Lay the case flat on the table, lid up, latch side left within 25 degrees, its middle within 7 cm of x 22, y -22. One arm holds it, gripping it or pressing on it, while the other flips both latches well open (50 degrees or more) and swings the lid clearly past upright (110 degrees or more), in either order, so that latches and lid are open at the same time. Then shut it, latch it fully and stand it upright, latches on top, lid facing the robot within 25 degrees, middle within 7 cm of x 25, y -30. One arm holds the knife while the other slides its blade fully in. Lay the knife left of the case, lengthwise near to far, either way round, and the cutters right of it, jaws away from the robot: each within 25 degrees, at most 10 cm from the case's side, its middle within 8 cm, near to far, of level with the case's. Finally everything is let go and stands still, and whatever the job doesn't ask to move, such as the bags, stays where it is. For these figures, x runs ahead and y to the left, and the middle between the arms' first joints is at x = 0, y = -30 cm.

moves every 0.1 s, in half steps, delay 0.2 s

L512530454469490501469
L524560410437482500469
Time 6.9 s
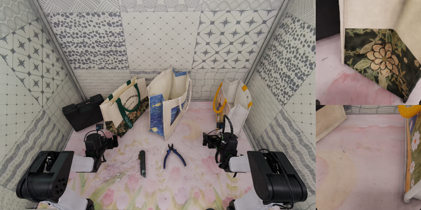C546 R574686374495541591600505503095 L424689374500544590600495503095

L547546390430480499483
L551526391432480501500
L554512393435478503500
L555504389435478503500
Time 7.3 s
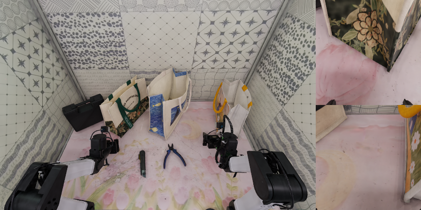C546 R574686374495541591600505503095 L434692363500565576600495505065

L563498382432478503500
L566492377429478504500
L578484376428480505500
L580484375426482508500
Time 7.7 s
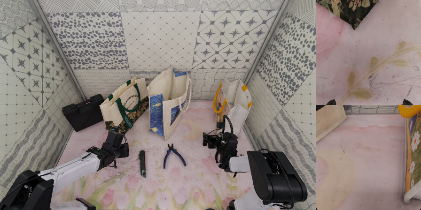C546 R574686374495541591600505503095 L451688349501583555600494507065

L584486380428486508500
L585484389434488507500
L571486414447490507500
L558488434460492507500
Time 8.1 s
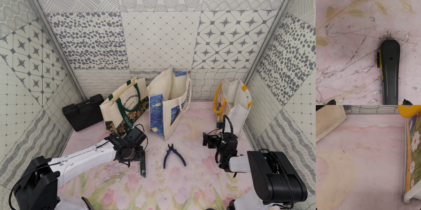C546 R574686374495541591600505503095 L470683336501596528600496509065

L524496455471492508500
L502500468481492508500
L487502477487494507500
L488500483491496508500
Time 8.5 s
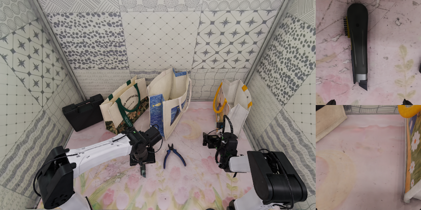C546 R574686374495541591600505503095 L479682330501599515599497511065

L490500487494498505500
L490500490495498506500
L493500492496498505500
L495498496
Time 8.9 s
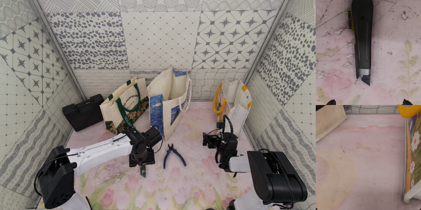C546 R574686374495541591600505503095 L478682329499599512599499512065

hold
hold
hold
hold
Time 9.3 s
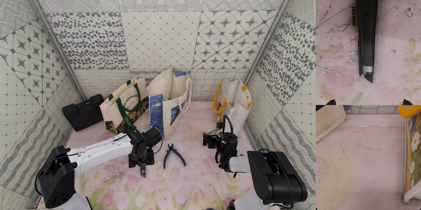C546 R574686374495541591600505503095 L478681328498599511599501513065

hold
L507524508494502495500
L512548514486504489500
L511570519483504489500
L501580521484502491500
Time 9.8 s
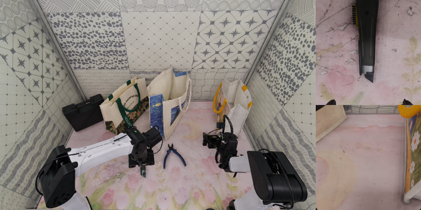C546 R574686374495541591600505503095 L478683328498600508599501513065

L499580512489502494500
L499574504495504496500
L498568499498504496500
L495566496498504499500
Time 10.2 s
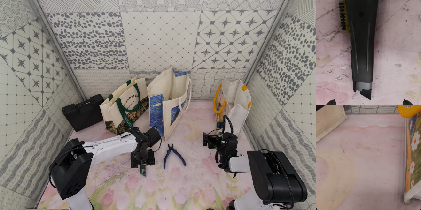C546 R574686374495541591600505503095 L478695330500600501599500514065

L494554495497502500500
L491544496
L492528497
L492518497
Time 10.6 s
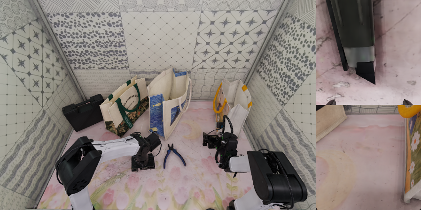C546 R574686374495541591600505503095 L478703329499600500599501513065

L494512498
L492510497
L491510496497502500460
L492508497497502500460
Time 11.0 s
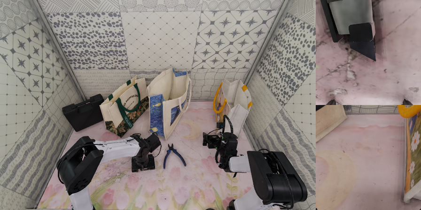C546 R574686374495541591600505503095 L478704329500600501599500513065

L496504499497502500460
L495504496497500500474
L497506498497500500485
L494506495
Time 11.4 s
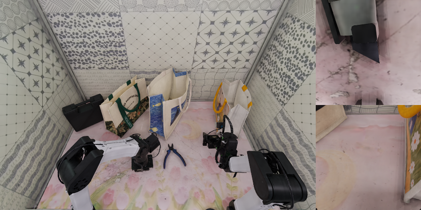C546 R574686374495541591600505503095 L478705330501600500599499512000

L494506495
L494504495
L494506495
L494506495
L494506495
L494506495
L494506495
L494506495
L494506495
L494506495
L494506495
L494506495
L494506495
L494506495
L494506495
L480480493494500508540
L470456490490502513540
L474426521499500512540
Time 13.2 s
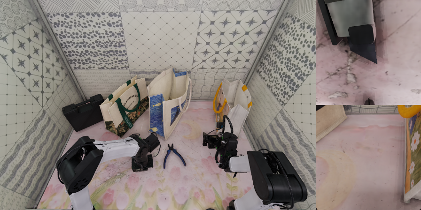C546 R574686374495541591600505503095 L477705329500600499599500512014

L490400556512496504526
L492396592523490500518
L483406608527486501506
L480424598524486501500
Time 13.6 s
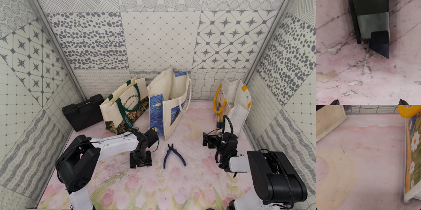C546 R574686374495541591600505503095 L475696335497600499599503515064

L484442583520488503500
L491466548512494504500
L493480525506498505500
L496484512505500504500
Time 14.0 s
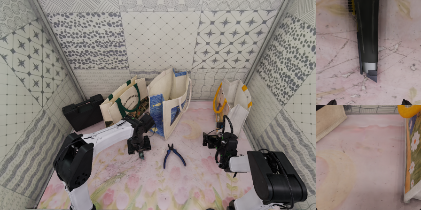C546 R574686374495541591600505503095 L473687349499600509597499523064

L499482512505500504500
L500482513506500502500
L499482514506500502500
L500484513507500500500
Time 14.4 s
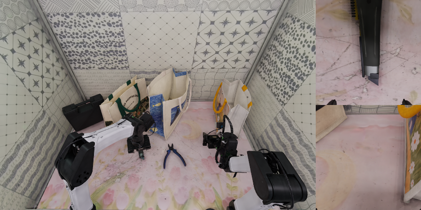C546 R574686374495541591600505503095 L472687348497600508597501522064

L500490507
L499494504
L500494503
L502494501
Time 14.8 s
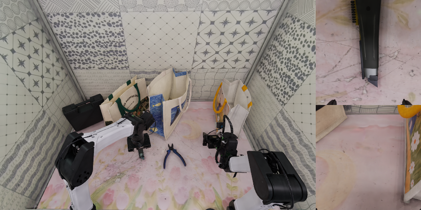C546 R574686374495541591600505503095 L472686350497599510597501522064

L502494501
L502494501
L502494501
L502496501
L502496501
L502496501
L502496501
L502496501
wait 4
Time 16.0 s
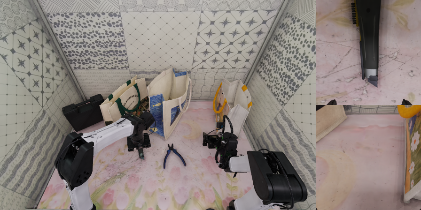C546 R574686374495541591600505503095 L472686350497599511597501522064

hold
L506524515491496496500
L511546531481494488500
L511572529480494490500
L509596512479496494500
L505600486483500499500
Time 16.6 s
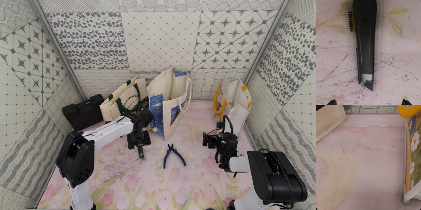C546 R574686374495541591600505503095 L472688356500600508597497526064

L501600476484502501500
L496588472485502503500
L495576474485502503500
L497556480489500501500
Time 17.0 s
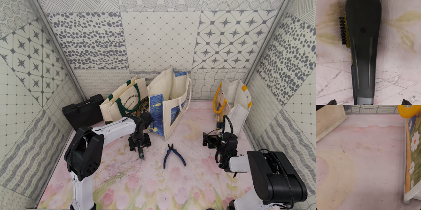C546 R574686374495541591600505503095 L472698354500600503597499526064

L499544482489500501500
L496538482490500503500
L495536481490500503500
L496536479488500503460
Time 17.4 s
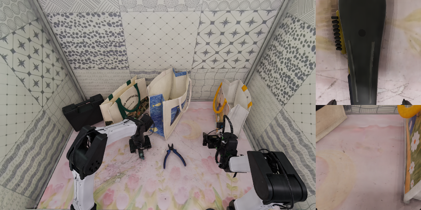C546 R574686374495541591600505503095 L473701355501600504597498526064

L494536478488500503460
L495530481490500503460
L498526483492500501475
L499524484492500501478
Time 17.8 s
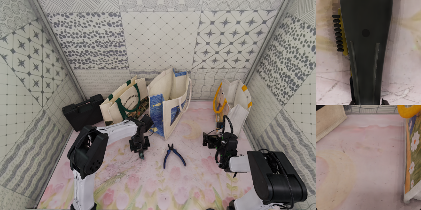C546 R574686374495541591600505503095 L472702354499600502597500526023

L499524484492500501478
L499524484492500501479
L499524484492500501490
L499524484492500501490
L499524484492500501490
L499524484492500501490
L499524484492500501490
L498524483492500501490
L498524483492500501490
L498524483492500501490
L499524484492500501490
L499524484492500501490
L499524484492500501490
L499524484492500501490
L499524484492500501490
L498524483492500501519
L499524484492500501519
L499524484492500501516
L500512490
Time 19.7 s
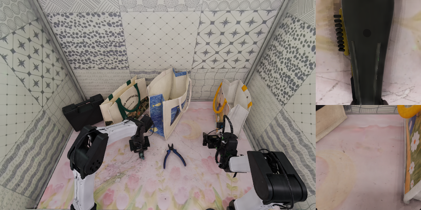C546 R574686374495541591600505503095 L472704353500600501597500526039

L501504496
L500504497
L500502497
L500504497
L500504497
L500504497
L500504497
L500504497
L500504497
L500504497
L500504497
L500504497
L500502497
L500504497
L500502497
L500502497499500502460
L500502497499500502460
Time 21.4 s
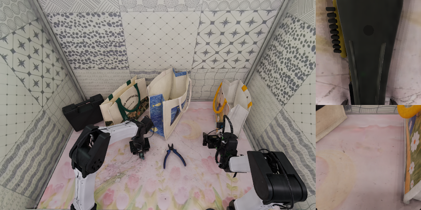C546 R574686374495541591600505503095 L472705353500600500597501526040

L498504496499500502477
L498504496499500502477
L498504496499500502477
L498504496
L498504496
L497504498
L497502498
L497504498
L498502496
L497502498
L497504498
L497502498
L497502498
L497504498
L497502498
L497502498
L489478481495500504490
L478454466490502507490
L473424469495506504490
L471392475501510498490
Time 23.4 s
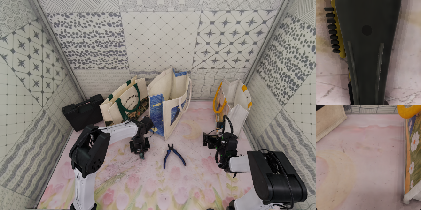C546 R574686374495541591600505503095 L472705352499600499597501526025

L435392476509510494490
L403402479514508491490
L362430470512506494490
L349452470510506497490
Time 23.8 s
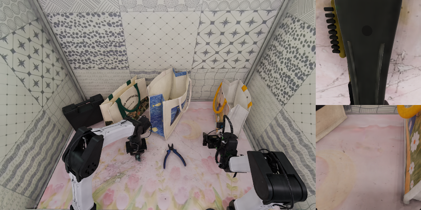C546 R574686374495541591600505503095 L463696345498600495597503523025

L353462471511510496490
L357464476514512495490
L359462480516514495490
L358464485518514496490
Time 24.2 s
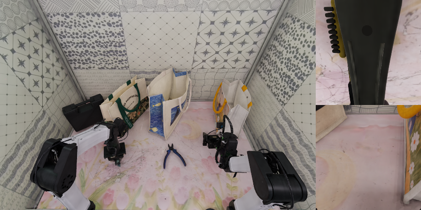C546 R574686374495541591600505503095 L437695336499600491596504527025

L356466488520510500490
L354470494522506501490
L369480503524504505490
L384490517527502508490
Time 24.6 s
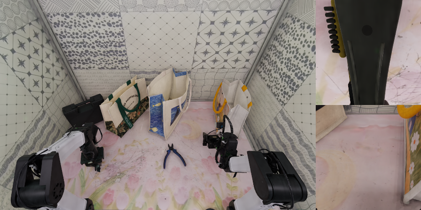C546 R574686374495541591600505503095 L413695330502600492595501532025

L419508524524506508490
L441524525521508509490
L463536522515508507490
L471538518512506507490
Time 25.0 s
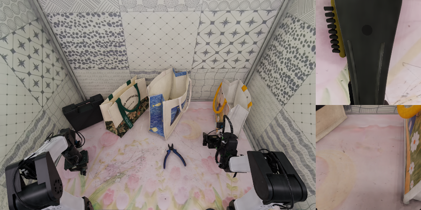C546 R574686374495541591600505503095 L399699328502600496594500535025

L476522522512504507490
L479512521512502507490
L483506515509502504490
L485506513509502504490
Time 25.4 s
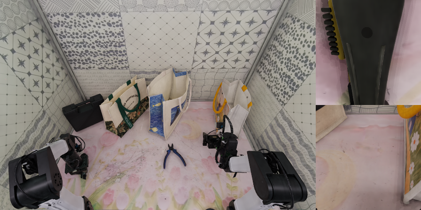C546 R574686374495541591600505503095 L398705327503600495594499534025

L486506515508502506490
L486506515508502506490
L485506513508502506523
L486506515508502506523
L485506513508502506520
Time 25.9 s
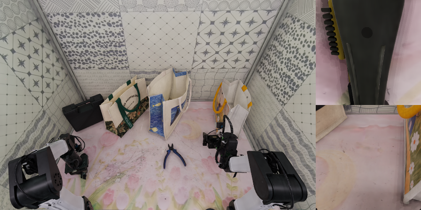C546 R574686374495541591600505503095 L399705327503600496594498533026

L480506510506502509500
L480506510506502509500
L480506510506502509500
L480508510506502509500
L480506510506500509500
L480506510506502509500
L480508510506502509500
L480506510506502509500
L480506510506502509500
L480508510506502509500
L480508510506502509500
L480508510506502509500
L480506510506502509500
L480506510506500509500
L480506510506500509500
L480506510506502509500
R489524471474502498500 L490480493496498505500
R480546444448502495500 L501452476490496500500
R470532434442502493500 L499414492496482499500
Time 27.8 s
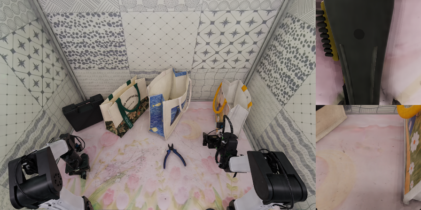C546 R574687373495543590600505503095 L399705327505600497594497533046

R462510438446500494500 L494378521506470502500
R461502435446500494500 L481348568525446504516
R461504430445500493500 L479338587532430502516
R458500427442502493500 L482338592534418496509
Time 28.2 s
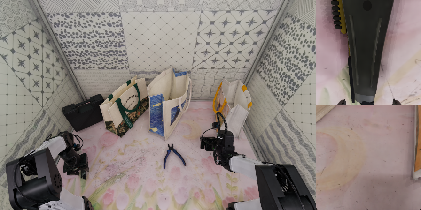C546 R567687366495562578600503505095 L399694328506600494590497543053

R456496423440502492500 L482338592534410491500
R446488429442504493500 L478344594537404488500
R440480434443506492500 L474354596537402488500
R421480445452506494500 L470368605538400486500
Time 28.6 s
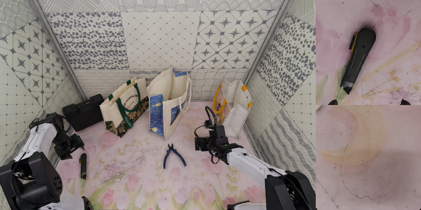C546 R557683359494579562600502508095 L395672344506599513566486574062

R412484450459508491500 L467376616540400488500
R405498450470508493500 L467394631543402487500
R402504453480508493500 L469406642544404488500
R411512452488506493500 L472420655547406488500
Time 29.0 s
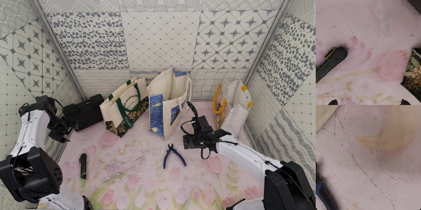C546 R539678355493588547599502511095 L390658361502596528524472593062

R416514456492506494500 L470426661550406488500
R434512465496504495500 L477430659553412487500
R448508473499504494500 L483428653553418487500
R475502486501504496500 L492428630549436489500
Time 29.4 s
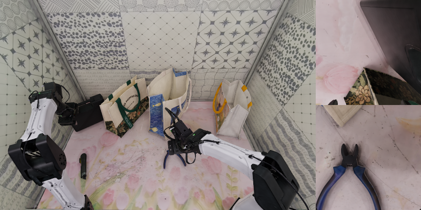C546 R522681347493591541599501514095 L388656384495591540482460590062

R494498495501506496500 L495428609545452494500
R504494501501506496500 L492430567534468498500
R506494502501506496500 L488430539528480503500
R504494501 L486430522524488505500
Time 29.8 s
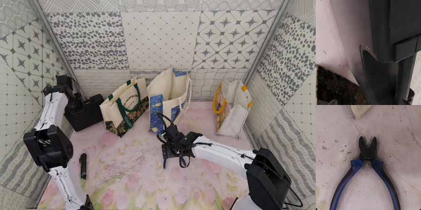C546 R519682345493591541599501514095 L390656400490587548458452577062

R504496501 L485432516522492507500
R503496500 L488432516521494509500
L488432516521496509500
L490436513518496509500
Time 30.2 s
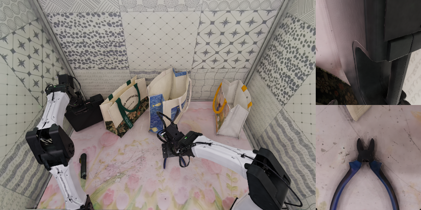C546 R519681345495591542599500512095 L389656401488586550455451574062

L494448508515498507500
L497464500509500504500
L501474496506500502500
L502484497
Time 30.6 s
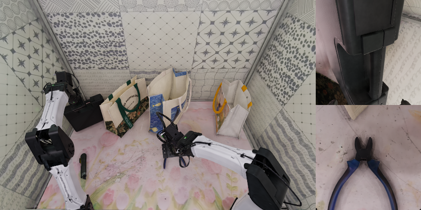C546 R519681345496591542599499512095 L388650403485582555455445570062

L501492498
hold
L502504501
L502504501
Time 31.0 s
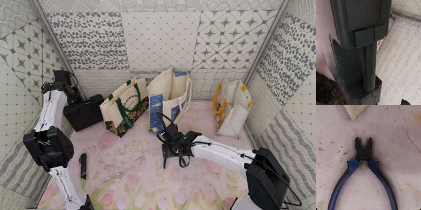C546 R519681345496591542599499512095 L388647403484581556455443569062

L502504501
L503504500
L502504501
L500504500
L500504500
L501508498
L501508498
R484520518504500505495 L492520517500500500480
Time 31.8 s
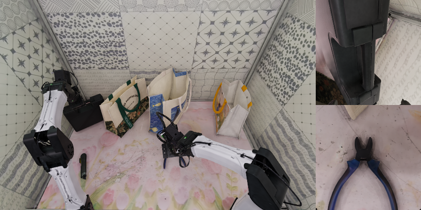C546 R519681345496591542599499512095 L388647403484581557456443569062

R470538535508500509495 L483534535503500500480
R468566541507500508500 L480552545503500500488
R475584539504500505500 L481568551
R491588531499500502500 L485574549
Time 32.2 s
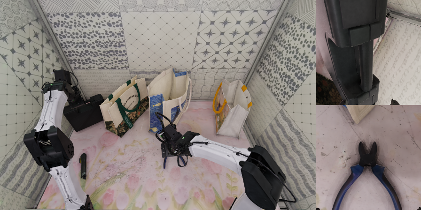C546 R516686348494590544599501512091 L387649406484580558456442568042

R499586527497500500500 L483574545498502499500
R507568523497502500500 L486570537
R511556516496500499500 L488568531494502498500
R508536506 L489550521
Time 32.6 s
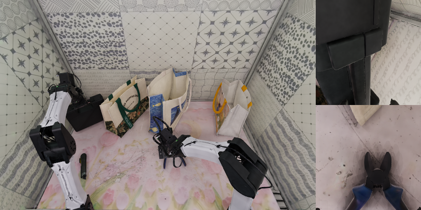C546 R514699353496591542599499510091 L386657412484580558456442568042

R507522500 L492532514
R508514496 L493518510
R509512494 L494512508
R512512494 L494512508
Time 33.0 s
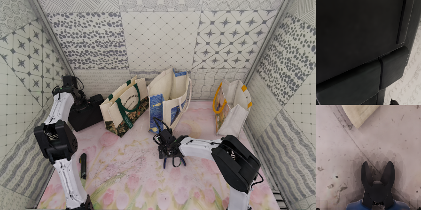C546 R514702354496591542599499510091 L385662414484581556455443569042

R512512494 L492514507
R509510494 L494514505
R505506496 L495514504
L494510501
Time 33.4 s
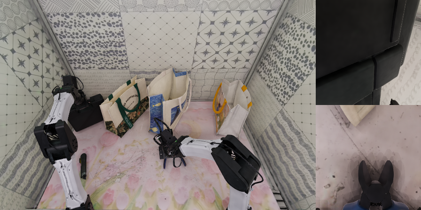C546 R515703354496591541599499511091 L385662415484581557456443569042

L498510499
L500510497
L500510497
L500510497
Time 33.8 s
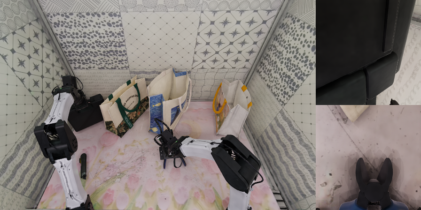C546 R515704353496591540599500511091 L384662415484580557457442569042

L500510497
L500510497
L500510497
L500510497
L500510497
R500498500500502500460 L500510497498498499460
R500498500500502500460 L500510497498498499460
R500502497500500500460 L502506501500498497478
R500506493498500499460 L503506500500500497478
R502506494498500499460 L503506500500500497478
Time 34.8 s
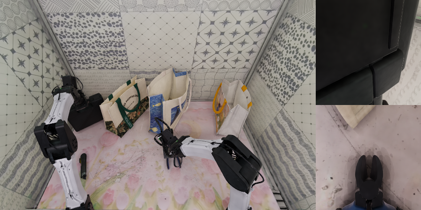C546 R515703354495591542599500511045 L384662415483581557457442569024

R502506494498500499460 L503506500
R504506495497500498460 L503506500
R504506495497500498460 L503506500
R511488486494502495490 L507494485492500497490
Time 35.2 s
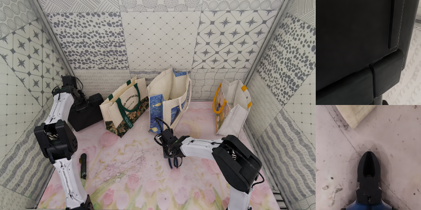C546 R515703354495591542599500511043 L384662415483581557457442569023

R519470475489502491490 L509480472485500493490
R532446472488508496490 L511462466482500494490
R542420472490512500490 L513444457480500493490
R573424460490520503490 L508412473496498499490
R597434459492526507490 L500378497512498504490
R618458452492530504490 L498380503521498509490
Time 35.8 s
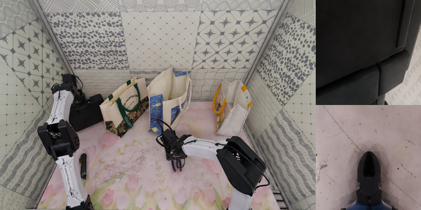C546 R521698348500594534600497507043 L385663413487586549454451575023

R620474446490530503490 L496384505524500511490
R590478461495524504490 L500400490520500510490
R565474477501518506490 L500402490520500510490
R530474497505510506490 L489398494525482514490
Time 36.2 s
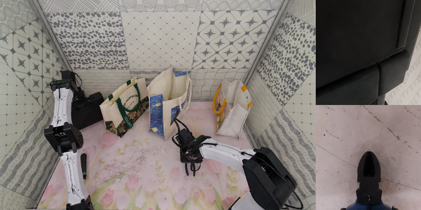C546 R542696338506596526600496491043 L385661414489588547453454575023

R508476506508504506490 L480396490525462517490
R497478510508500506490 L487394490525460517490
R494478511509500504490 L498384496527466518490
R495476514509500504490 L506380499528478519490
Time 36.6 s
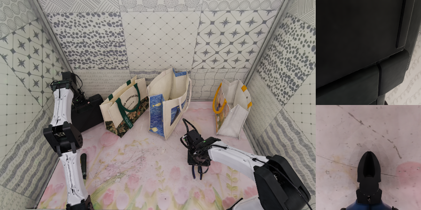C546 R546695336506597524599497486043 L383663412484589543444456570023

R493474515509500504490 L507382500528488516490
R493476515509500504490 L501386498526494515490
R495482514508500503490 L497388498526496515490
R496488512 L495388496525496517490
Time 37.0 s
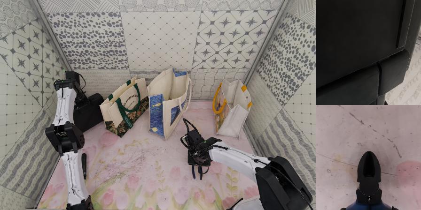C546 R546694336505596526599498486043 L385662412479588542439455565023

R496490512 L497388498525498517490
R497492510 L494394498523498515490
R498496506 L497410500521500511490
L500436503517500508490
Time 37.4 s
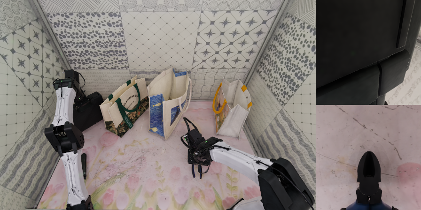C546 R546692337504596528599500486043 L383656411475586545440450562022

L503470502508502503490
L502498504
L500516507
L499522504
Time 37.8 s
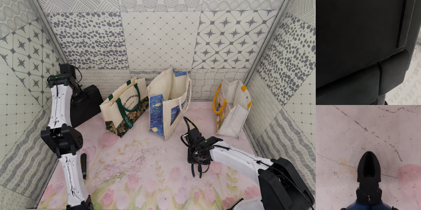C546 R546692338504596528599500486043 L384645411472580552442442557022

L499522504
L499526504
L499526504
L499524504
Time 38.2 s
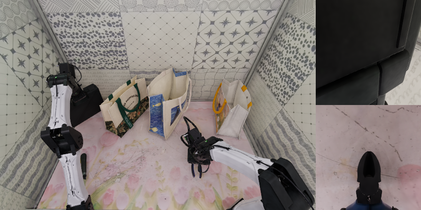C546 R546692338504596528599500486043 L384644411472580553442442557022

L500516503
L503504500
L504494498
L504490498
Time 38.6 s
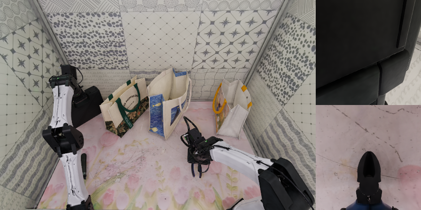C546 R546692338504596528599500486043 L383649412472582550442444559022

L501490498
L501492498
L501492498
hold
hold
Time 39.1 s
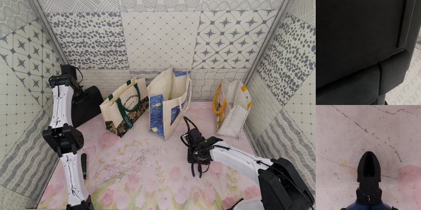C546 R546692338504596528599500486043 L384648412473582551442444559022

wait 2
R496518509503500502490 L488488483506492502490
R491536518508500503490 L476480472510486503490
R494556511503500502490 L470472437510482503490
R500568500498500499490 L460448421518480506490
R504560495497500498490 L459446403518484506490
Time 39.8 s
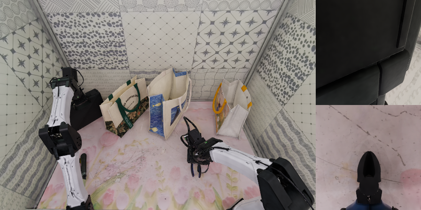C546 R545696339503595531599501486043 L385652407474585546441448561022

R504546495497500498490 L464456389515488507490
R500526500 L484472392511506506490
R499516502 L502486398506522505490
R499514502498500499540 L527496402503546502490
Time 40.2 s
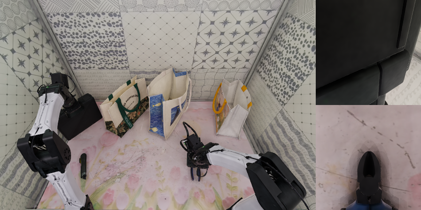C546 R546702337504596528599500486043 L381647388470582548438445556022

R499514502498500499540 L547502400502564501490
R499514502498500499540 L561502411502580501490
R504514495496500499509 L568502424503590500490
R504510491496500499505 L575502442504596498490
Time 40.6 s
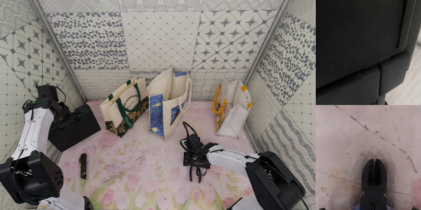C546 R545703339504595530599500486085 L386647369482583553452446569022

R504506491 L580510445502598497490
R511484473485494493500 L587516446501598496490
R518464453476486489500 L592516442500598493490
R512422461478466493500 L593516448500598493490
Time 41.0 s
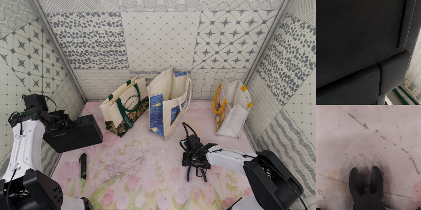C546 R546704338504596529599500486089 L394646360505582557487444582022

R498386476484450501500 L592514449499598492490
R498380483488432506500 L595514455499598492490
R506394472485420506500 L597512459499596489490
R516416452482410507500 L602512462500596487490
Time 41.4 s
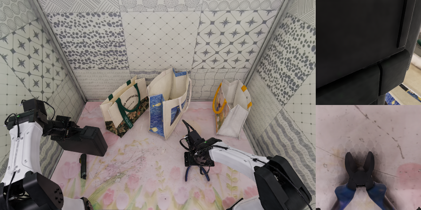C546 R546690337502597525600497504089 L405647352527583548525445580022

R517420445482404507500 L609510460499596484490
R511414443490402513500 L615510455498596483490
R505408444496400515500 L617510449496592482490
R503406440502402517500 L619512447492588481490
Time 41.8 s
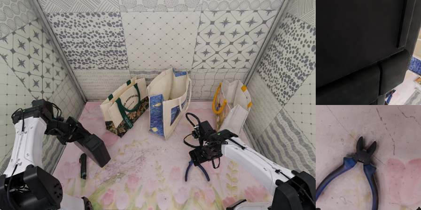C546 R551678333492598518590499543089 L417649348544584532559446560022

R502406438507404518500 L620514446489582479490
R500410447512422517500 L604512453486566479490
R501416456517440518500 L589508460485552481490
R496442466512460514500 L559502469485530481490
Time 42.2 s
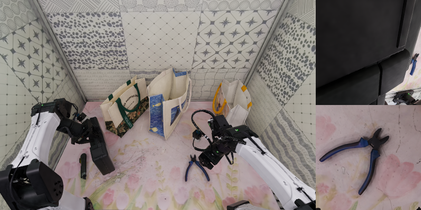C546 R554665328480597517566500575089 L432652344552584510580447529022

R491464473504474511500 L538498474483514482490
R486480479498482509500 L524496478483504482490
R487484485498488509500 L521496479481502483490
R486484489498492509500 L521496479481502483490
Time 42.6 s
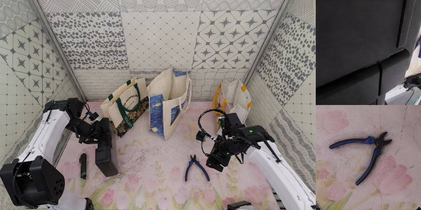C546 R555660325476595518555498584089 L437653343554584504583446517022

R486484492500494510500 L521494479481500483490
R488486493500496507500 L520496480482500484490
R492492494 L517494481485500486490
R496494495 L512492484490500490490
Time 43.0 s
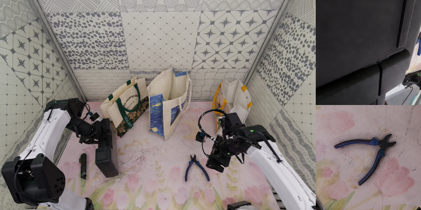C546 R554658324473595517552499586089 L439653342556583500581445519022

L507494490495500494490
L504496495
hold
hold
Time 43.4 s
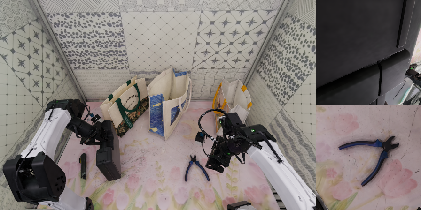C546 R553658324471594516551501586089 L440652340560580497579442521022

hold
hold
hold
hold
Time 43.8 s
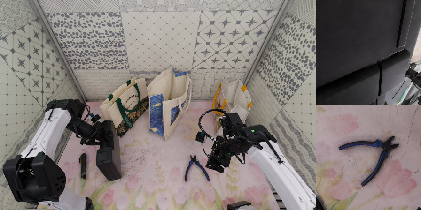C546 R553658324471594517551500586089 L440652340560580497578442521022

L496522502504514501490
L495542504508528503490
L495558504506532502490
L496568502500528503490
L498562493498520503490
L498552486495512504490
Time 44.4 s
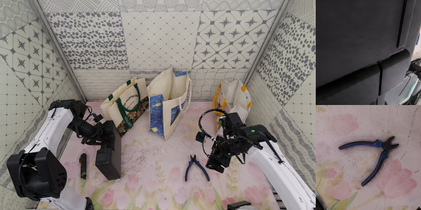C546 R553658324471594517551500586089 L440657341561579492579440511022

L495536486496508505490
L497526488495506506490
L497520490497504508490
L496518489495504506490
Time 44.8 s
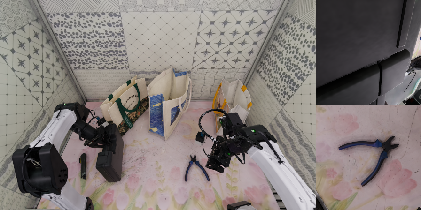C546 R553658324471594517551500586089 L440661341561578490579439508022

L496518489495504506523
L494518488495504506523
L496516489495504506520
L496516489495502506500
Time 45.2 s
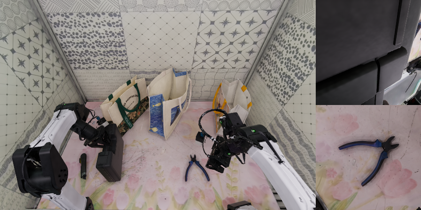C546 R553658324471594517551500586089 L440662341561579490579440508043

L494514491495502506500
L494512495498502506500
L494508498
L494508498
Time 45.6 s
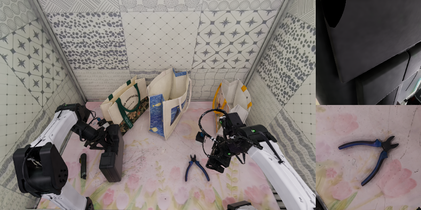C546 R553658324472594517551500586089 L440663340560579488580440508044

L494508498
L497506498
L497506498
L497506498
L497506498
L497506498
L497504498
L498504499
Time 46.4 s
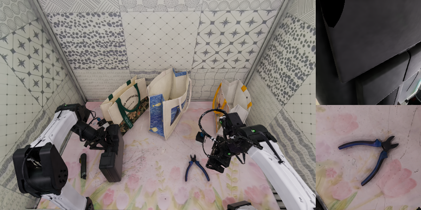C546 R553658324472594517551500586089 L440663340560579489580441507045

L500504497
L500504497
L500504497
L500504497
L500504497
L500504497
L500504497
L482512501498492526500
L464520505499486554500
L458516506504484576500
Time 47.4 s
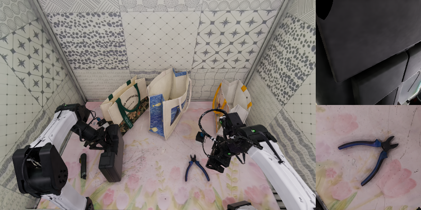C546 R553658324472594517551500586089 L440663340558580489581442507045

L454508508510482589500
L456500509515480592500
L460488510522480590500
L469476514528482585500
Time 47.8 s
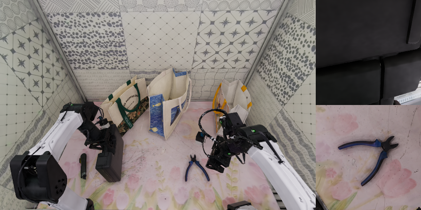C546 R553658324472594517551500586089 L437666339522597492598479505045

L475466516534482581500
L482468517532486573500
L491470516530490566500
L496478515522492550500
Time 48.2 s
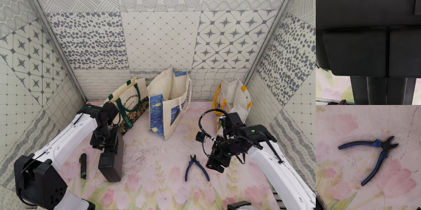C546 R553658324472594517551500586089 L437664339480598504598520503045

L503486515516494535500
L499484514514492518500
L497482510510490507500
L497482510507490500500
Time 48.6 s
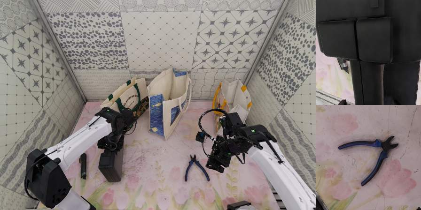C546 R553658324472594517551500586089 L437664339457590511590543502045

L501484508507492498500
L503486510505492496460
L504486508506494495460
L502488507504494495476
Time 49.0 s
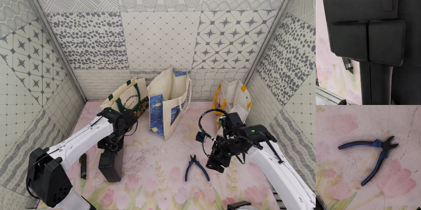C546 R553658324472594517551500586089 L437663340455589512589544505024

L505490506504498495479
L504490505504498495479
L500492503504498498479
L499494502
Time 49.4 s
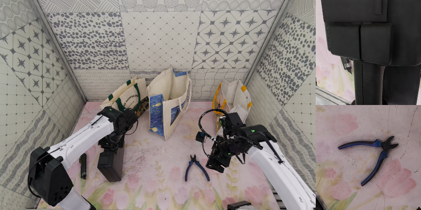C546 R553658324472594517551500586089 L438663340456589512590543506022

L497494500
L497494500
L497494500
L498496499
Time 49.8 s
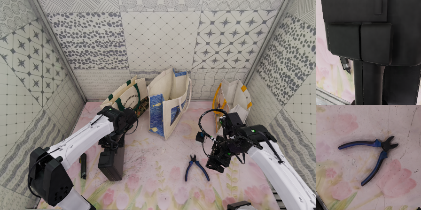C546 R553658324472594517551500586089 L438662340457589512590543508022

L498496499
L497496500
L497496500
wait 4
L513484493500498480490
L528470486499494462490
L560466481502496454490
L591470477501500456490
L615486475499506462490
L632496473497506465490
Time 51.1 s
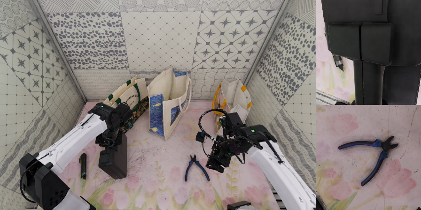C546 R553658324472594517551500586089 L441656339471594515595528512022

L636504473496504469490
L634508477495502474490
L635514475494500475490
L635516472494500478490
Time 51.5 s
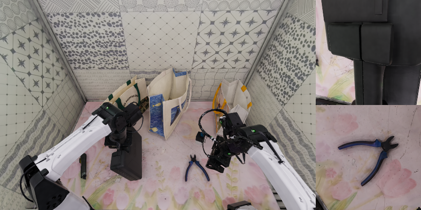C546 R553658324472594517551500586089 L459652334484597518599515507022

L641516474495500476490
L648516477497500475490
L645526478497500475490
L644534477495502474490
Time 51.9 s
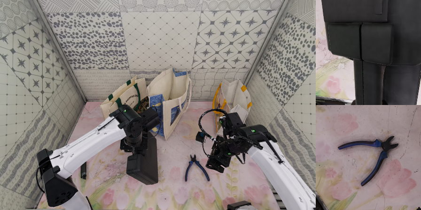C546 R553658324472594517551500586089 L477652330491598518600508504022

L625540475495502476490
L609540475495504481490
L581530484495502484490
L559520492495502486490
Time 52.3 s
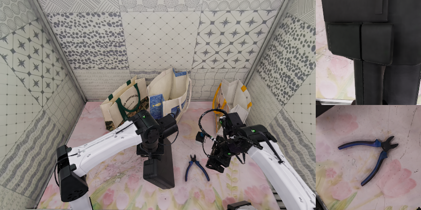C546 R553658324472594517551500586089 L492656326497598518600503502022

L545514497495500486490
L541512499497500488490
L540512498497502488490
L538514499497502488490
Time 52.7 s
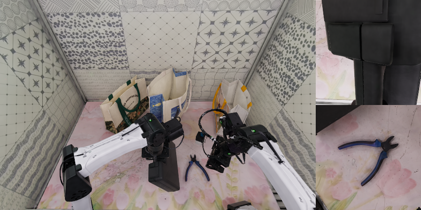C546 R553658324472594517551500586089 L494657325498598518600502502022

L536512500496502489490
L528510499496502492490
L517506498
L507500498
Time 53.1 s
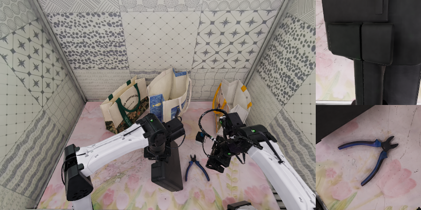C546 R553658324472594517551500586089 L498659326502599516600498502022

L501496498
L498496499
L496496499
L496496499
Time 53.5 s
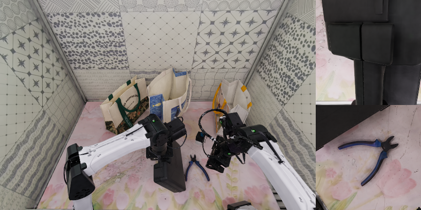C546 R553658324472594517551500586089 L499659325503599515600497502022

L496496499
L496496499
L497496498
L497496500
L497496500
L498496499
L508506506504502485490
L521516511507506468490
L514526511507508455490
L510528510505510448490
R473492532505494504500 L492524517503510437490
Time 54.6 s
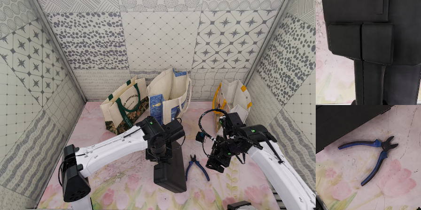C546 R553658324472594517551500586089 L499662324511598516599489499022

R443486565508490506500 L482522517506512426490
R404486590507480508500 L471524515508514418490
R379492596506476509500 L471522515513514414490
R363500587504474511500 L481522518515516411490
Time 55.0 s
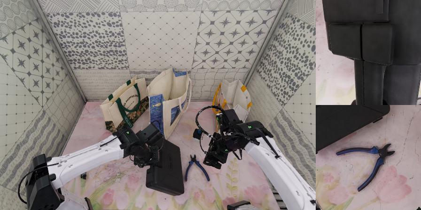C546 R547656331469594517546499589089 L487670323534593514594466501022

R356506576504476511500 L491522521521518410490
R352516558501476508500 L499524524523518414490
R350524544498476506500 L502524527523516417490
R353536531496478502500 L508514526527518422490
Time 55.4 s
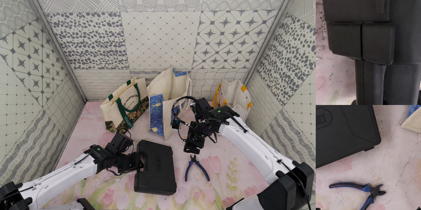C546 R525657344465593513531498595089 L475682324560578517579439504022

R359546523495478496500 L509504522530520427490
R362558515493478490500 L506514509523518437490
R366568513493478482500 L500526497515514444490
R372582506496480479500 L500526487507512455490
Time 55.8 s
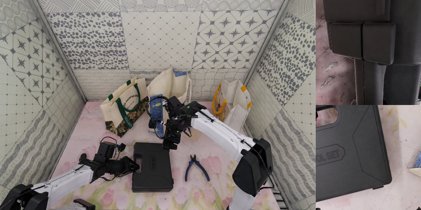C546 R500662349463593506516499599089 L470692327577560521561421504022

R382594493495480476500 L499526479500510464490
R408588485494484478500 L503512477499508474490
R427578484496488482500 L505504476499508482490
R468552486497494485500 L505498476498508486490
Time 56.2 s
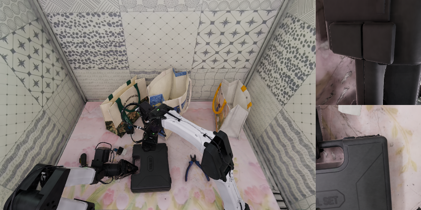C546 R477674350469595502502499600089 L469698327585548521549413503022

R494532491497498488500 L505496476498508486490
R508518493497502490500 L505496476498508486490
R508516496496502492500 L505498476498508486490
R508520496496502492500 L507496478498508486490
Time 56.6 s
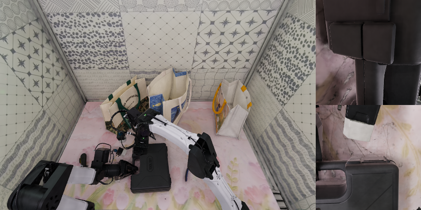C546 R472678349472596501499498600089 L469698327585548521548412503022

R506518495495502494500 L507494480499508489490
R506520495495502494500 L509492482497508490490
R504516495 L508492483498508493490
R501510498 L507492488498506493490
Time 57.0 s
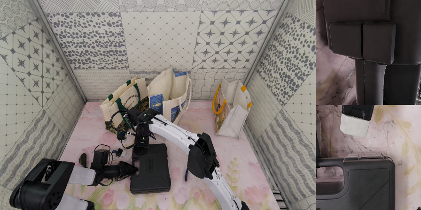C546 R473679349474597500500500600089 L469699326587545521546411503022

L506494492498504496490
L504494495
L503496500
L500496503
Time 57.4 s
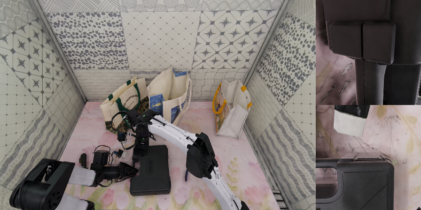C546 R473681348476597499500501600089 L469698324588544518544410502022

L500496503
L500496503
L500496503
L499496504
L501498506
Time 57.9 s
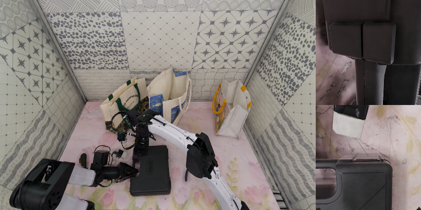C546 R473681348476597499500501600089 L469698324588543518544410503022

L501498506
L501498506
R480518500505498504500 L501498506501500498515
R462538501507496508500 L501498506501500498515
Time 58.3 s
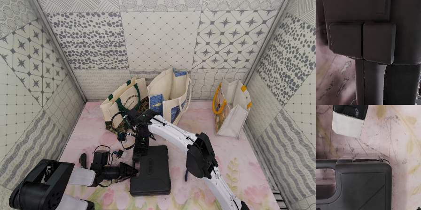C546 R473681348476597499500501600089 L469698324588543518544410503022

R461562495504496505500 L501498506503500500513
R469578491500496500500 L495510506501496506500
R482574494 L471494518508492506500
R491562496498500496500 L450474532516486502500
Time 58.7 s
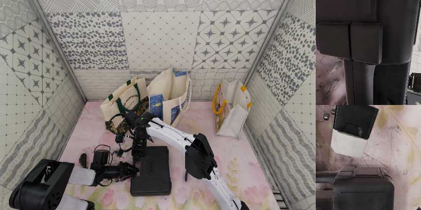C546 R468686347474596500498499600089 L470696324590540516540408502036

R496536499 L437484520514476501500
R496520499 L440506497507470500500
R501518496 L463518482500480500500
R502518494 L480522480496488502500
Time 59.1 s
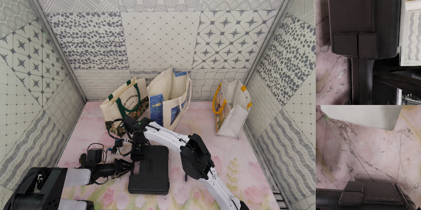C546 R467692347474597500498499600089 L462692328588537529539408499036

R504518495498500496481 L491522488492494504500
R504518495498500496481 L491524488491494506500
R503518492495500496490 L491526488490494507500
R506518489495500496500 L490528487490492507500
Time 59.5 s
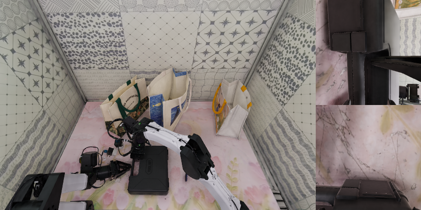C546 R466692348474596502498498600075 L461691327589534532537407497036

R506518489495500496500 L491526488490494507500
R506518489495500496500 L492524491491494506500
R506516489495500496506 L494516498495496506500
R506516489494498495500 L496512499496496505500
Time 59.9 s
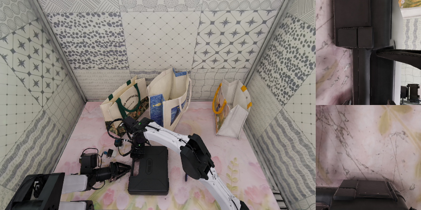C546 R466692348474596502498498600075 L460693326588536532537407501036

R490494493495496514500 L498508499
R476470495496494535500 L500504497
R484444495495494549500
R488418496496492558500
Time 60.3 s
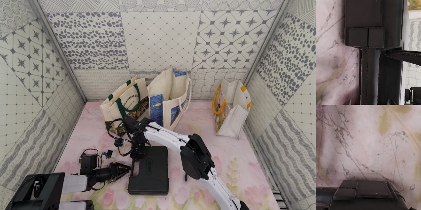C546 R466692348470595501499498600075 L460695326586538533540408503036

R502400497499492557500
R514382501502494557500
R521378506504496551500 L521506509
R527382511503502545500 L539514515
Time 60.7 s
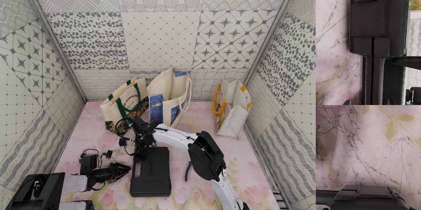C546 R469690345453588496497502600075 L460695326586539533540408503036

R513400513503502535500 L535512517
R501414508505500526500 L516496525508496499500
R491424508506498522500 L500482533514492498500
R490428507507498520500 L500484523511496499500
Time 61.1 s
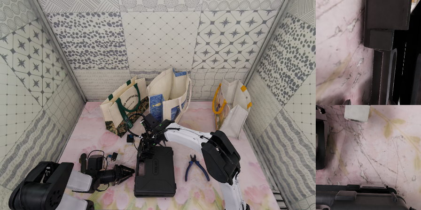C546 R474684345444583496498503600075 L464699325587540529540409506036

R490428507505498519500 L501490516506498499500
R490428507505498519500 L501492511
R490430507505498519500 L500492510
R489438504507500518500 L500492510
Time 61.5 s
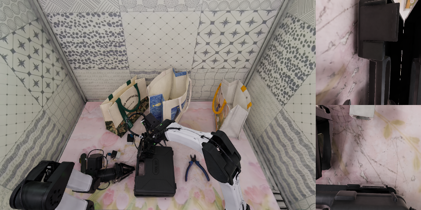C546 R474683346443582496498504600075 L464698327586539532540408504036

R489456504506500512500 L501494508
R491480506502500507500 L501494506
R494498508 L500496503
R496504509
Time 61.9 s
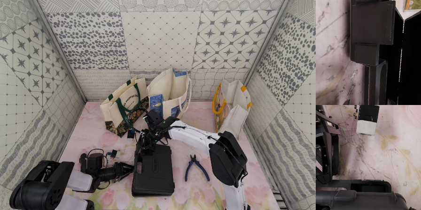C546 R473675345437577496496501600075 L464697328586539532540408504036

R497504508
R498508509
R500508507
R500508507
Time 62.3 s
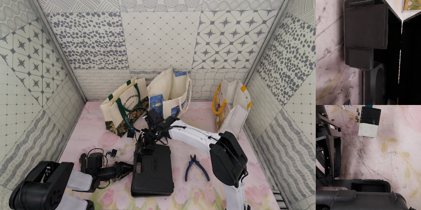C546 R473674345436577496496502600075 L464697328586538533540408503036

R500510507
R501510506
R501512506
R502510504
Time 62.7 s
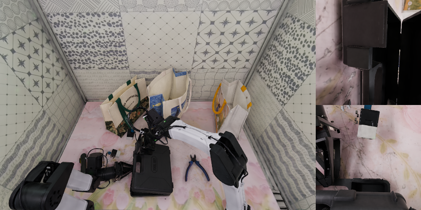C546 R472674346436577497497502600075 L464697328586539533540408503036

R502508504
R500506503
R500504503
R500504503
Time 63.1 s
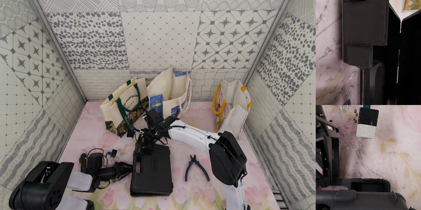C546 R472674346436577497497502600075 L464697328586539532540408503036

R500504503
R502504501
R502504501
R502504501
R502504501
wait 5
L513500515506498499500
L525500529510496497500
L533512523504498498500
L532516517500498500500
L519504517
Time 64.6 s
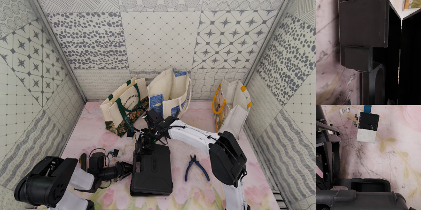C546 R472674346436577497497502600075 L468699328587539531540408503036

L508496519503494500500
L499498514501492498500
L497500510500494500500
L498502509498496499464
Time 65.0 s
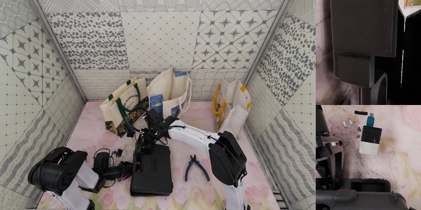C546 R472674346436577497497502600075 L470699329587538531540408502036

L498502506497496500464
L499502504498496499485
L500502503498498499488
L498500503500496500488
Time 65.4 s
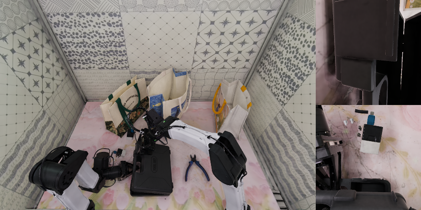C546 R472674346437577497498502600075 L470699330587538531540408502013

L498500503499496502488
hold
hold
hold
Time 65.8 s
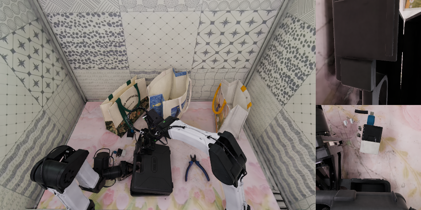C546 R472675346437577497498501600075 L470700330587538531540408501013

hold
hold
hold
hold
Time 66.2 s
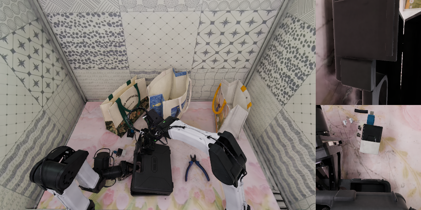C546 R472675346437577498497501600075 L471699330587538532540408501013

hold
R514486491497498500500 L498508499
R529474482493496502500 L498514499
R560452478493496500500 L498514499
R591432474492496497500 L498512499
R622416472492496491500 L497510498
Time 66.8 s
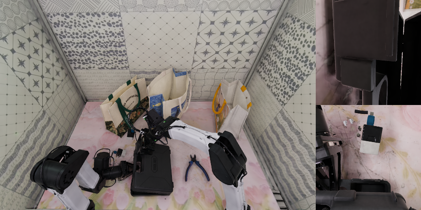C546 R473674347435576497497501600075 L471700330587538532539408502013

R639414473493494487500 L498510496
R642426475492494484500 L498512493
R636436481495494484500 L498510493
R627456482494496488500 L498510493
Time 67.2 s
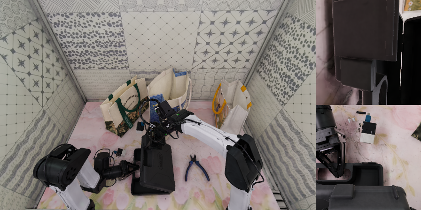C546 R488660348434576499497498600075 L471700331587537533539408502013

R622468485494498491500 L498510493
R601480487495502494500 L498510493
R583490488495504496500 L499510492
R553494487495504496500 L498510493
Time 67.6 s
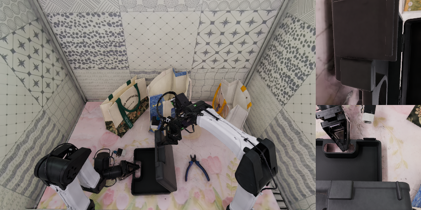C546 R504654348437577499496499600075 L471700331587537533539408502013

R535496487495504496500 L498510493
R524496485494504495518 L498510493
R523498487495504494518 L498508493
R519496485494502495511 L498508493
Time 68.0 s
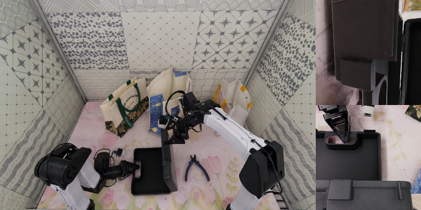C546 R509654349436577499497498600081 L471700331587537533539408502013

R511494479492500497500 L498508493
R510494477493500500500 L499506494
R506492482494500501500 L499506494
R524472478489508489500 L499506494
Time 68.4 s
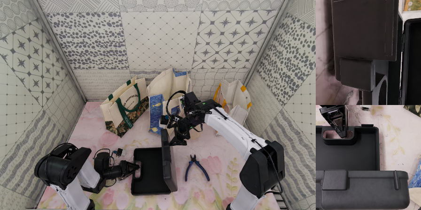C546 R511655349438578500498499600092 L471700331587537533539408502013

R541456476480514477500 L499506494
R504444495490516464500 L499506494
R459450514498514456500 L499506494
R397482517510510457500 L499506494
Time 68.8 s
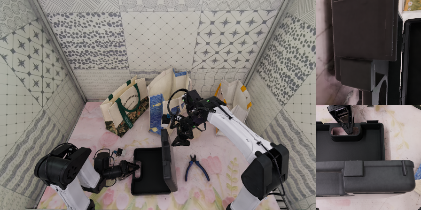C546 R514645347443582501502500600092 L471700331587537533539408502013

R356508511519506459500 L499506494
R348528492526504469460 L499506494
R347532486536502480460 L499506494
R375556462535500487460 L499506494
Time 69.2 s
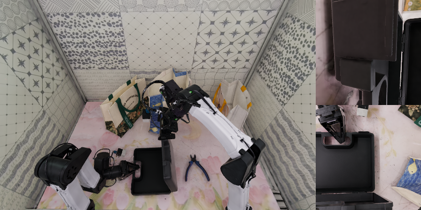C546 R491640347456590509497488599073 L471700331587537533539408502013

R388568455538498494460 L499506494
R415586443538496496460 L499506494
R432574438542494504476 L499506494
R446562436551488506495 L499506494
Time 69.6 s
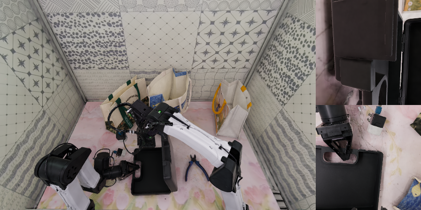C546 R476655333468593516486478597005 L471700331587537533539408502013

R450556437555482507500 L499506494
R457566434556476500500 L499506494
R465580430555470494500 L499506494
R477572437546472492500 L499506494
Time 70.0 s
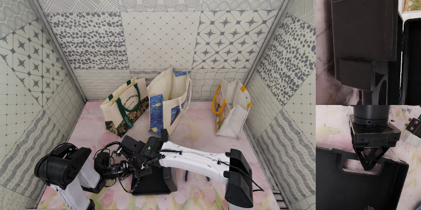C546 R474671317471591530471462588000 L471700331587537533539408501013

R485558443536474492500 L499506494
R481520475526486502500 L499506494
R478498499520496507500 L499506494
R477490510513500510500 L499506494
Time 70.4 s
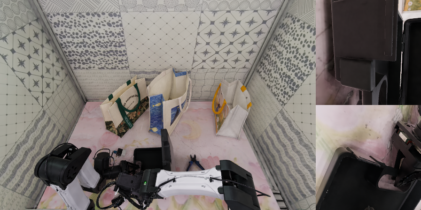C546 R475684304475589539452454574000 L471700331587537533539408501013

R480490510508502509500 L499506494
R484492505507500508500 L499506494
R486494505506500505500 L499506494
R488496503506500505500 L499506494
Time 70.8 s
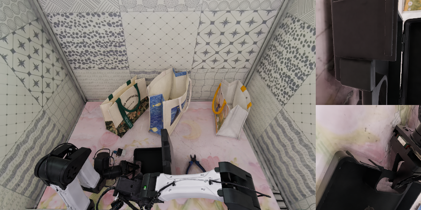C546 R473683305473587542453450573000 L471700331587537533539408501013

R492498501 L499506494
R494500498 L499506494
R497502498 L499506494
R501504498 L499506494
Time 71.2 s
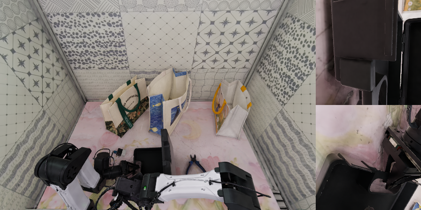C546 R472682306471585545455447572000 L471700331587537533539408501013

R501504498 L499506494
R501504498 L499506494
R501504498 L499506494
R501504498 L499506494
R501504498 L499506494
R503504500 L499506494
R503504500 L499506494
R500526503499498502500 L499506494
R497548508500496503500 L499506494
R494562508500498500500 L499506494
R485560506500498497500 L499506494
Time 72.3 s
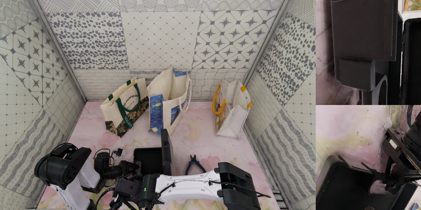C546 R473685306471585545454447571000 L471700331587537533539408501013

R464538505 L499506494
R452520506498500503500 L499506494
R440508507500502507500 L499506494
R431500505500500510500 L499506494
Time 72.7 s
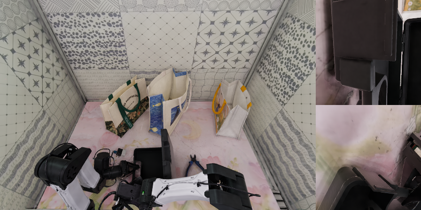C546 R471694306474586544451449570000 L471700331587537533539408501013

R438510503500500507500 L499506494
R443520499498500506500 L499506494
R451524498 L499506494
R457526497 L499506494
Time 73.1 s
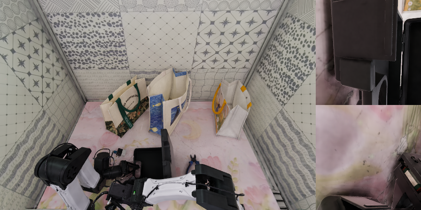C546 R462696307472585545452447570000 L471700331587537533539408501013

R468514496 L499506494
R475506496498502506500 L499506494
R481500495498502506500 L499506494
R482498497498502506500 L499506494
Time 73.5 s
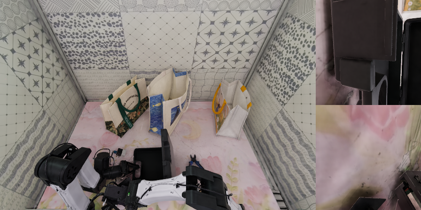C546 R459699307473585545451448570000 L471700331587537533539408501013

R502480497497502500500 L499506494
R522460497497502498500 L499506494
R545440494494500495500 L499506494
R559418489490500497500 L499506494
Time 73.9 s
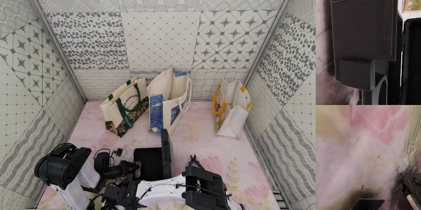C546 R459699306473585545451448570000 L471700331587537533539408501013

R568396494478508506500 L499506494
R576394500466516512500 L499506494
R562422527452532514500 L499506494
R550452556439546514500 L499506494
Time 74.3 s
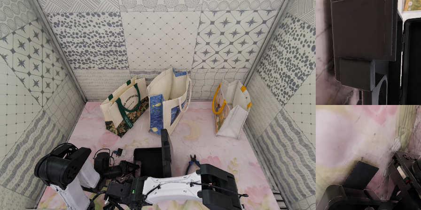C546 R466685304470587539453451573000 L471700331587537533539408501013

R533472576435548513500 L499506494
R520474579434546517500 L499506494
R505488595441536515500 L499506494
R496502610446526514500 L499506494
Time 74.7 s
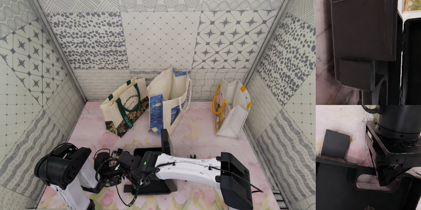C546 R472676320469592524478469592000 L471700331587537533539408501013

R481520634462518516500 L499506494
R472532645477512520500 L499506494
R489564590481506511500 L499506494
R504590538483500502500 L499506494
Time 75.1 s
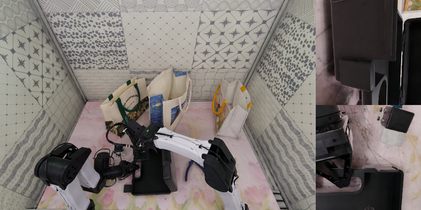C546 R470679345464593513497485599000 L471700331587537533539408501013

R498580493486494499500 L499506494
R480566480489492501500 L499506494
R478538486492494504500 L499506494
R481518488495494504500 L499506494
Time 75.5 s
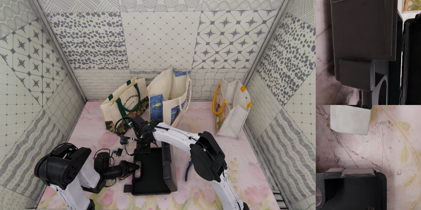C546 R471691350466594508500491600000 L471700331587537533539408501013

R490508490495496504500 L499506494
R495504494495496504500 L499506494
R495504494495498504500 L499506494
R495504494495498504500 L499506494
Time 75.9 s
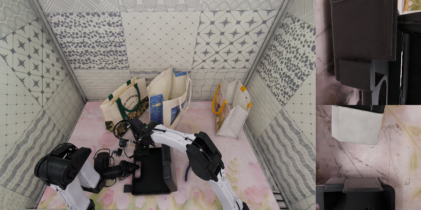C546 R470693350466594508498491600000 L471700331587537533539408501013

R496504495 L499506494
R498504496 L499506494
R500504497 L499506494
L499506494
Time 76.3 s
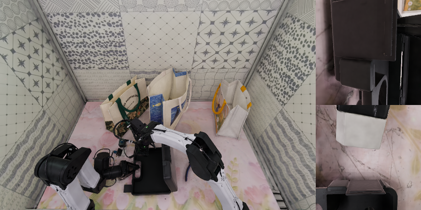C546 R469693349464593506498493600000 L471700331587537533539408501013

L499506494
L499506494
L499506494
L499506494
L499506494
L499506494
L499506494
L499506494
R490504500 L499506494
R477504500500502497500 L499506494
R460508502 L499506494
R448504503502502501500 L499506494
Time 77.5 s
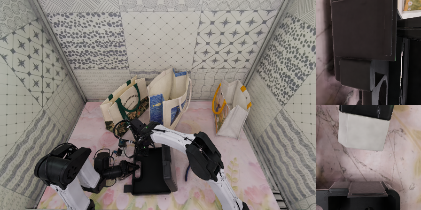C546 R468695349464593505497494600000 L471700331587537533539408501013

R450508497 L499506494
R446522494 L499506494
R442530493502498504500 L499506494
R435538493502498507500 L499506494
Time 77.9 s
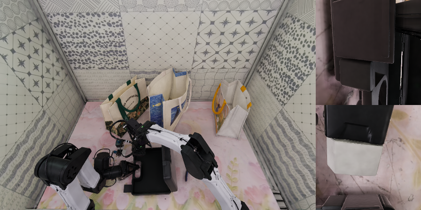C546 R465695350467594504498495600000 L471700331587537533539408501013

R438538493504496508500 L499506494
R440538492504496511500 L499506494
R440538492505496514500 L499506494
R440538492505496514500 L499506494
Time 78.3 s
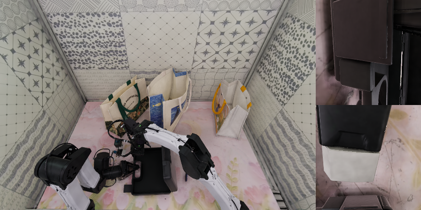C546 R464695350470595504499495600000 L470700331587537533539408501013

R459514488501494511500 L499506494
R475492483500492507500 L499506494
R499464479498492506500 L501506496
R522438474495492504500 L501506496
R556400473493492500500 L499506494
R587360476492496497500 L499506494
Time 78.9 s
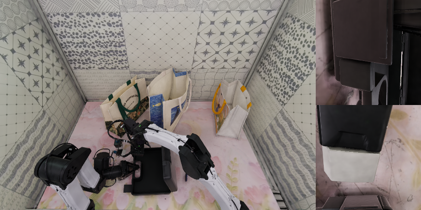C546 R465695349470595503498496600000 L470700331587537533539408501013

R587320486498498499540 L501506496
R582304498500500500540 L501506496
R558300499506494512540 L501506496
R547306485505488519540 L499506494
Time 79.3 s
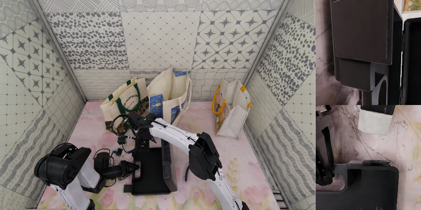C546 R474675348471596501496498600039 L470700331587537533539408501013

R562328485503486530540 L499506494
R576336496501486541527 L501506496
R615390498492492540511 L501506496
R639428496488498539500 L501506496
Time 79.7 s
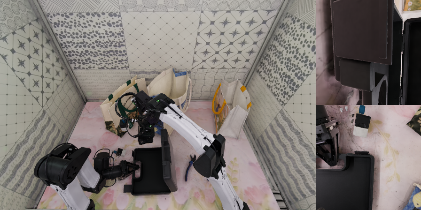C546 R480650351457590503493493599089 L470700331587537533539408501013

R627468479487502530500 L499506494
R595480475492502527500 L499506494
R543478480500498523500 L499506494
R508472483504494518500 L501506496
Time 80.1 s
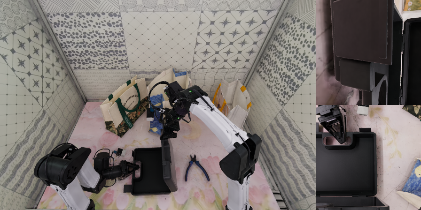C546 R505647351447585498500503600093 L470700331587537533539408501013

R492466491507494513500 L501506496
R494468491507496510500 L501506496
R497470490506498509500 L499506494
R500470490504498508500 L501506496
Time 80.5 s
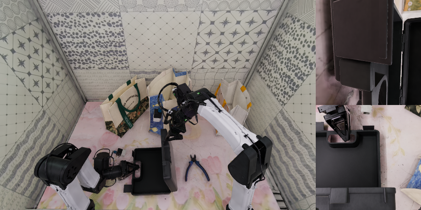C546 R506647351444583497499503600093 L470700331587537533539408501013

R500474490504498505500 L501506496
R502482491 L499506494
R502490494 L499506494
R502494497 L501506496
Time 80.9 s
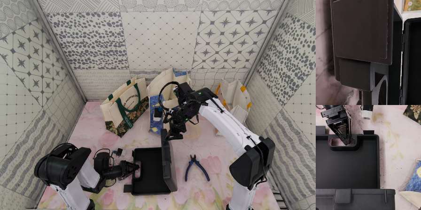C546 R506644350441581498497501600093 L470700331587537533539408501013

L501506496
L499506494
L501506496
L501506496
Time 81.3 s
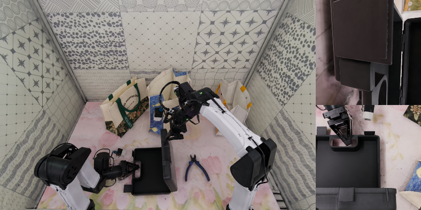C546 R506643349441581497497501600093 L470700331587537533539408501013

L499506494
L499506494
L501506496
L501506496
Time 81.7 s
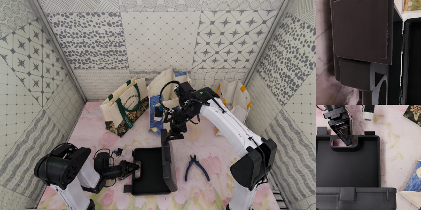C546 R506643349441581498497501600093 L470700331587537533539408501013

R490510503501510476500 L501506496
R480516503503520450500 L501506496
R408512505515516454500 L501506496
R351522507524510465500 L499506494
R351570514518508476460 L499506494
R373610524511510486460 L501506496
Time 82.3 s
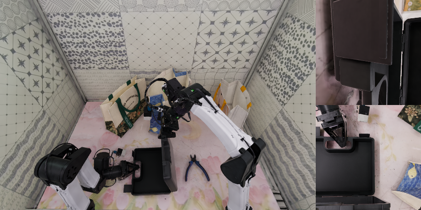C546 R491638348451587506496490599093 L470700331587537533539408501013

R410646535504514488460 L501506496
R420654549505514496460 L501506496
R437666540506510499460 L499506494
R451674525506506499475 L501506496
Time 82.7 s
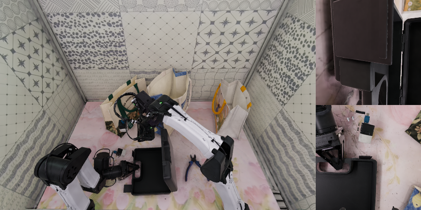C546 R475656348458590508495490599024 L470700331587537533539408501013

R477674510501506496493 L501506496
R492660507499508494500 L501506496
R483622512501506496500 L501506496
R473598512502504497500 L499506494
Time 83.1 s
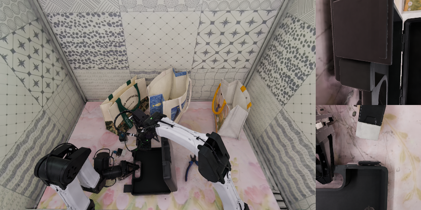C546 R473682347463593504496494600000 L470700331587537533539408501013

R473564512 L501506496
R482542507 L499506494
R491528506504504498500 L501506496
R496528505502506497500 L501506496
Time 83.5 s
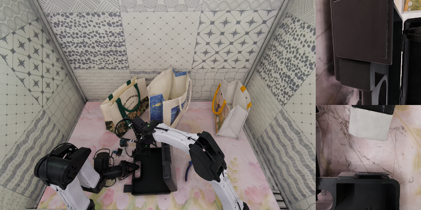C546 R470691348463593504495494600000 L470700331587537533539408501013

R499528504501506496500 L501506496
R502528501499504494500 L499506494
R504526498499502494500 L501506496
R504518495 L501506496
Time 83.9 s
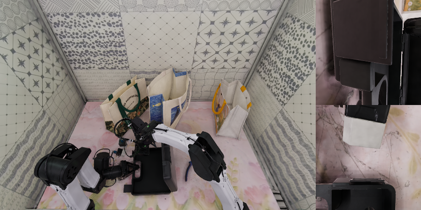C546 R469692349462592506497492600000 L470700331587537533539408501013

R501506498 L501506496
L501506496
L499506494
L499506494
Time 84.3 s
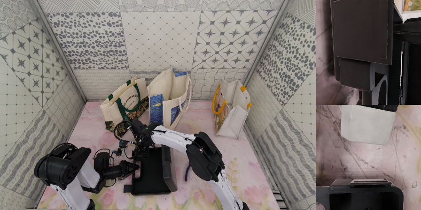C546 R469694348464593506498493600000 L470700331587537533539408501013

L501506496
L501506496
R487498500498502499500 L501506496
R474498501 L501506496
R460502500 L499506494
R455508496 L501506496
R459516494 L501506496
R460526492 L501506496
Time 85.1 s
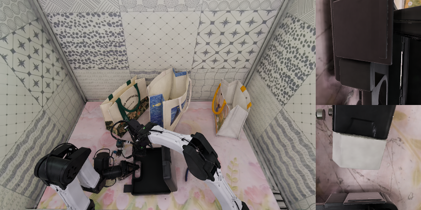C546 R464695349464593506498492600000 L470700331587537533539408501013

R459534491500498503500 L501506496
R461540488 L501506496
R474524491 L501506496
R487510497 L499506494
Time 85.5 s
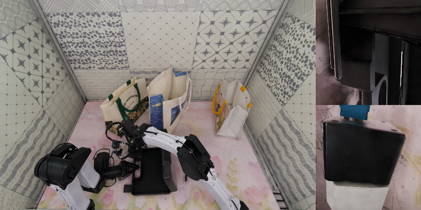C546 R459699348465593506498492600000 L470700331587537533539408501013

R493504500 L501506496
R494502501 L501506496
R496502499 L501506496
R496502499 L501506496
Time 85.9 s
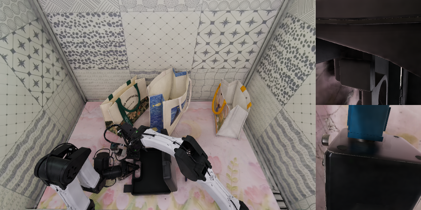C546 R458700348465593506498492600000 L470700331587537533539408501013

R496502499 L501506496
R497502498 L501506496
L501506496
L499506494
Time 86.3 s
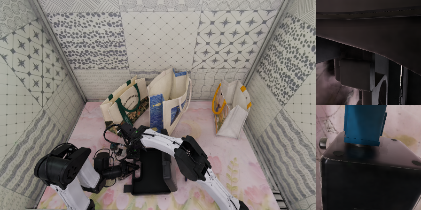C546 R457700349464593507498492600000 L470700331587537533539408501013

L501506496
L501506496
L501506496
R519478495495498496500 L501506496
R536456490495496494500 L501506496
R559430485492496491500 L501506496
R579404485492496491500 L501506496
R602366485492496491500 L501506496
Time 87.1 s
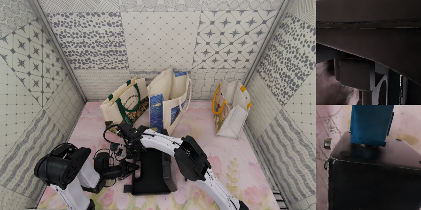C546 R458699347466594505497494600000 L470700331587537533539408501013

R621346490493498490500 L501506496
R611328497496498492540 L501506496
R595320497499498494540 L501506496
R568312494502492507540 L501506496
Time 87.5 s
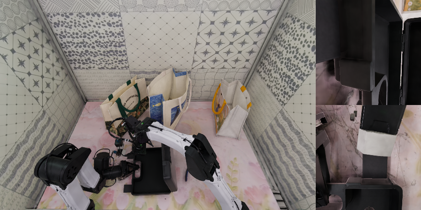C546 R472682347471596501498498600014 L470700331587537533539408501013

R558310487505486516540 L499506494
R569320489504484531540 L501506496
R581328496503482542528 L501506496
R623378501496490542512 L501506496
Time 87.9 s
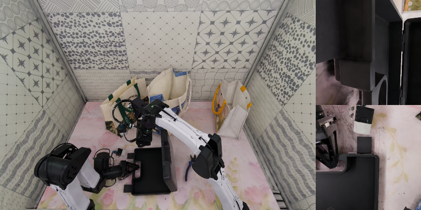C546 R476657349463593504494494600082 L470700331587537533539408501013

R647422499490496540500 L501506496
R636468481487500530500 L501506496
R603482478494502528500 L499506494
R549482482500496523500 L501506496
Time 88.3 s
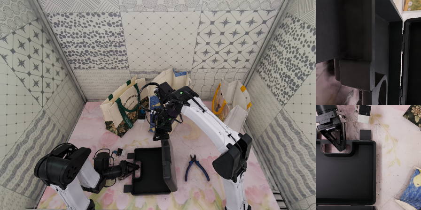C546 R500646351449586499500501600094 L470700331587537533539408501013

R515474484504492518500 L501506496
R498466493509492514500 L501506496
R500470493507494510500 L499506494
R503472492506496509500 L501506496
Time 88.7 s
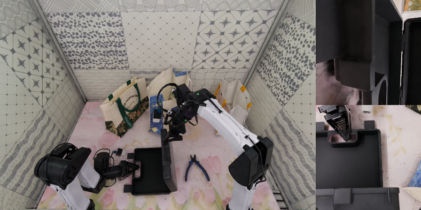C546 R506647349444583497500504600094 L470700331587537533539408501013

R506474492507496508500 L501506496
R506474492505498506500 L501506496
R503480492505498504500 L501506496
R504490495 L501506496
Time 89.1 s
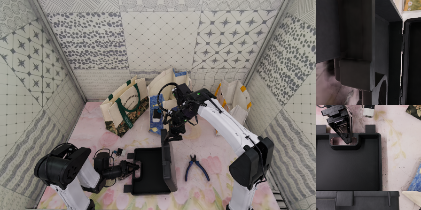C546 R505645349442581497497502600094 L470700331587537533539408501013

L499506494
R503504500 L501506496
R503504500 L501506496
R503504500 L501506496
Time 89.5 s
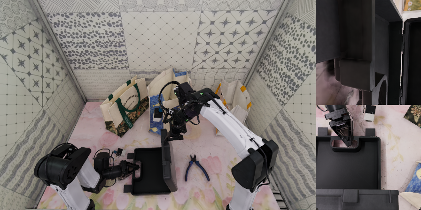C546 R505643348441581498497500600094 L470700331587537533539408501013

R503504500 L501506496
R502504501 L499506494
R502504501 L501506496
R502504501 L501506496
L501506496
L501506496
R491518511503502502500 L501506496
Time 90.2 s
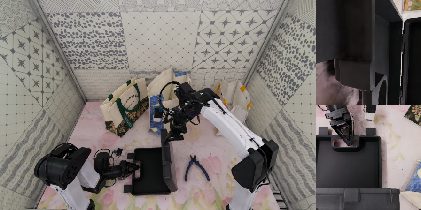C546 R506643348441581498497501600094 L470700331587537533539408501013

R487532520506502505500 L501506496
R486550515505502504500 L501506496
R487550510505502504500 L501506496
R491534506505502504500 L501506496
R492516504506502505500 L501506496
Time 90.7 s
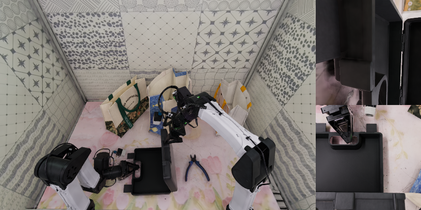C546 R505652348442582495497503600094 L470700331587537533539408501013

R492496504509502504500 L501506496
R493488502509502504500 L501506496
R495486504508502503500 L501506496
R498488503506502502500 L501506496
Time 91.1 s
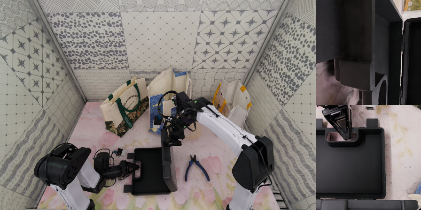C546 R505656349442581496498503600094 L470700331587537533539408501013

R498490503503502502474 L501506496
R498490503503502502474 L501506496
R499492502504502501487 L501506496
R496490505506502502494 L499506494
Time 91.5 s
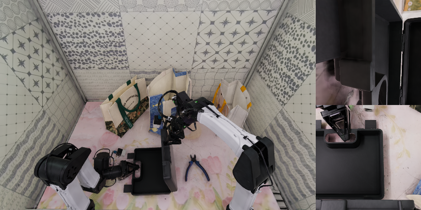C546 R505655348442581496498503600075 L470700331587537533539408501013

R498492506506502502493 L501506496
R498492506506502502493 L499506494
R509486502506494509490 L499506494
R520482497508488516490 L499506494
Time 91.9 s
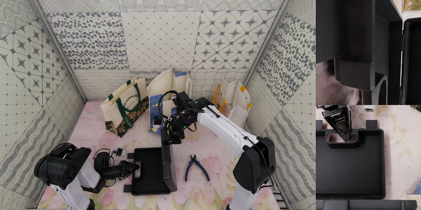C546 R505655348442581496498503600075 L470700331587537533539408501013

R551480496509484527504 L501506496
R576480496512482534500 L501506496
R601494497512484537490 L501506496
R611506500510488536504 L500506497
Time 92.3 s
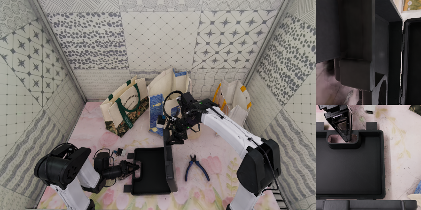C546 R511655348434575496497503600075 L471700331587537532539408500013

R609524503507494533500 L498506499
R603534503503500530500 L500506497
R579532502500500523500 L500506497
R559530505498502516500 L500506497
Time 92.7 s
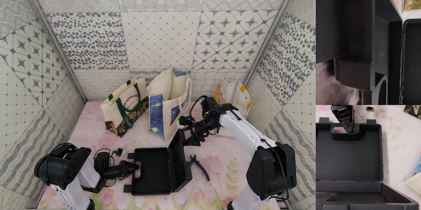C546 R529659349423564497497500600075 L471700331587537532539408501013

R534518506496500512500 L498504499
R519510505496500509500 L498506499
R512504504497500508500 L500504500
R510502503497500508500 L500504500
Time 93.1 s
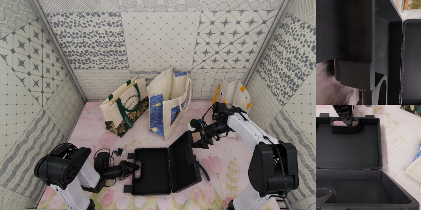C546 R535662349421561498497500600075 L471700331587537532539408501013

R510502503497500508500 L498504499
R509502502497500508500 L498506499
R508500503497500508500 L498504499
R503498502 L498504499
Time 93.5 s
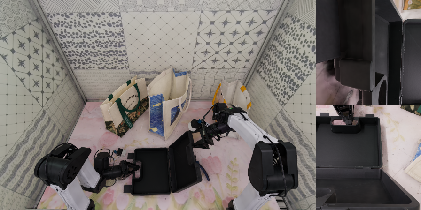C546 R536663349420560498497500600075 L471700331587537532539408501013

R502496501 L498504499
R499494502 L500504497
R497494500 L500504497
R497494500 L500506497
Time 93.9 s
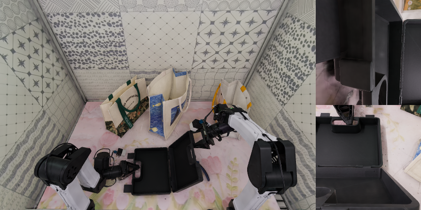C546 R537663349419559497497500600075 L471700331587537532539408501013

R497494500 L498504499
R497494500 L498504499
R497494500 L500504497
R497494500 L500506497
R497494500 L500504497
R488492503493510487500 L498504499
R477490507485518473500 L498504499
R445474506486518462500 L500504497
R419464504488520456500 L500504497
R392460506493520460500 L500504497
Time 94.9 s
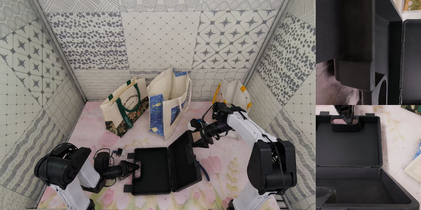C546 R533661350424565497496500600075 L470700331587537533539408501013

R373462511498518466500 L501504496
R354470517502516484500 L501500496
R336478523506512499500 L501496496
R339500520505510514500 L501496496
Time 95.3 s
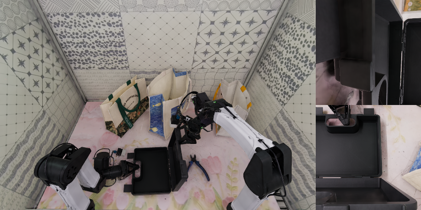C546 R516654350439579499498499600075 L470700331587537533539408501013

R340516521506508522500 L502498497
R353544514503508522500 L502500497
R363566511501508518500 L504498495
R379576510500508513500 L504498495498502499521
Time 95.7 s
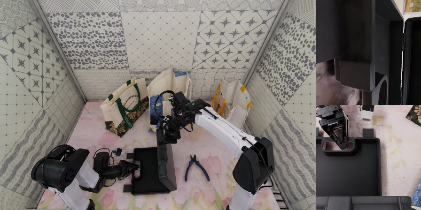C546 R495656349437578499496499600075 L470700331586538533540408502013

R394584507500508507500 L504498495498502499521
R424586507498510499506 L484498462487508497517
R448588503499508492500 L465496433475514496500
R467592497500506480500 L449482445481506498500
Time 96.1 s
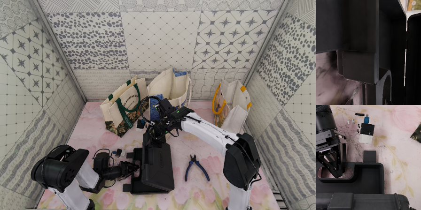C546 R481663349432574498497501600075 L469700330586540532542409499032

R478600493499506472500 L447466470492500497500
R489608491500508457500 L464476485493502500468
R499614492499508446500 L480482497494508501467
R503622492499508436500 L492488504493512502486
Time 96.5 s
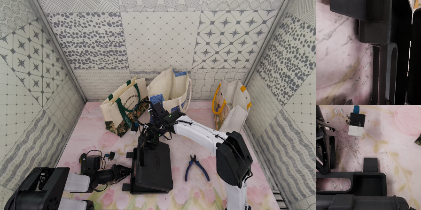C546 R475668349435576498497501600075 L459700324583546533547412505014

R507630490499508429500 L492482514499510504500
R503634490501504430500 L490478520504508505500
R500634490501502433500 L487478523504506505500
R502616491503502444500 L486474525505508506500
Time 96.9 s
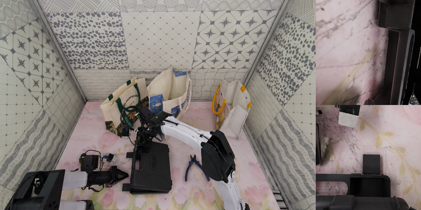C546 R469678348452588498497501600075 L457702321581554523553416509000

R505598494504502455500 L486472525505508506500
R516570492506502466500 L487472520504508505500
R519554492504500475500 L487472517501508506500
R519546492504500478518 L486470515501508506500
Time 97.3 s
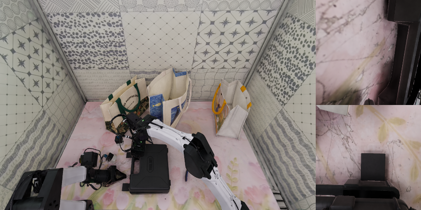C546 R465688348466594498498502600075 L454702320578560517560420508000

R518546493504500478518 L486466515502510504500
R516544495506500479512 L486464512500510503500
R512540497508500483500 L487462507500510503500
R519506502509500492500 L488460506499510502500
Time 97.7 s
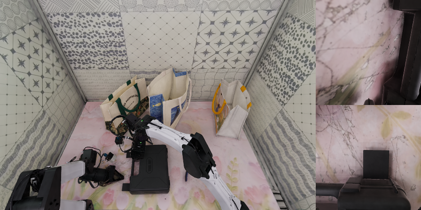C546 R467690348469595496498503600092 L452701318575566509566425505000

R524472505508502503500 L488458503500512500500
R548446494508508503500 L488456506501510498500
R576426480508512499500 L488456506503510500500
R612434452507518488500 L492464504504506498500
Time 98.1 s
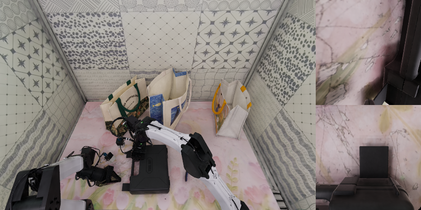C546 R468691348470595498500502600092 L449698314573569499569427501000

R632452433504520478500 L493470502507502498500
R626470420504520475500 L498482499508498496500
R613478425504518478500 L502490497511494496500
R585480442505512484500 L506498492509492494500
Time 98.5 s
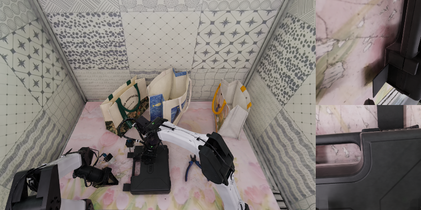C546 R488684338479598499510503599093 L447696310571570492570429498000

R562482452507508488500 L508502493506490495500
R533482473508504493500 L506500505508488496500
R518486486507500498500 L507498510508488496500
R502504497507500500500 L505494524511486496500
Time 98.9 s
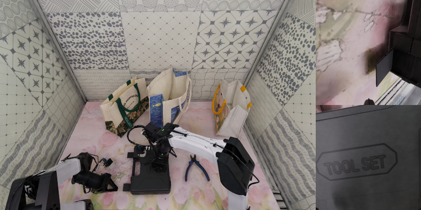C546 R499683329487599500516503599093 L448698302571570490570429497000

R498522503509498504500 L503490532511486496500
R500530500508498503500 L502488540512486494500
R501528498506498502500 L502488540512486494500
R499512502506498502500 L502488540512488494500
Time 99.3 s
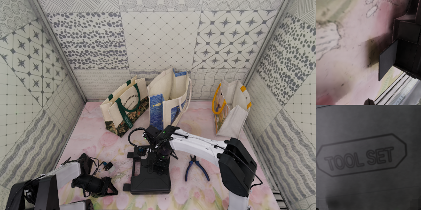C546 R501687328488599499517503599093 L448699300571570490570429498000

R499510502506498502500 L502488540511488496500
R499510502507498500500 L505488536509488494500
R499510502507498500500 L504486531508490493500
R499510502506498499500 L505488524505492494500
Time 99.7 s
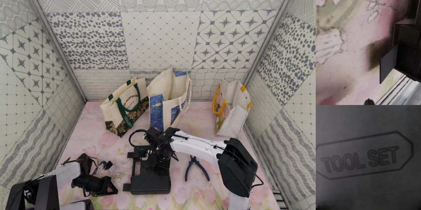C546 R501688328488599500517502599093 L448699302571570493570429497000

R499510502 L502490517502496497500
R499508502 L502496507
R499508502
R499508502
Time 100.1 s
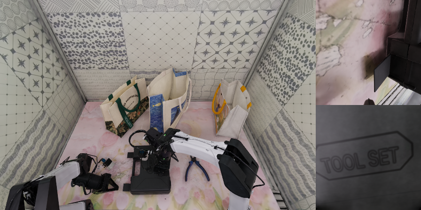C546 R501688328488599501517501599093 L449697306573569497569427498000

R499508502
R499508502
R499508502
R499508502
R499508502
R499508502
R499508502 L505524516502498501500
R499508502 L512546534
R499508502 L520548533
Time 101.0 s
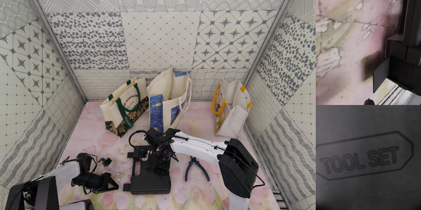C546 R501688328488599501517501599093 L449698306573569498569427498000

R499508502 L525538524500494500500
R499508502 L526516505498494499500
R499508502 L529506489491496498500
R499508502 L528488493491494498500
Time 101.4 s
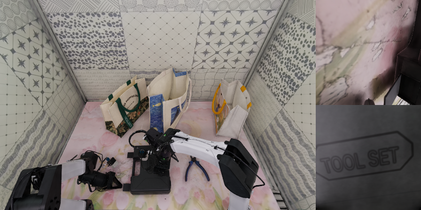C546 R501688328488599501517501599093 L452704309572569496569428498000

R499508502 L526474505496490499500
R499508502 L529466517501488498500
R499508502 L536462522505490496500
R499508502 L544470518504494498500
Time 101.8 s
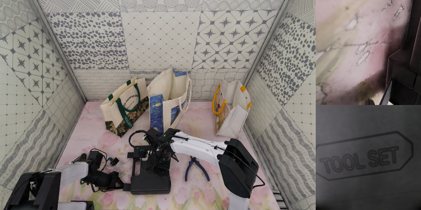C546 R501688328488599502517501599093 L456701308571570495570428500000

R499508502 L547478518502494497500
R499508502 L544484511502498497500
R499508502 L541490506504500498500
R499508502 L527492508
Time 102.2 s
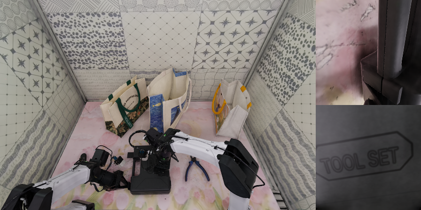C546 R501688328488599502517500599093 L463698308572570494570428499000

R498506499 L519494512506498495500
R498506499 L512494514508498493500
R498506499 L512492514509500492500
R498506499 L483486502510510493500
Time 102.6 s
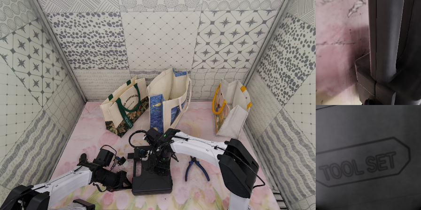C546 R501688329488599503517500599093 L465698307570571493571430501000

R498506499 L454478490513518493500
R498506499 L430474535512502494500
R498506499 L419476579510488497500
R498506499 L434490613504482498500
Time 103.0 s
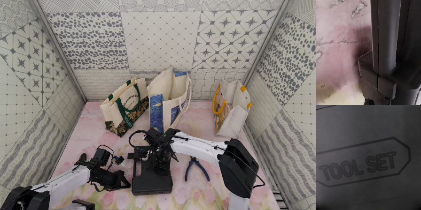C546 R501688329488599503517500599093 L459696309572569496569428498000

R498506499 L450502625501482498500
R498506499 L459508635506482499500
R498506499 L460510651510478500500
R497506498 L475522632510480500500
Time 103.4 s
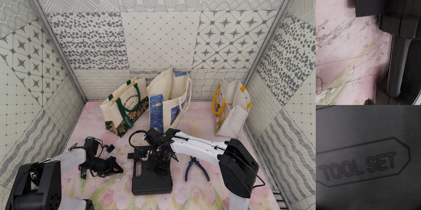C546 R501688329488599503517500599093 L450695329572569504568427507000

R498506499 L491534607506484499500
R498506499 L508546559498492499500
R498506499 L519548527493496500500
R498506499 L517530513
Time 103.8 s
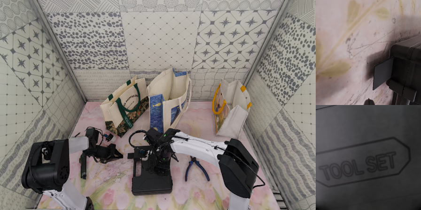C546 R501688329488599503517500599093 L448700346572569511568427511000

R498506499 L507514510
R498506499 L498508509
R498506499 L496508505
R498506499 L496508502
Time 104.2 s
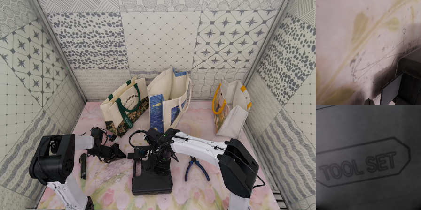C546 R501688329488599503517500599093 L451703347572568510568427511000

R498506499 L497508500
R498506499 L497506500
R498506499 L497504500
R498506499 L497502500
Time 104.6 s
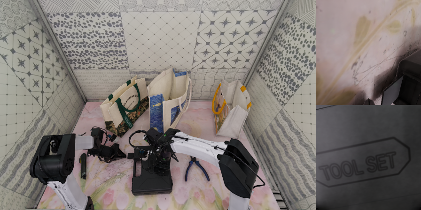C546 R501688329488599503517500599093 L451704348572568510567427512000

R498506499
R498506499
R498506499
R498506499
R498506499 L508502503
R498506499 L515502507500498500500
R498506499 L523500500497498500500
R498506499 L529500489494500501500
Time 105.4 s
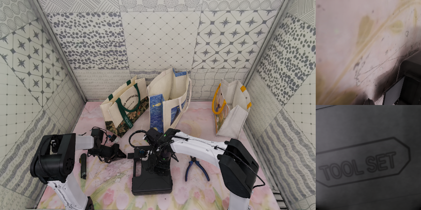C546 R501688329488599503517500599093 L451704348572568510567427513000

R498506499 L527486485494502501500
R498506499 L523470483497506500500
R498506499 L532458497503510500500
R498506499 L542450514507512498500
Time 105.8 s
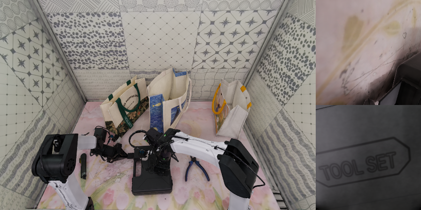C546 R501688329488599503517500599093 L454704348571570509568428514000

R498506499 L548456516507510498500
R498506499 L550466510505508496500
R498506499 L545478497502506497500
R498506499 L542480494502504497500
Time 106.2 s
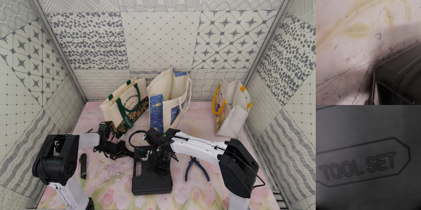C546 R501688329488599503517500599093 L460700349571570505569429509000

R498506499 L531480499505504496500
R498506499 L524478501506504495500
R498506499 L522478501508504493500
R498506499 L522478501508504493500
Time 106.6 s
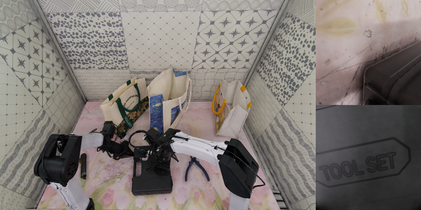C546 R501688329488599503517500599093 L463700348570571503571430510000

R504476491496496499500 L508474486506508492500
R512448484492494497500 L495472471506512492500
R544418498493500502500 L480462467509512489500
R573392516496506509500 L466462466507510488500
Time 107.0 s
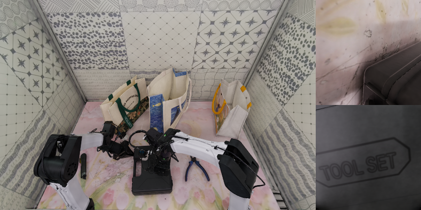C546 R501687328488599502517500599093 L463699348570571504571430508000

R614386519498514516500 L457464464510502480500
R638384517499520517500 L455466463512498474500
R647400489499518517500 L470474437513494467540
R647420469498518516500 L482478421514494463540
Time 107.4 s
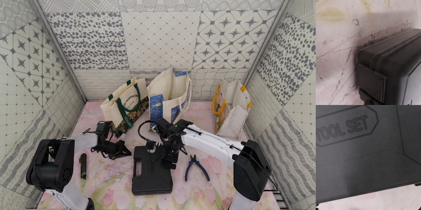C546 R515674334482598504526501597093 L457693345576565507565424503000

R645434449498520516500 L494486412514494463526
R641436441502522517500 L500486424514492465500
R621446437508524516500 L502490441513492473500
R604454436512524514500 L502492451511494479500
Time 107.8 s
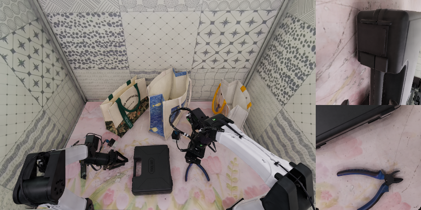C546 R540663332476597510543501591093 L455692331585551513551414505040

R559472449506512509500 L501494473509496484500
R522482464501502506500 L500494487507498490500
R499490479496494505500 L499494494508498493500
R495494481496494505500 L498496496505498496500
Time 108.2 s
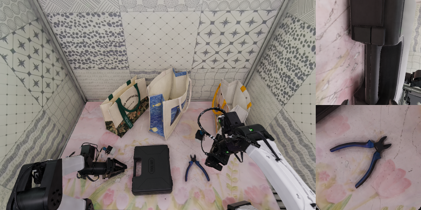C546 R555658326474594520555497584093 L455692326588544516544410504040

R496492482496494505500 L498498493
R496492482498496503500 L498498493
R497490485 L498500493
R497490490 L498500496
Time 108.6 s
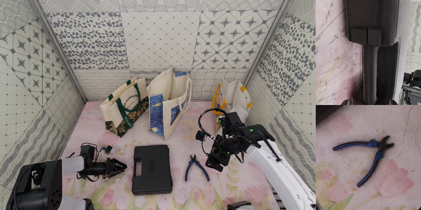C546 R554659325473595517553500585093 L455691326588543518544410503040

R499492494
R500494500
R500494503
R499496504
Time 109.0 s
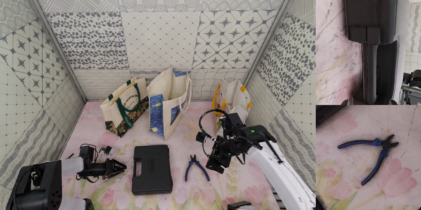C546 R554658323472594517552501585093 L455691326589542518543410501040

R499496504
R501496506
R499496504
R499498504
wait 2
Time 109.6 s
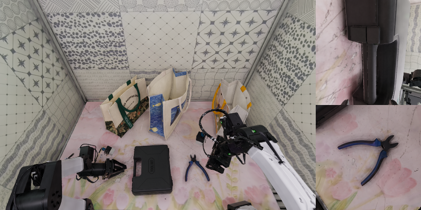C546 R554658324472594517552500585093 L455691326589542519543410501040

hold
L514502528504492501500
L529504555512482501500
L547508554512484501500
L554506551514484501500
L553510543509488502500
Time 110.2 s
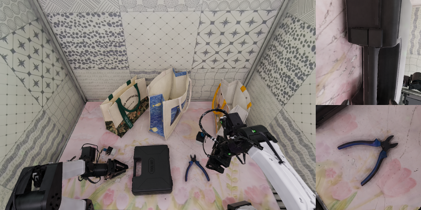C546 R554658324472594517552500585093 L459693326589542520542409503040

L553518533504492501500
L542520527500494503500
L531518522500494503500
L516506525505492504500
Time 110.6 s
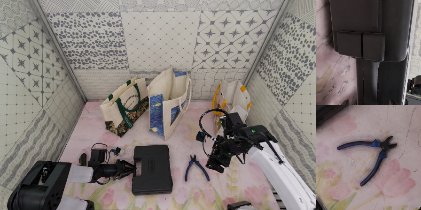C546 R554658324472594518552500585093 L468697326589542518542409504040

L507502523506492502500
L501500521508494503461
L502502517505494504461
L502502514505496504479
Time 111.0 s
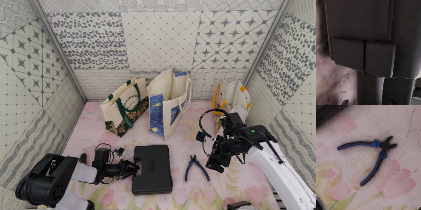C546 R554658324472594518552500585093 L470698327589541519541409504022

L502502514502494504479
L500502513500494503479
L499502512500494503490
L497502510
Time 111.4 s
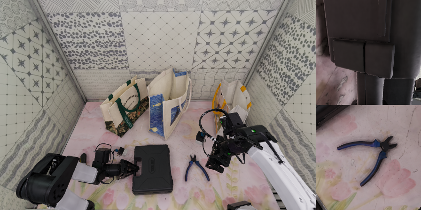C546 R554658324472594518552500585093 L471698328589541520542409503022

L487514490483490529490
L476524469464486553490
L475504471464484573490
L471496473464482583490
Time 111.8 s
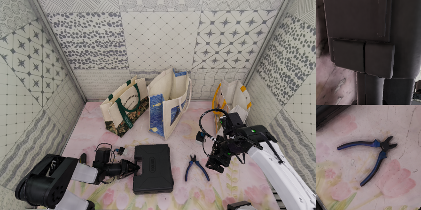C546 R554658324472594518552500585093 L471696328586546520547412504022

L474478475468484594490
L475464473471484601490
L486448472477488606490
L496436469483492605490
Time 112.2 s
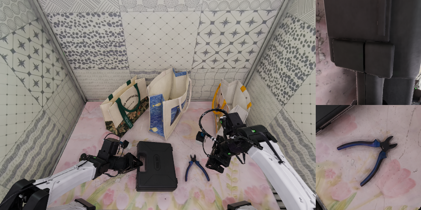C546 R554658324472594518552500585093 L477683329567572519572431506022

L503436472486502600490
L507436475490510596490
L515436487498528584490
L525432494506544578490
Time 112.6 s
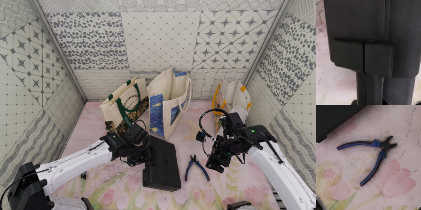C546 R554658324472594518552500585093 L488670329531594517595468506022

L512436501512568570490
L500436510519586565490
L485438519522600557490
L485438526525608552490
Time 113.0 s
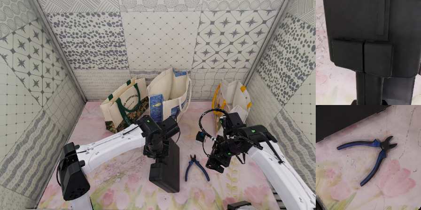C546 R554658324472594518552500585093 L499664331503598518598500480022

L497442530528614542490
L511446531530620536490
L514454521529624527490
L515460517530628520490
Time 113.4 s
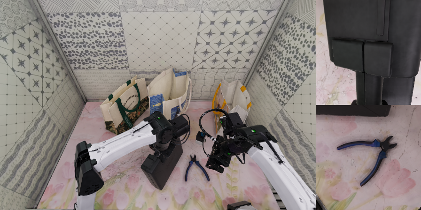C546 R554658324472594518552500585093 L500659335495596529575523437022

L503464510530620513490
L494454505530614507490
L496448509527592498490
L503452512525572494490
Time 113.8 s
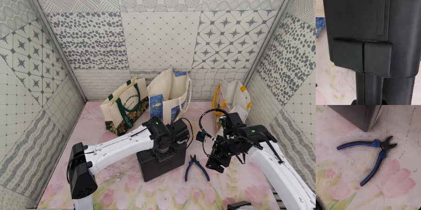C546 R554658324472594518552500585093 L500662335503593536527534410022

L505474514517548491490
L503492512513532493490
L502496507509520492490
L502500504505514494490
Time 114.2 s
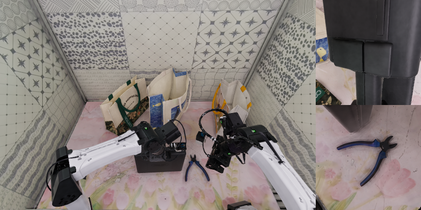C546 R554658324472594518552500585093 L498662335512591539502539408022

L505498504504510495490
L505498504502510497490
L506498505502508497490
L506498505502508497490
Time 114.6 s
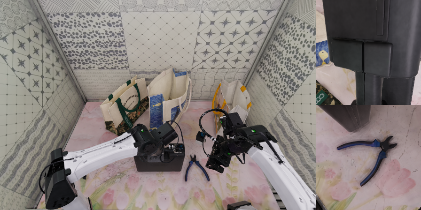C546 R554658324472594518552500585093 L498662335514590540500541409022

L505496504501508496490
L505496504501508496490
L505496504501506496490
L506496502
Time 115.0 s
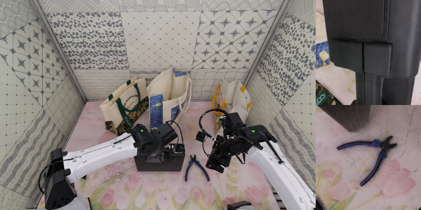C546 R554658324472594518552500585093 L498663335515590541499541409022

L504496501
L504496501
L504496501
L503496500
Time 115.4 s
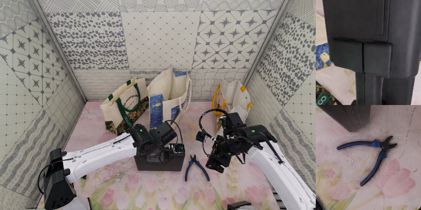C546 R554658324472594518552500585093 L498663335516590541498541409022

L503496500
L503496500
L503496500
L503496500
L503496500
L503496500501500498521
L503496500501500498521
L502496501500500500518
L488502493496500505500
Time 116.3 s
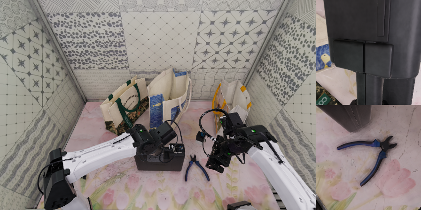C546 R554658324472594518552500585093 L500662336519589542499543410041

L484506491496500509500
L484506491496500509500
L468490476492498514500
L455474460489496517500
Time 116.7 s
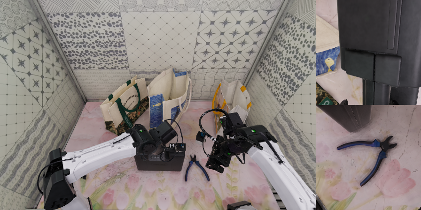C546 R554658324472594518552500585093 L500662336519589542499543410042

L464442455490496507500
L476416452489494494500
L451426478485478486523
L416450504477462485523
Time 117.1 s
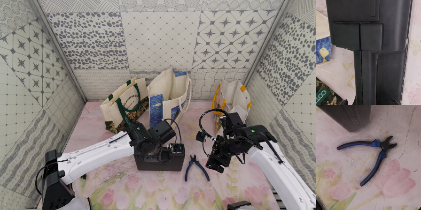C546 R554658324472594518552500585093 L495655332515591539498539408042

L377478519467446484512
L362488525463436482500
L363488511464434475500
L366492498465432473500
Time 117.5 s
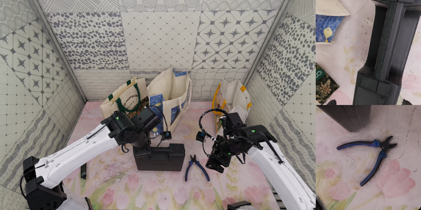C546 R554658324472594518552500585093 L479646336516593533525529408064

L369502493469428471500
L376508494472426471500
L380526499475424476500
L382540506480422480500
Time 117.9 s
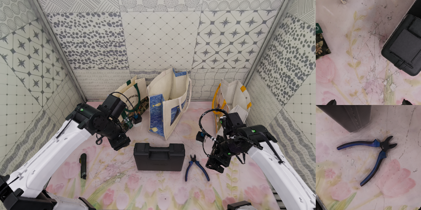C546 R554658324472594518552500585093 L455643339518594530563513423064

L385564505481422488500
L387580506483422492500
L391590505485424496500
L388594502487424497500
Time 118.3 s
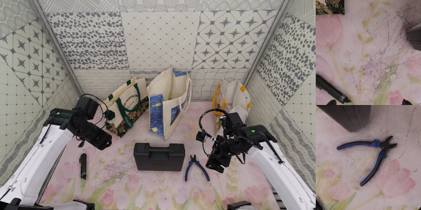C546 R554658324472594518552500585093 L433651339511596527590502456064

L389594490488426499500
L387594479490426503500
L398592462488428503500
L405590450488430503500
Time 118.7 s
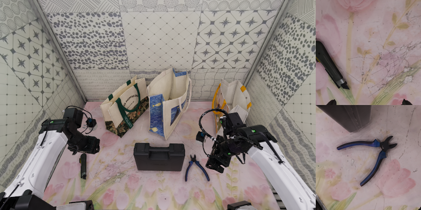C546 R554658324472594518552500585093 L415667335504598520600497495064

L426576448488442503500
L445562450488454503500
L468536473493474502500
L481518488496484502500
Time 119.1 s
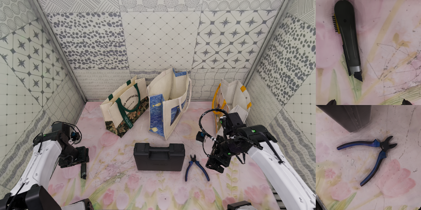C546 R554658324472594518552500585093 L403679326499599512596498527064

L491510496498492503500
L494508495496494502500
L495508494496496502500
L496508492496496502500
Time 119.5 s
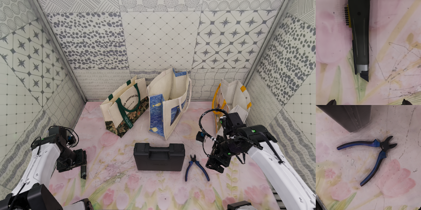C546 R554658324472594518552500585093 L401681326498599512595498532064

L496508492496496502500
L498508493
L497504498
hold
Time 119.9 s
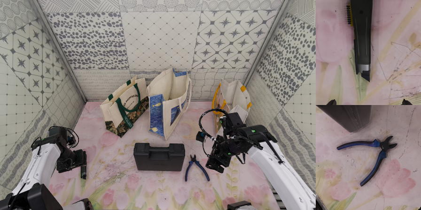C546 R554658324472594518552500585093 L401681325497599511594500533064

hold
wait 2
L489524511494500498500
L479544524490500497500
L475564529488500496500
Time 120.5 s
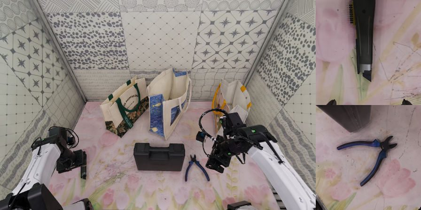C546 R554658324472594518552500585093 L401682325496599510594500534064

L476568532490502497500
L482562524
L489562514
L498558503500504500500
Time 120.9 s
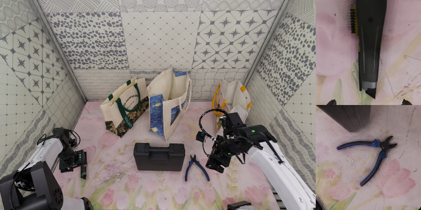C546 R554658324472594518552500585093 L397693328500600501593500536064

L501556498
L502546497498504499500
L502536494498504499500
L500518500
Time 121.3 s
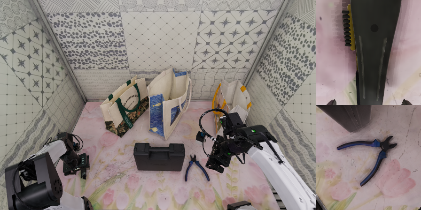C546 R554658324472594518552500585093 L398703327500600499593500536064

L499510502
hold
hold
L502502497497504498460
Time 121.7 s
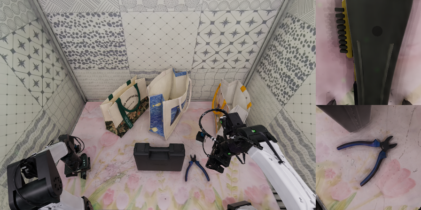C546 R554658324472594518552500585093 L397705327500600500593500536064

L504502495497504498460
L504502495497504498460
L504502498498502499475
L503502500498502499476
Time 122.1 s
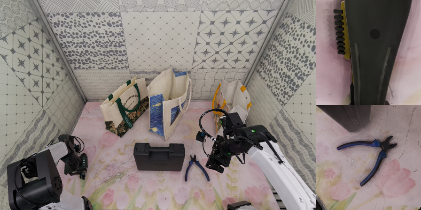C546 R554658324472594518552500585093 L397705327500600500594500535025

L503502500498502499476
L503502500498500499476
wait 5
L519476482495502494490
L537452465489504489490
L548416486503518482490
L553386520525530481490
R460474497499474527467 L545374560550542480490
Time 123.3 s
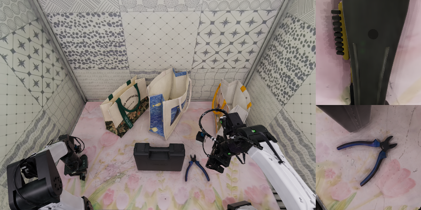C546 R554658324472594518552500585093 L400702323504600494594498533025

R418448492500448556467 L544378574564552479490
R400418506507438573483 L546388568567558478490
R397396519515438582500 L546390565571562479490
R406382547530450586500 L540382566577562486490
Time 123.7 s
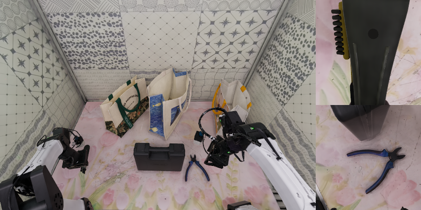C546 R546654324455589510537509592060 L406686332514598516598484509025

R411372568539458588500 L536370568584560492490
R417382595542472583500 L537360574591558496490
R420392620546480578500 L537350576596554500490
R422422619539488568500 L547346586600550501490
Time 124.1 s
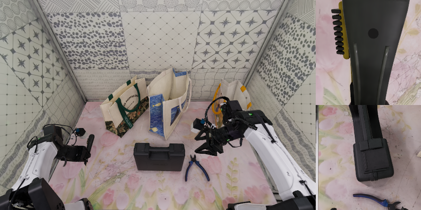C546 R534640334424564507515507599060 L411674338529588539595479478025

R419442612532494560500 L556342591603548501490
R419454589523494553500 L588352590597550491490
R414464570515492549500 L617364584591552484490
R415464551510490546500 L648384563578556474490
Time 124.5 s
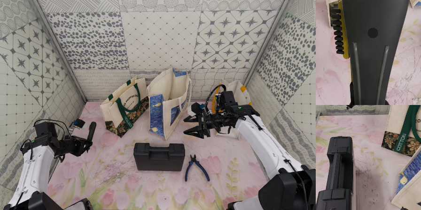C546 R523634351409540513512496599060 L417658349540568562588491453025

R419462536509490544500 L661398540567556465490
R422454516509486544500 L661398513559556459490
R428452502508482542500 L659394493556558457490
R432452483507476540500 L654392467550560458490
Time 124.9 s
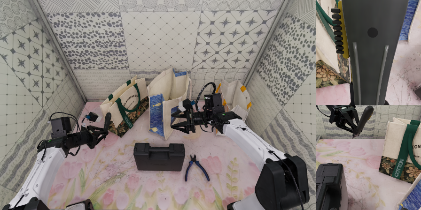C546 R510634356403522509509498600060 L441652356565545561570494429025

R437452467506474538500 L650394446547562458490
R446462446503470535500 L636404425540562460490
R453466434503470532500 L622414412534560463490
R462484431501472526500 L594426416529550469490
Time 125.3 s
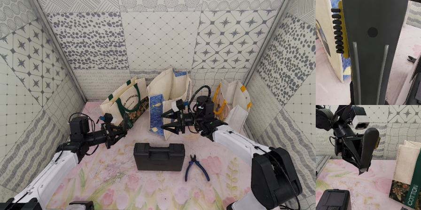C546 R499632352400505497497501600060 L465647350587525542545492411025

R470498434499474517500 L571436424525542477490
R484496458501484511500 L537442448523526483490
R496490479504492508500 L517444468523516487490
R501488496505498506500 L506448479521510489490
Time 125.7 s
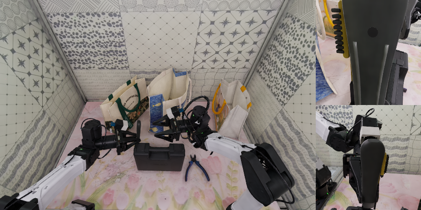C546 R492633342402496483483504598060 L478645340596515523524491403025

R501492498504500505500 L503452482520508490490
L503454482520506490490
L503456482519506492490
L501462486518506493490
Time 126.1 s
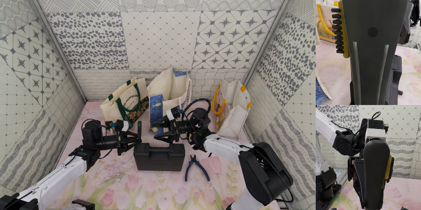C546 R493631341402494481481502598060 L478643339597512522523492403025

L502474491511504496490
L502488497507502498490
L502494501
hold
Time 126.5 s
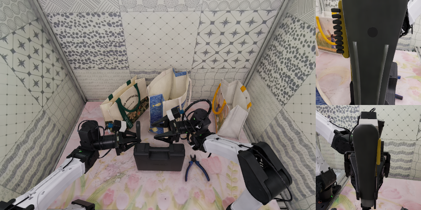C546 R493631341402493481481501598060 L478639337598508520520498402025

hold
hold
hold
R472502504498504499500
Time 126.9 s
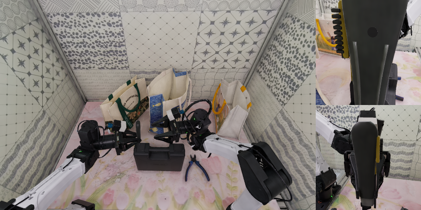C546 R493631341402493481481501598060 L479638337598507520520499402025

R445502506498508499500
R424498497498506499500
R419488494503504500500
R435482496506504502500
R451480498506502502500
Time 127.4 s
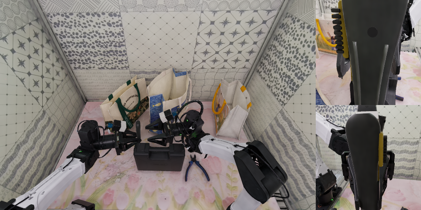C546 R483633338402494481480505598060 L479638337598507520520499402025

R474484505506504502500
R487486507504504501500
R494486508506504502472
R495484506506502502472
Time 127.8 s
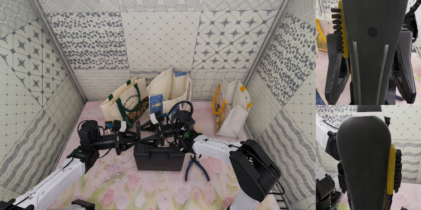C546 R477633337402494481480504598060 L479638337598507520520499402025

R496484505506502502485
R495484506506502502500
R496486505
R499490502
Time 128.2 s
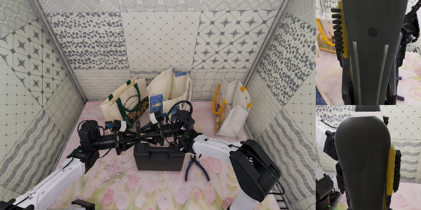C546 R477632338402494482481503598032 L479638337598508521521499402025

R499494502
R502494501
R502486501498500499500
R502478501495500496500
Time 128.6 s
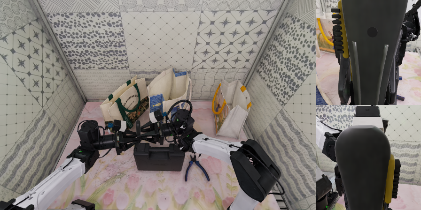C546 R476631338402494481481502598032 L478638337597508521521499402025

R503462502
R506448502500502500500
R509436502504504505500 L501500496
R512428501508504509500 L502504494
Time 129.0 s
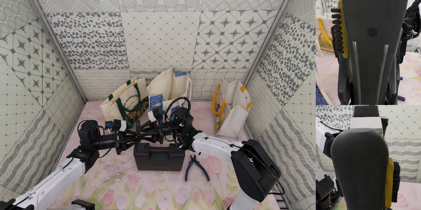C546 R476630338402496479479506598032 L478638338597508522522499402025

R512440501508506509500 L502504494
R509454502507506508500 L501506496
R509456502507506508500 L501508496
R510456503507506508500 L501508496
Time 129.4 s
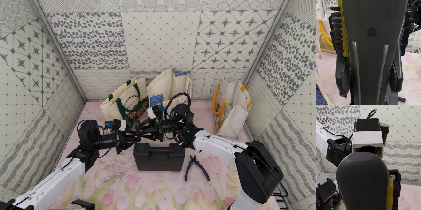C546 R476626337402496479479506598032 L478637338597507522522500402025

R509456504508506509500 L501508496
R510456503508506509500 L501508496
R509458502508506509500 L501508496
R506460502508504509500 L501508496
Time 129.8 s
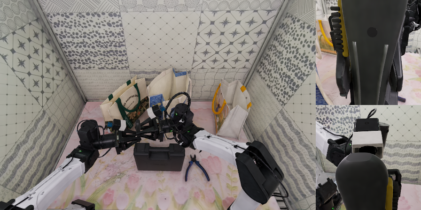C546 R476626337402496479479507597032 L478637338597507521521500402025

R505468504510504507500 L500510497494502501490
R502480504506504505500 L500510500493500502490
R501490506505504504500 L500510500493500502490
R501494506505504504500 L500510500494500501490
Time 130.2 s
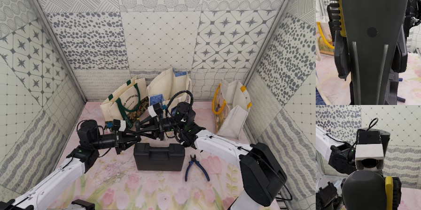C546 R477622336402495479479504598032 L479637337598506520520501402025

R501494506 L500510500
R501494506 L500510500
R501494506 L500510500
R501494506 L500510500
R501494506 L500510500
R501494506 L500510500
R501496506 L500510500493500502490
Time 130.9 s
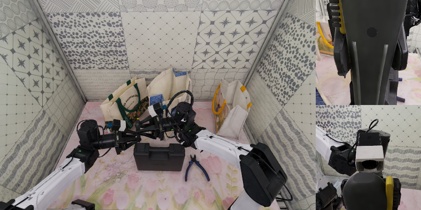C546 R477622336402494479479504598032 L479637337598506520520501402025

R501498506 L500512500493500502490
R501498506 L500510500494500501490
R502500504 L500514500494500501490
R500502503 L500514500493500502490
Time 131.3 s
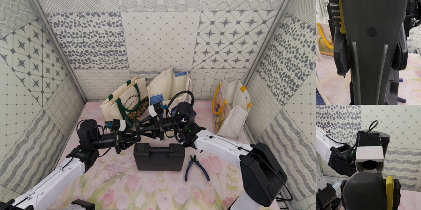C546 R477621336402494479479502598032 L479636337598506520520502402025

R500502503 L500514500493500502490
R500502503 L500514500493500502490
L500514500493500502490
L500514497493500502490
L500514497493500502490
L500514497493500502490
L500514497493500502490
R500510503 L500514497493500502490
R500518500503500502500 L500514497493500502490
R499532502502500501500 L500514497494500501490
R497546500498498499500 L500514497494500501490
R496544499495496496500 L500512497
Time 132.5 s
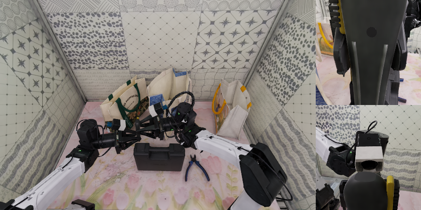C546 R477621337402492481481500598032 L478636338598507521520501402025

R496540499492496494500 L501512498
R494538498493494492530 L501508498
R494536498492494491530 L501506498
R493540490490488490516
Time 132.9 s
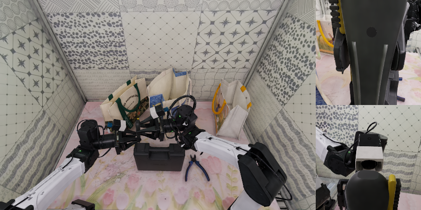C546 R477622338402490485485497599046 L479638337598508519520499402025

R490552477484480485500 L497470513512496497490
R489554474482480484500 L499462514518496496490
R491554476482480484500 L499462514518496496490
R525548474484476485500 L499462514518496496490
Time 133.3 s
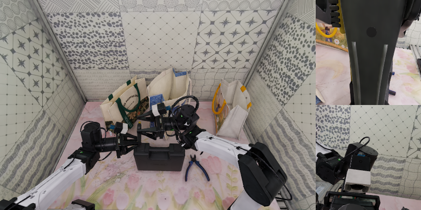C546 R477620340401488489489493599062 L479643335598511518519491402025

R558540474487472487500 L499466512515496497490
R586536490490482490500 L498480509511496499490
R602526508492494494500 L498492506506496499490
R574508496495494496500 L498498503
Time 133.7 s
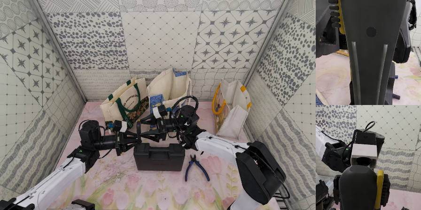C546 R483627341402492483483500599062 L479639337598508518519498402025

R539494479498490499500
R513492470501488498500
R504496468500488497500
R505496471498490499500 L500504500
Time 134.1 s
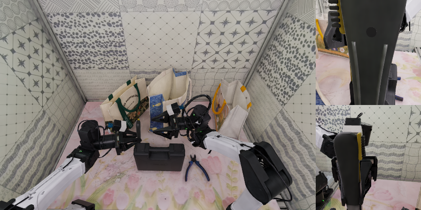C546 R492628345401493486486501599062 L479638337598507520520500402025

R505498474498490499500 L500504500
R503500477497492498500 L500504500
R501502486498494499500 L500504500
R499502492 L500504500
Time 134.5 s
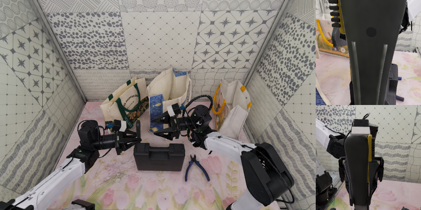C546 R493627342402493483483500598062 L479638337598507520520500402025

R500504497
L500504500
L501504498
hold
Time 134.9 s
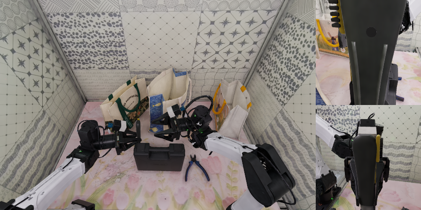C546 R493627341402493481481501598062 L479638337598507520520500402025

hold
R511526529497512488500 L468528508484482518490
R522550557495524474500 L434552517468464536490
R539550570497530468500 L405544513464452548490
R552538573503532467500 L390532502464446550490
R564532554506528466500 L391532482460444552490
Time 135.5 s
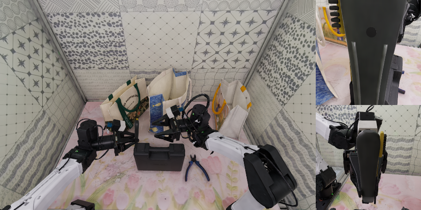C546 R494632345401501487487506599062 L472641340592520532534493406025

R569532535505522464500 L390540469454442550490
R574528512505516464500 L403556466445440549490
R578526497504512462500 L413570469439436547490
R583522473501506463500 L431584472433436545490
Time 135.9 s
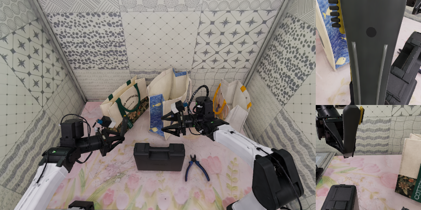C546 R504635353401517501502504600062 L456641339572546552562492422025

R583516458500502464500 L441588475434434543490
R586514437495498464500 L450584480440432539490
R587510426492498461500 L452580484445430539490
R592514417485500453500 L467588484446432534490
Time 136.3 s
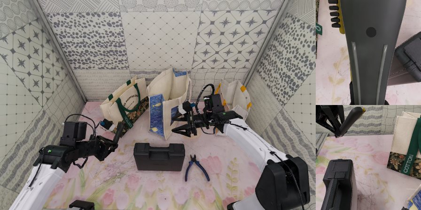C546 R516636350406533506507502600062 L449653335544575549583487445025

R596516410481504445500 L480592487447434530490
R596536410476512436500 L492616481442438526490
R596552410473520429500 L496632472439442524490
R594570423472530425500 L497640465443450522490
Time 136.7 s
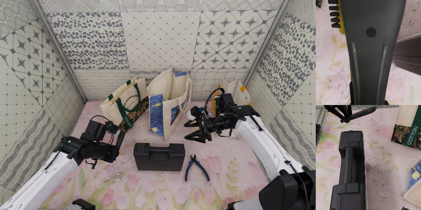C546 R530638340417555508512505599062 L449668332520593532595489472025

R593584438472540425500 L498640460450458522490
R595592452472550428500 L501616473468470516490
R595590462478554430500 L502596484483480512490
R580572465485546443500 L495582486491488508490
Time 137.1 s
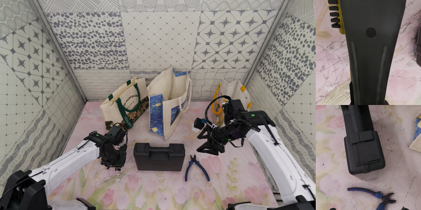C546 R543647330443581513530506595062 L450690327505600505600495493025

R566556470492538454500 L493576482491494508490
R543532483497526470500 L487562480491496508490
R526516495498516483500 L486548479490496510490
R515506504499510492500 L486530482494498508490
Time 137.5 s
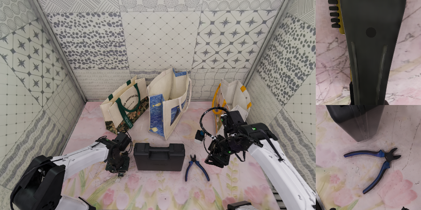C546 R552657323467593517548501587062 L450702325503600501600497498025

R508506503496506495500 L488518483494498508490
R506504502 L486514482494498508522
R503504500 L485512481493498510522
L484512478493498510520
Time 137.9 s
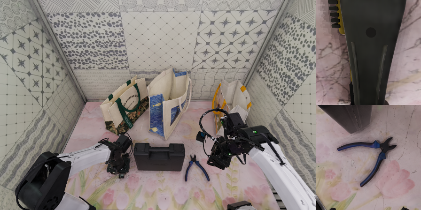C546 R554657324471594519552499585062 L451704326503600502600497498026

L483512477490500510500
L483512477491500508500
L488508483492500507500
L490504487494500505500
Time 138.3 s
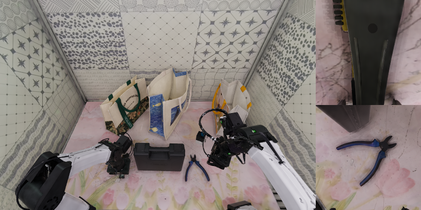C546 R554658324472594518553499585062 L450704325502600502600498498046

L481474473487500507500
L471446455479500511500
L476408466484500508500
L487378490496502502500
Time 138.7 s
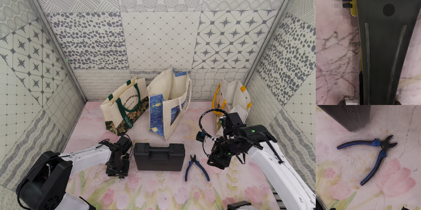C546 R554658324472594517553500585062 L447704321497600494600503498046

L499370514509500494500
L503378525513500493500
L498420516508500496500
L495456506
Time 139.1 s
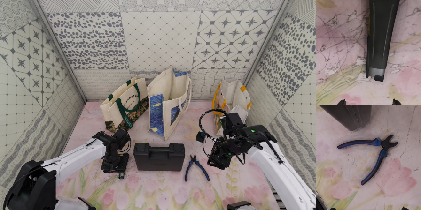C546 R554658324472595517553500585062 L448686323499600498600501498046

L492482497
L494486501
L498486506
L500486507505500496500
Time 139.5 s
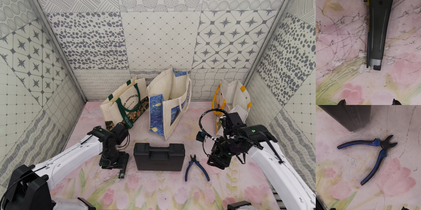C546 R554657324472594517553500585062 L447682323498600497600502498046

L503486510505500496500
L503488510505500496500
L502492507
hold
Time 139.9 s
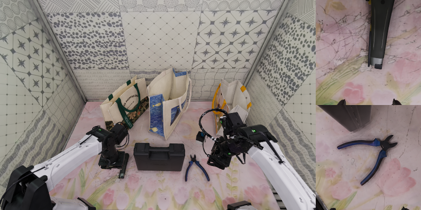C546 R554657324472594517553500585062 L447681323499600498600501499046

hold
hold
hold
hold
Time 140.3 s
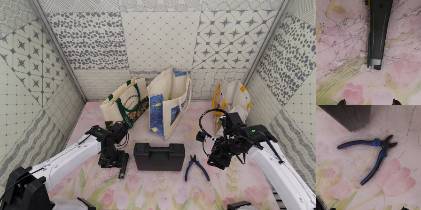C546 R554657324472594517553500585062 L447680324499600499600501499046

hold
hold
hold
hold
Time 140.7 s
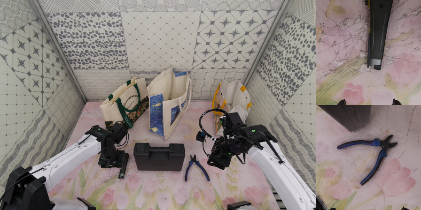C546 R554657324472594517553500585062 L447680324499600499600501499046

hold
hold
hold
hold
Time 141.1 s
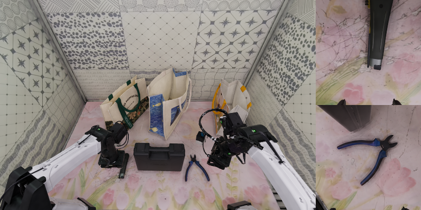C546 R554657324472594517553500585062 L447680324499600499600501499046

hold
hold
hold
hold
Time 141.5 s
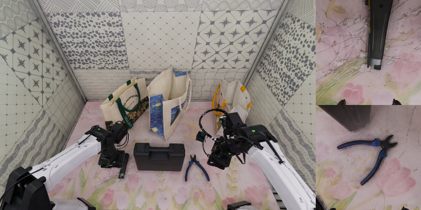C546 R554657324472594517553500585062 L447680324499600499600501499046

done
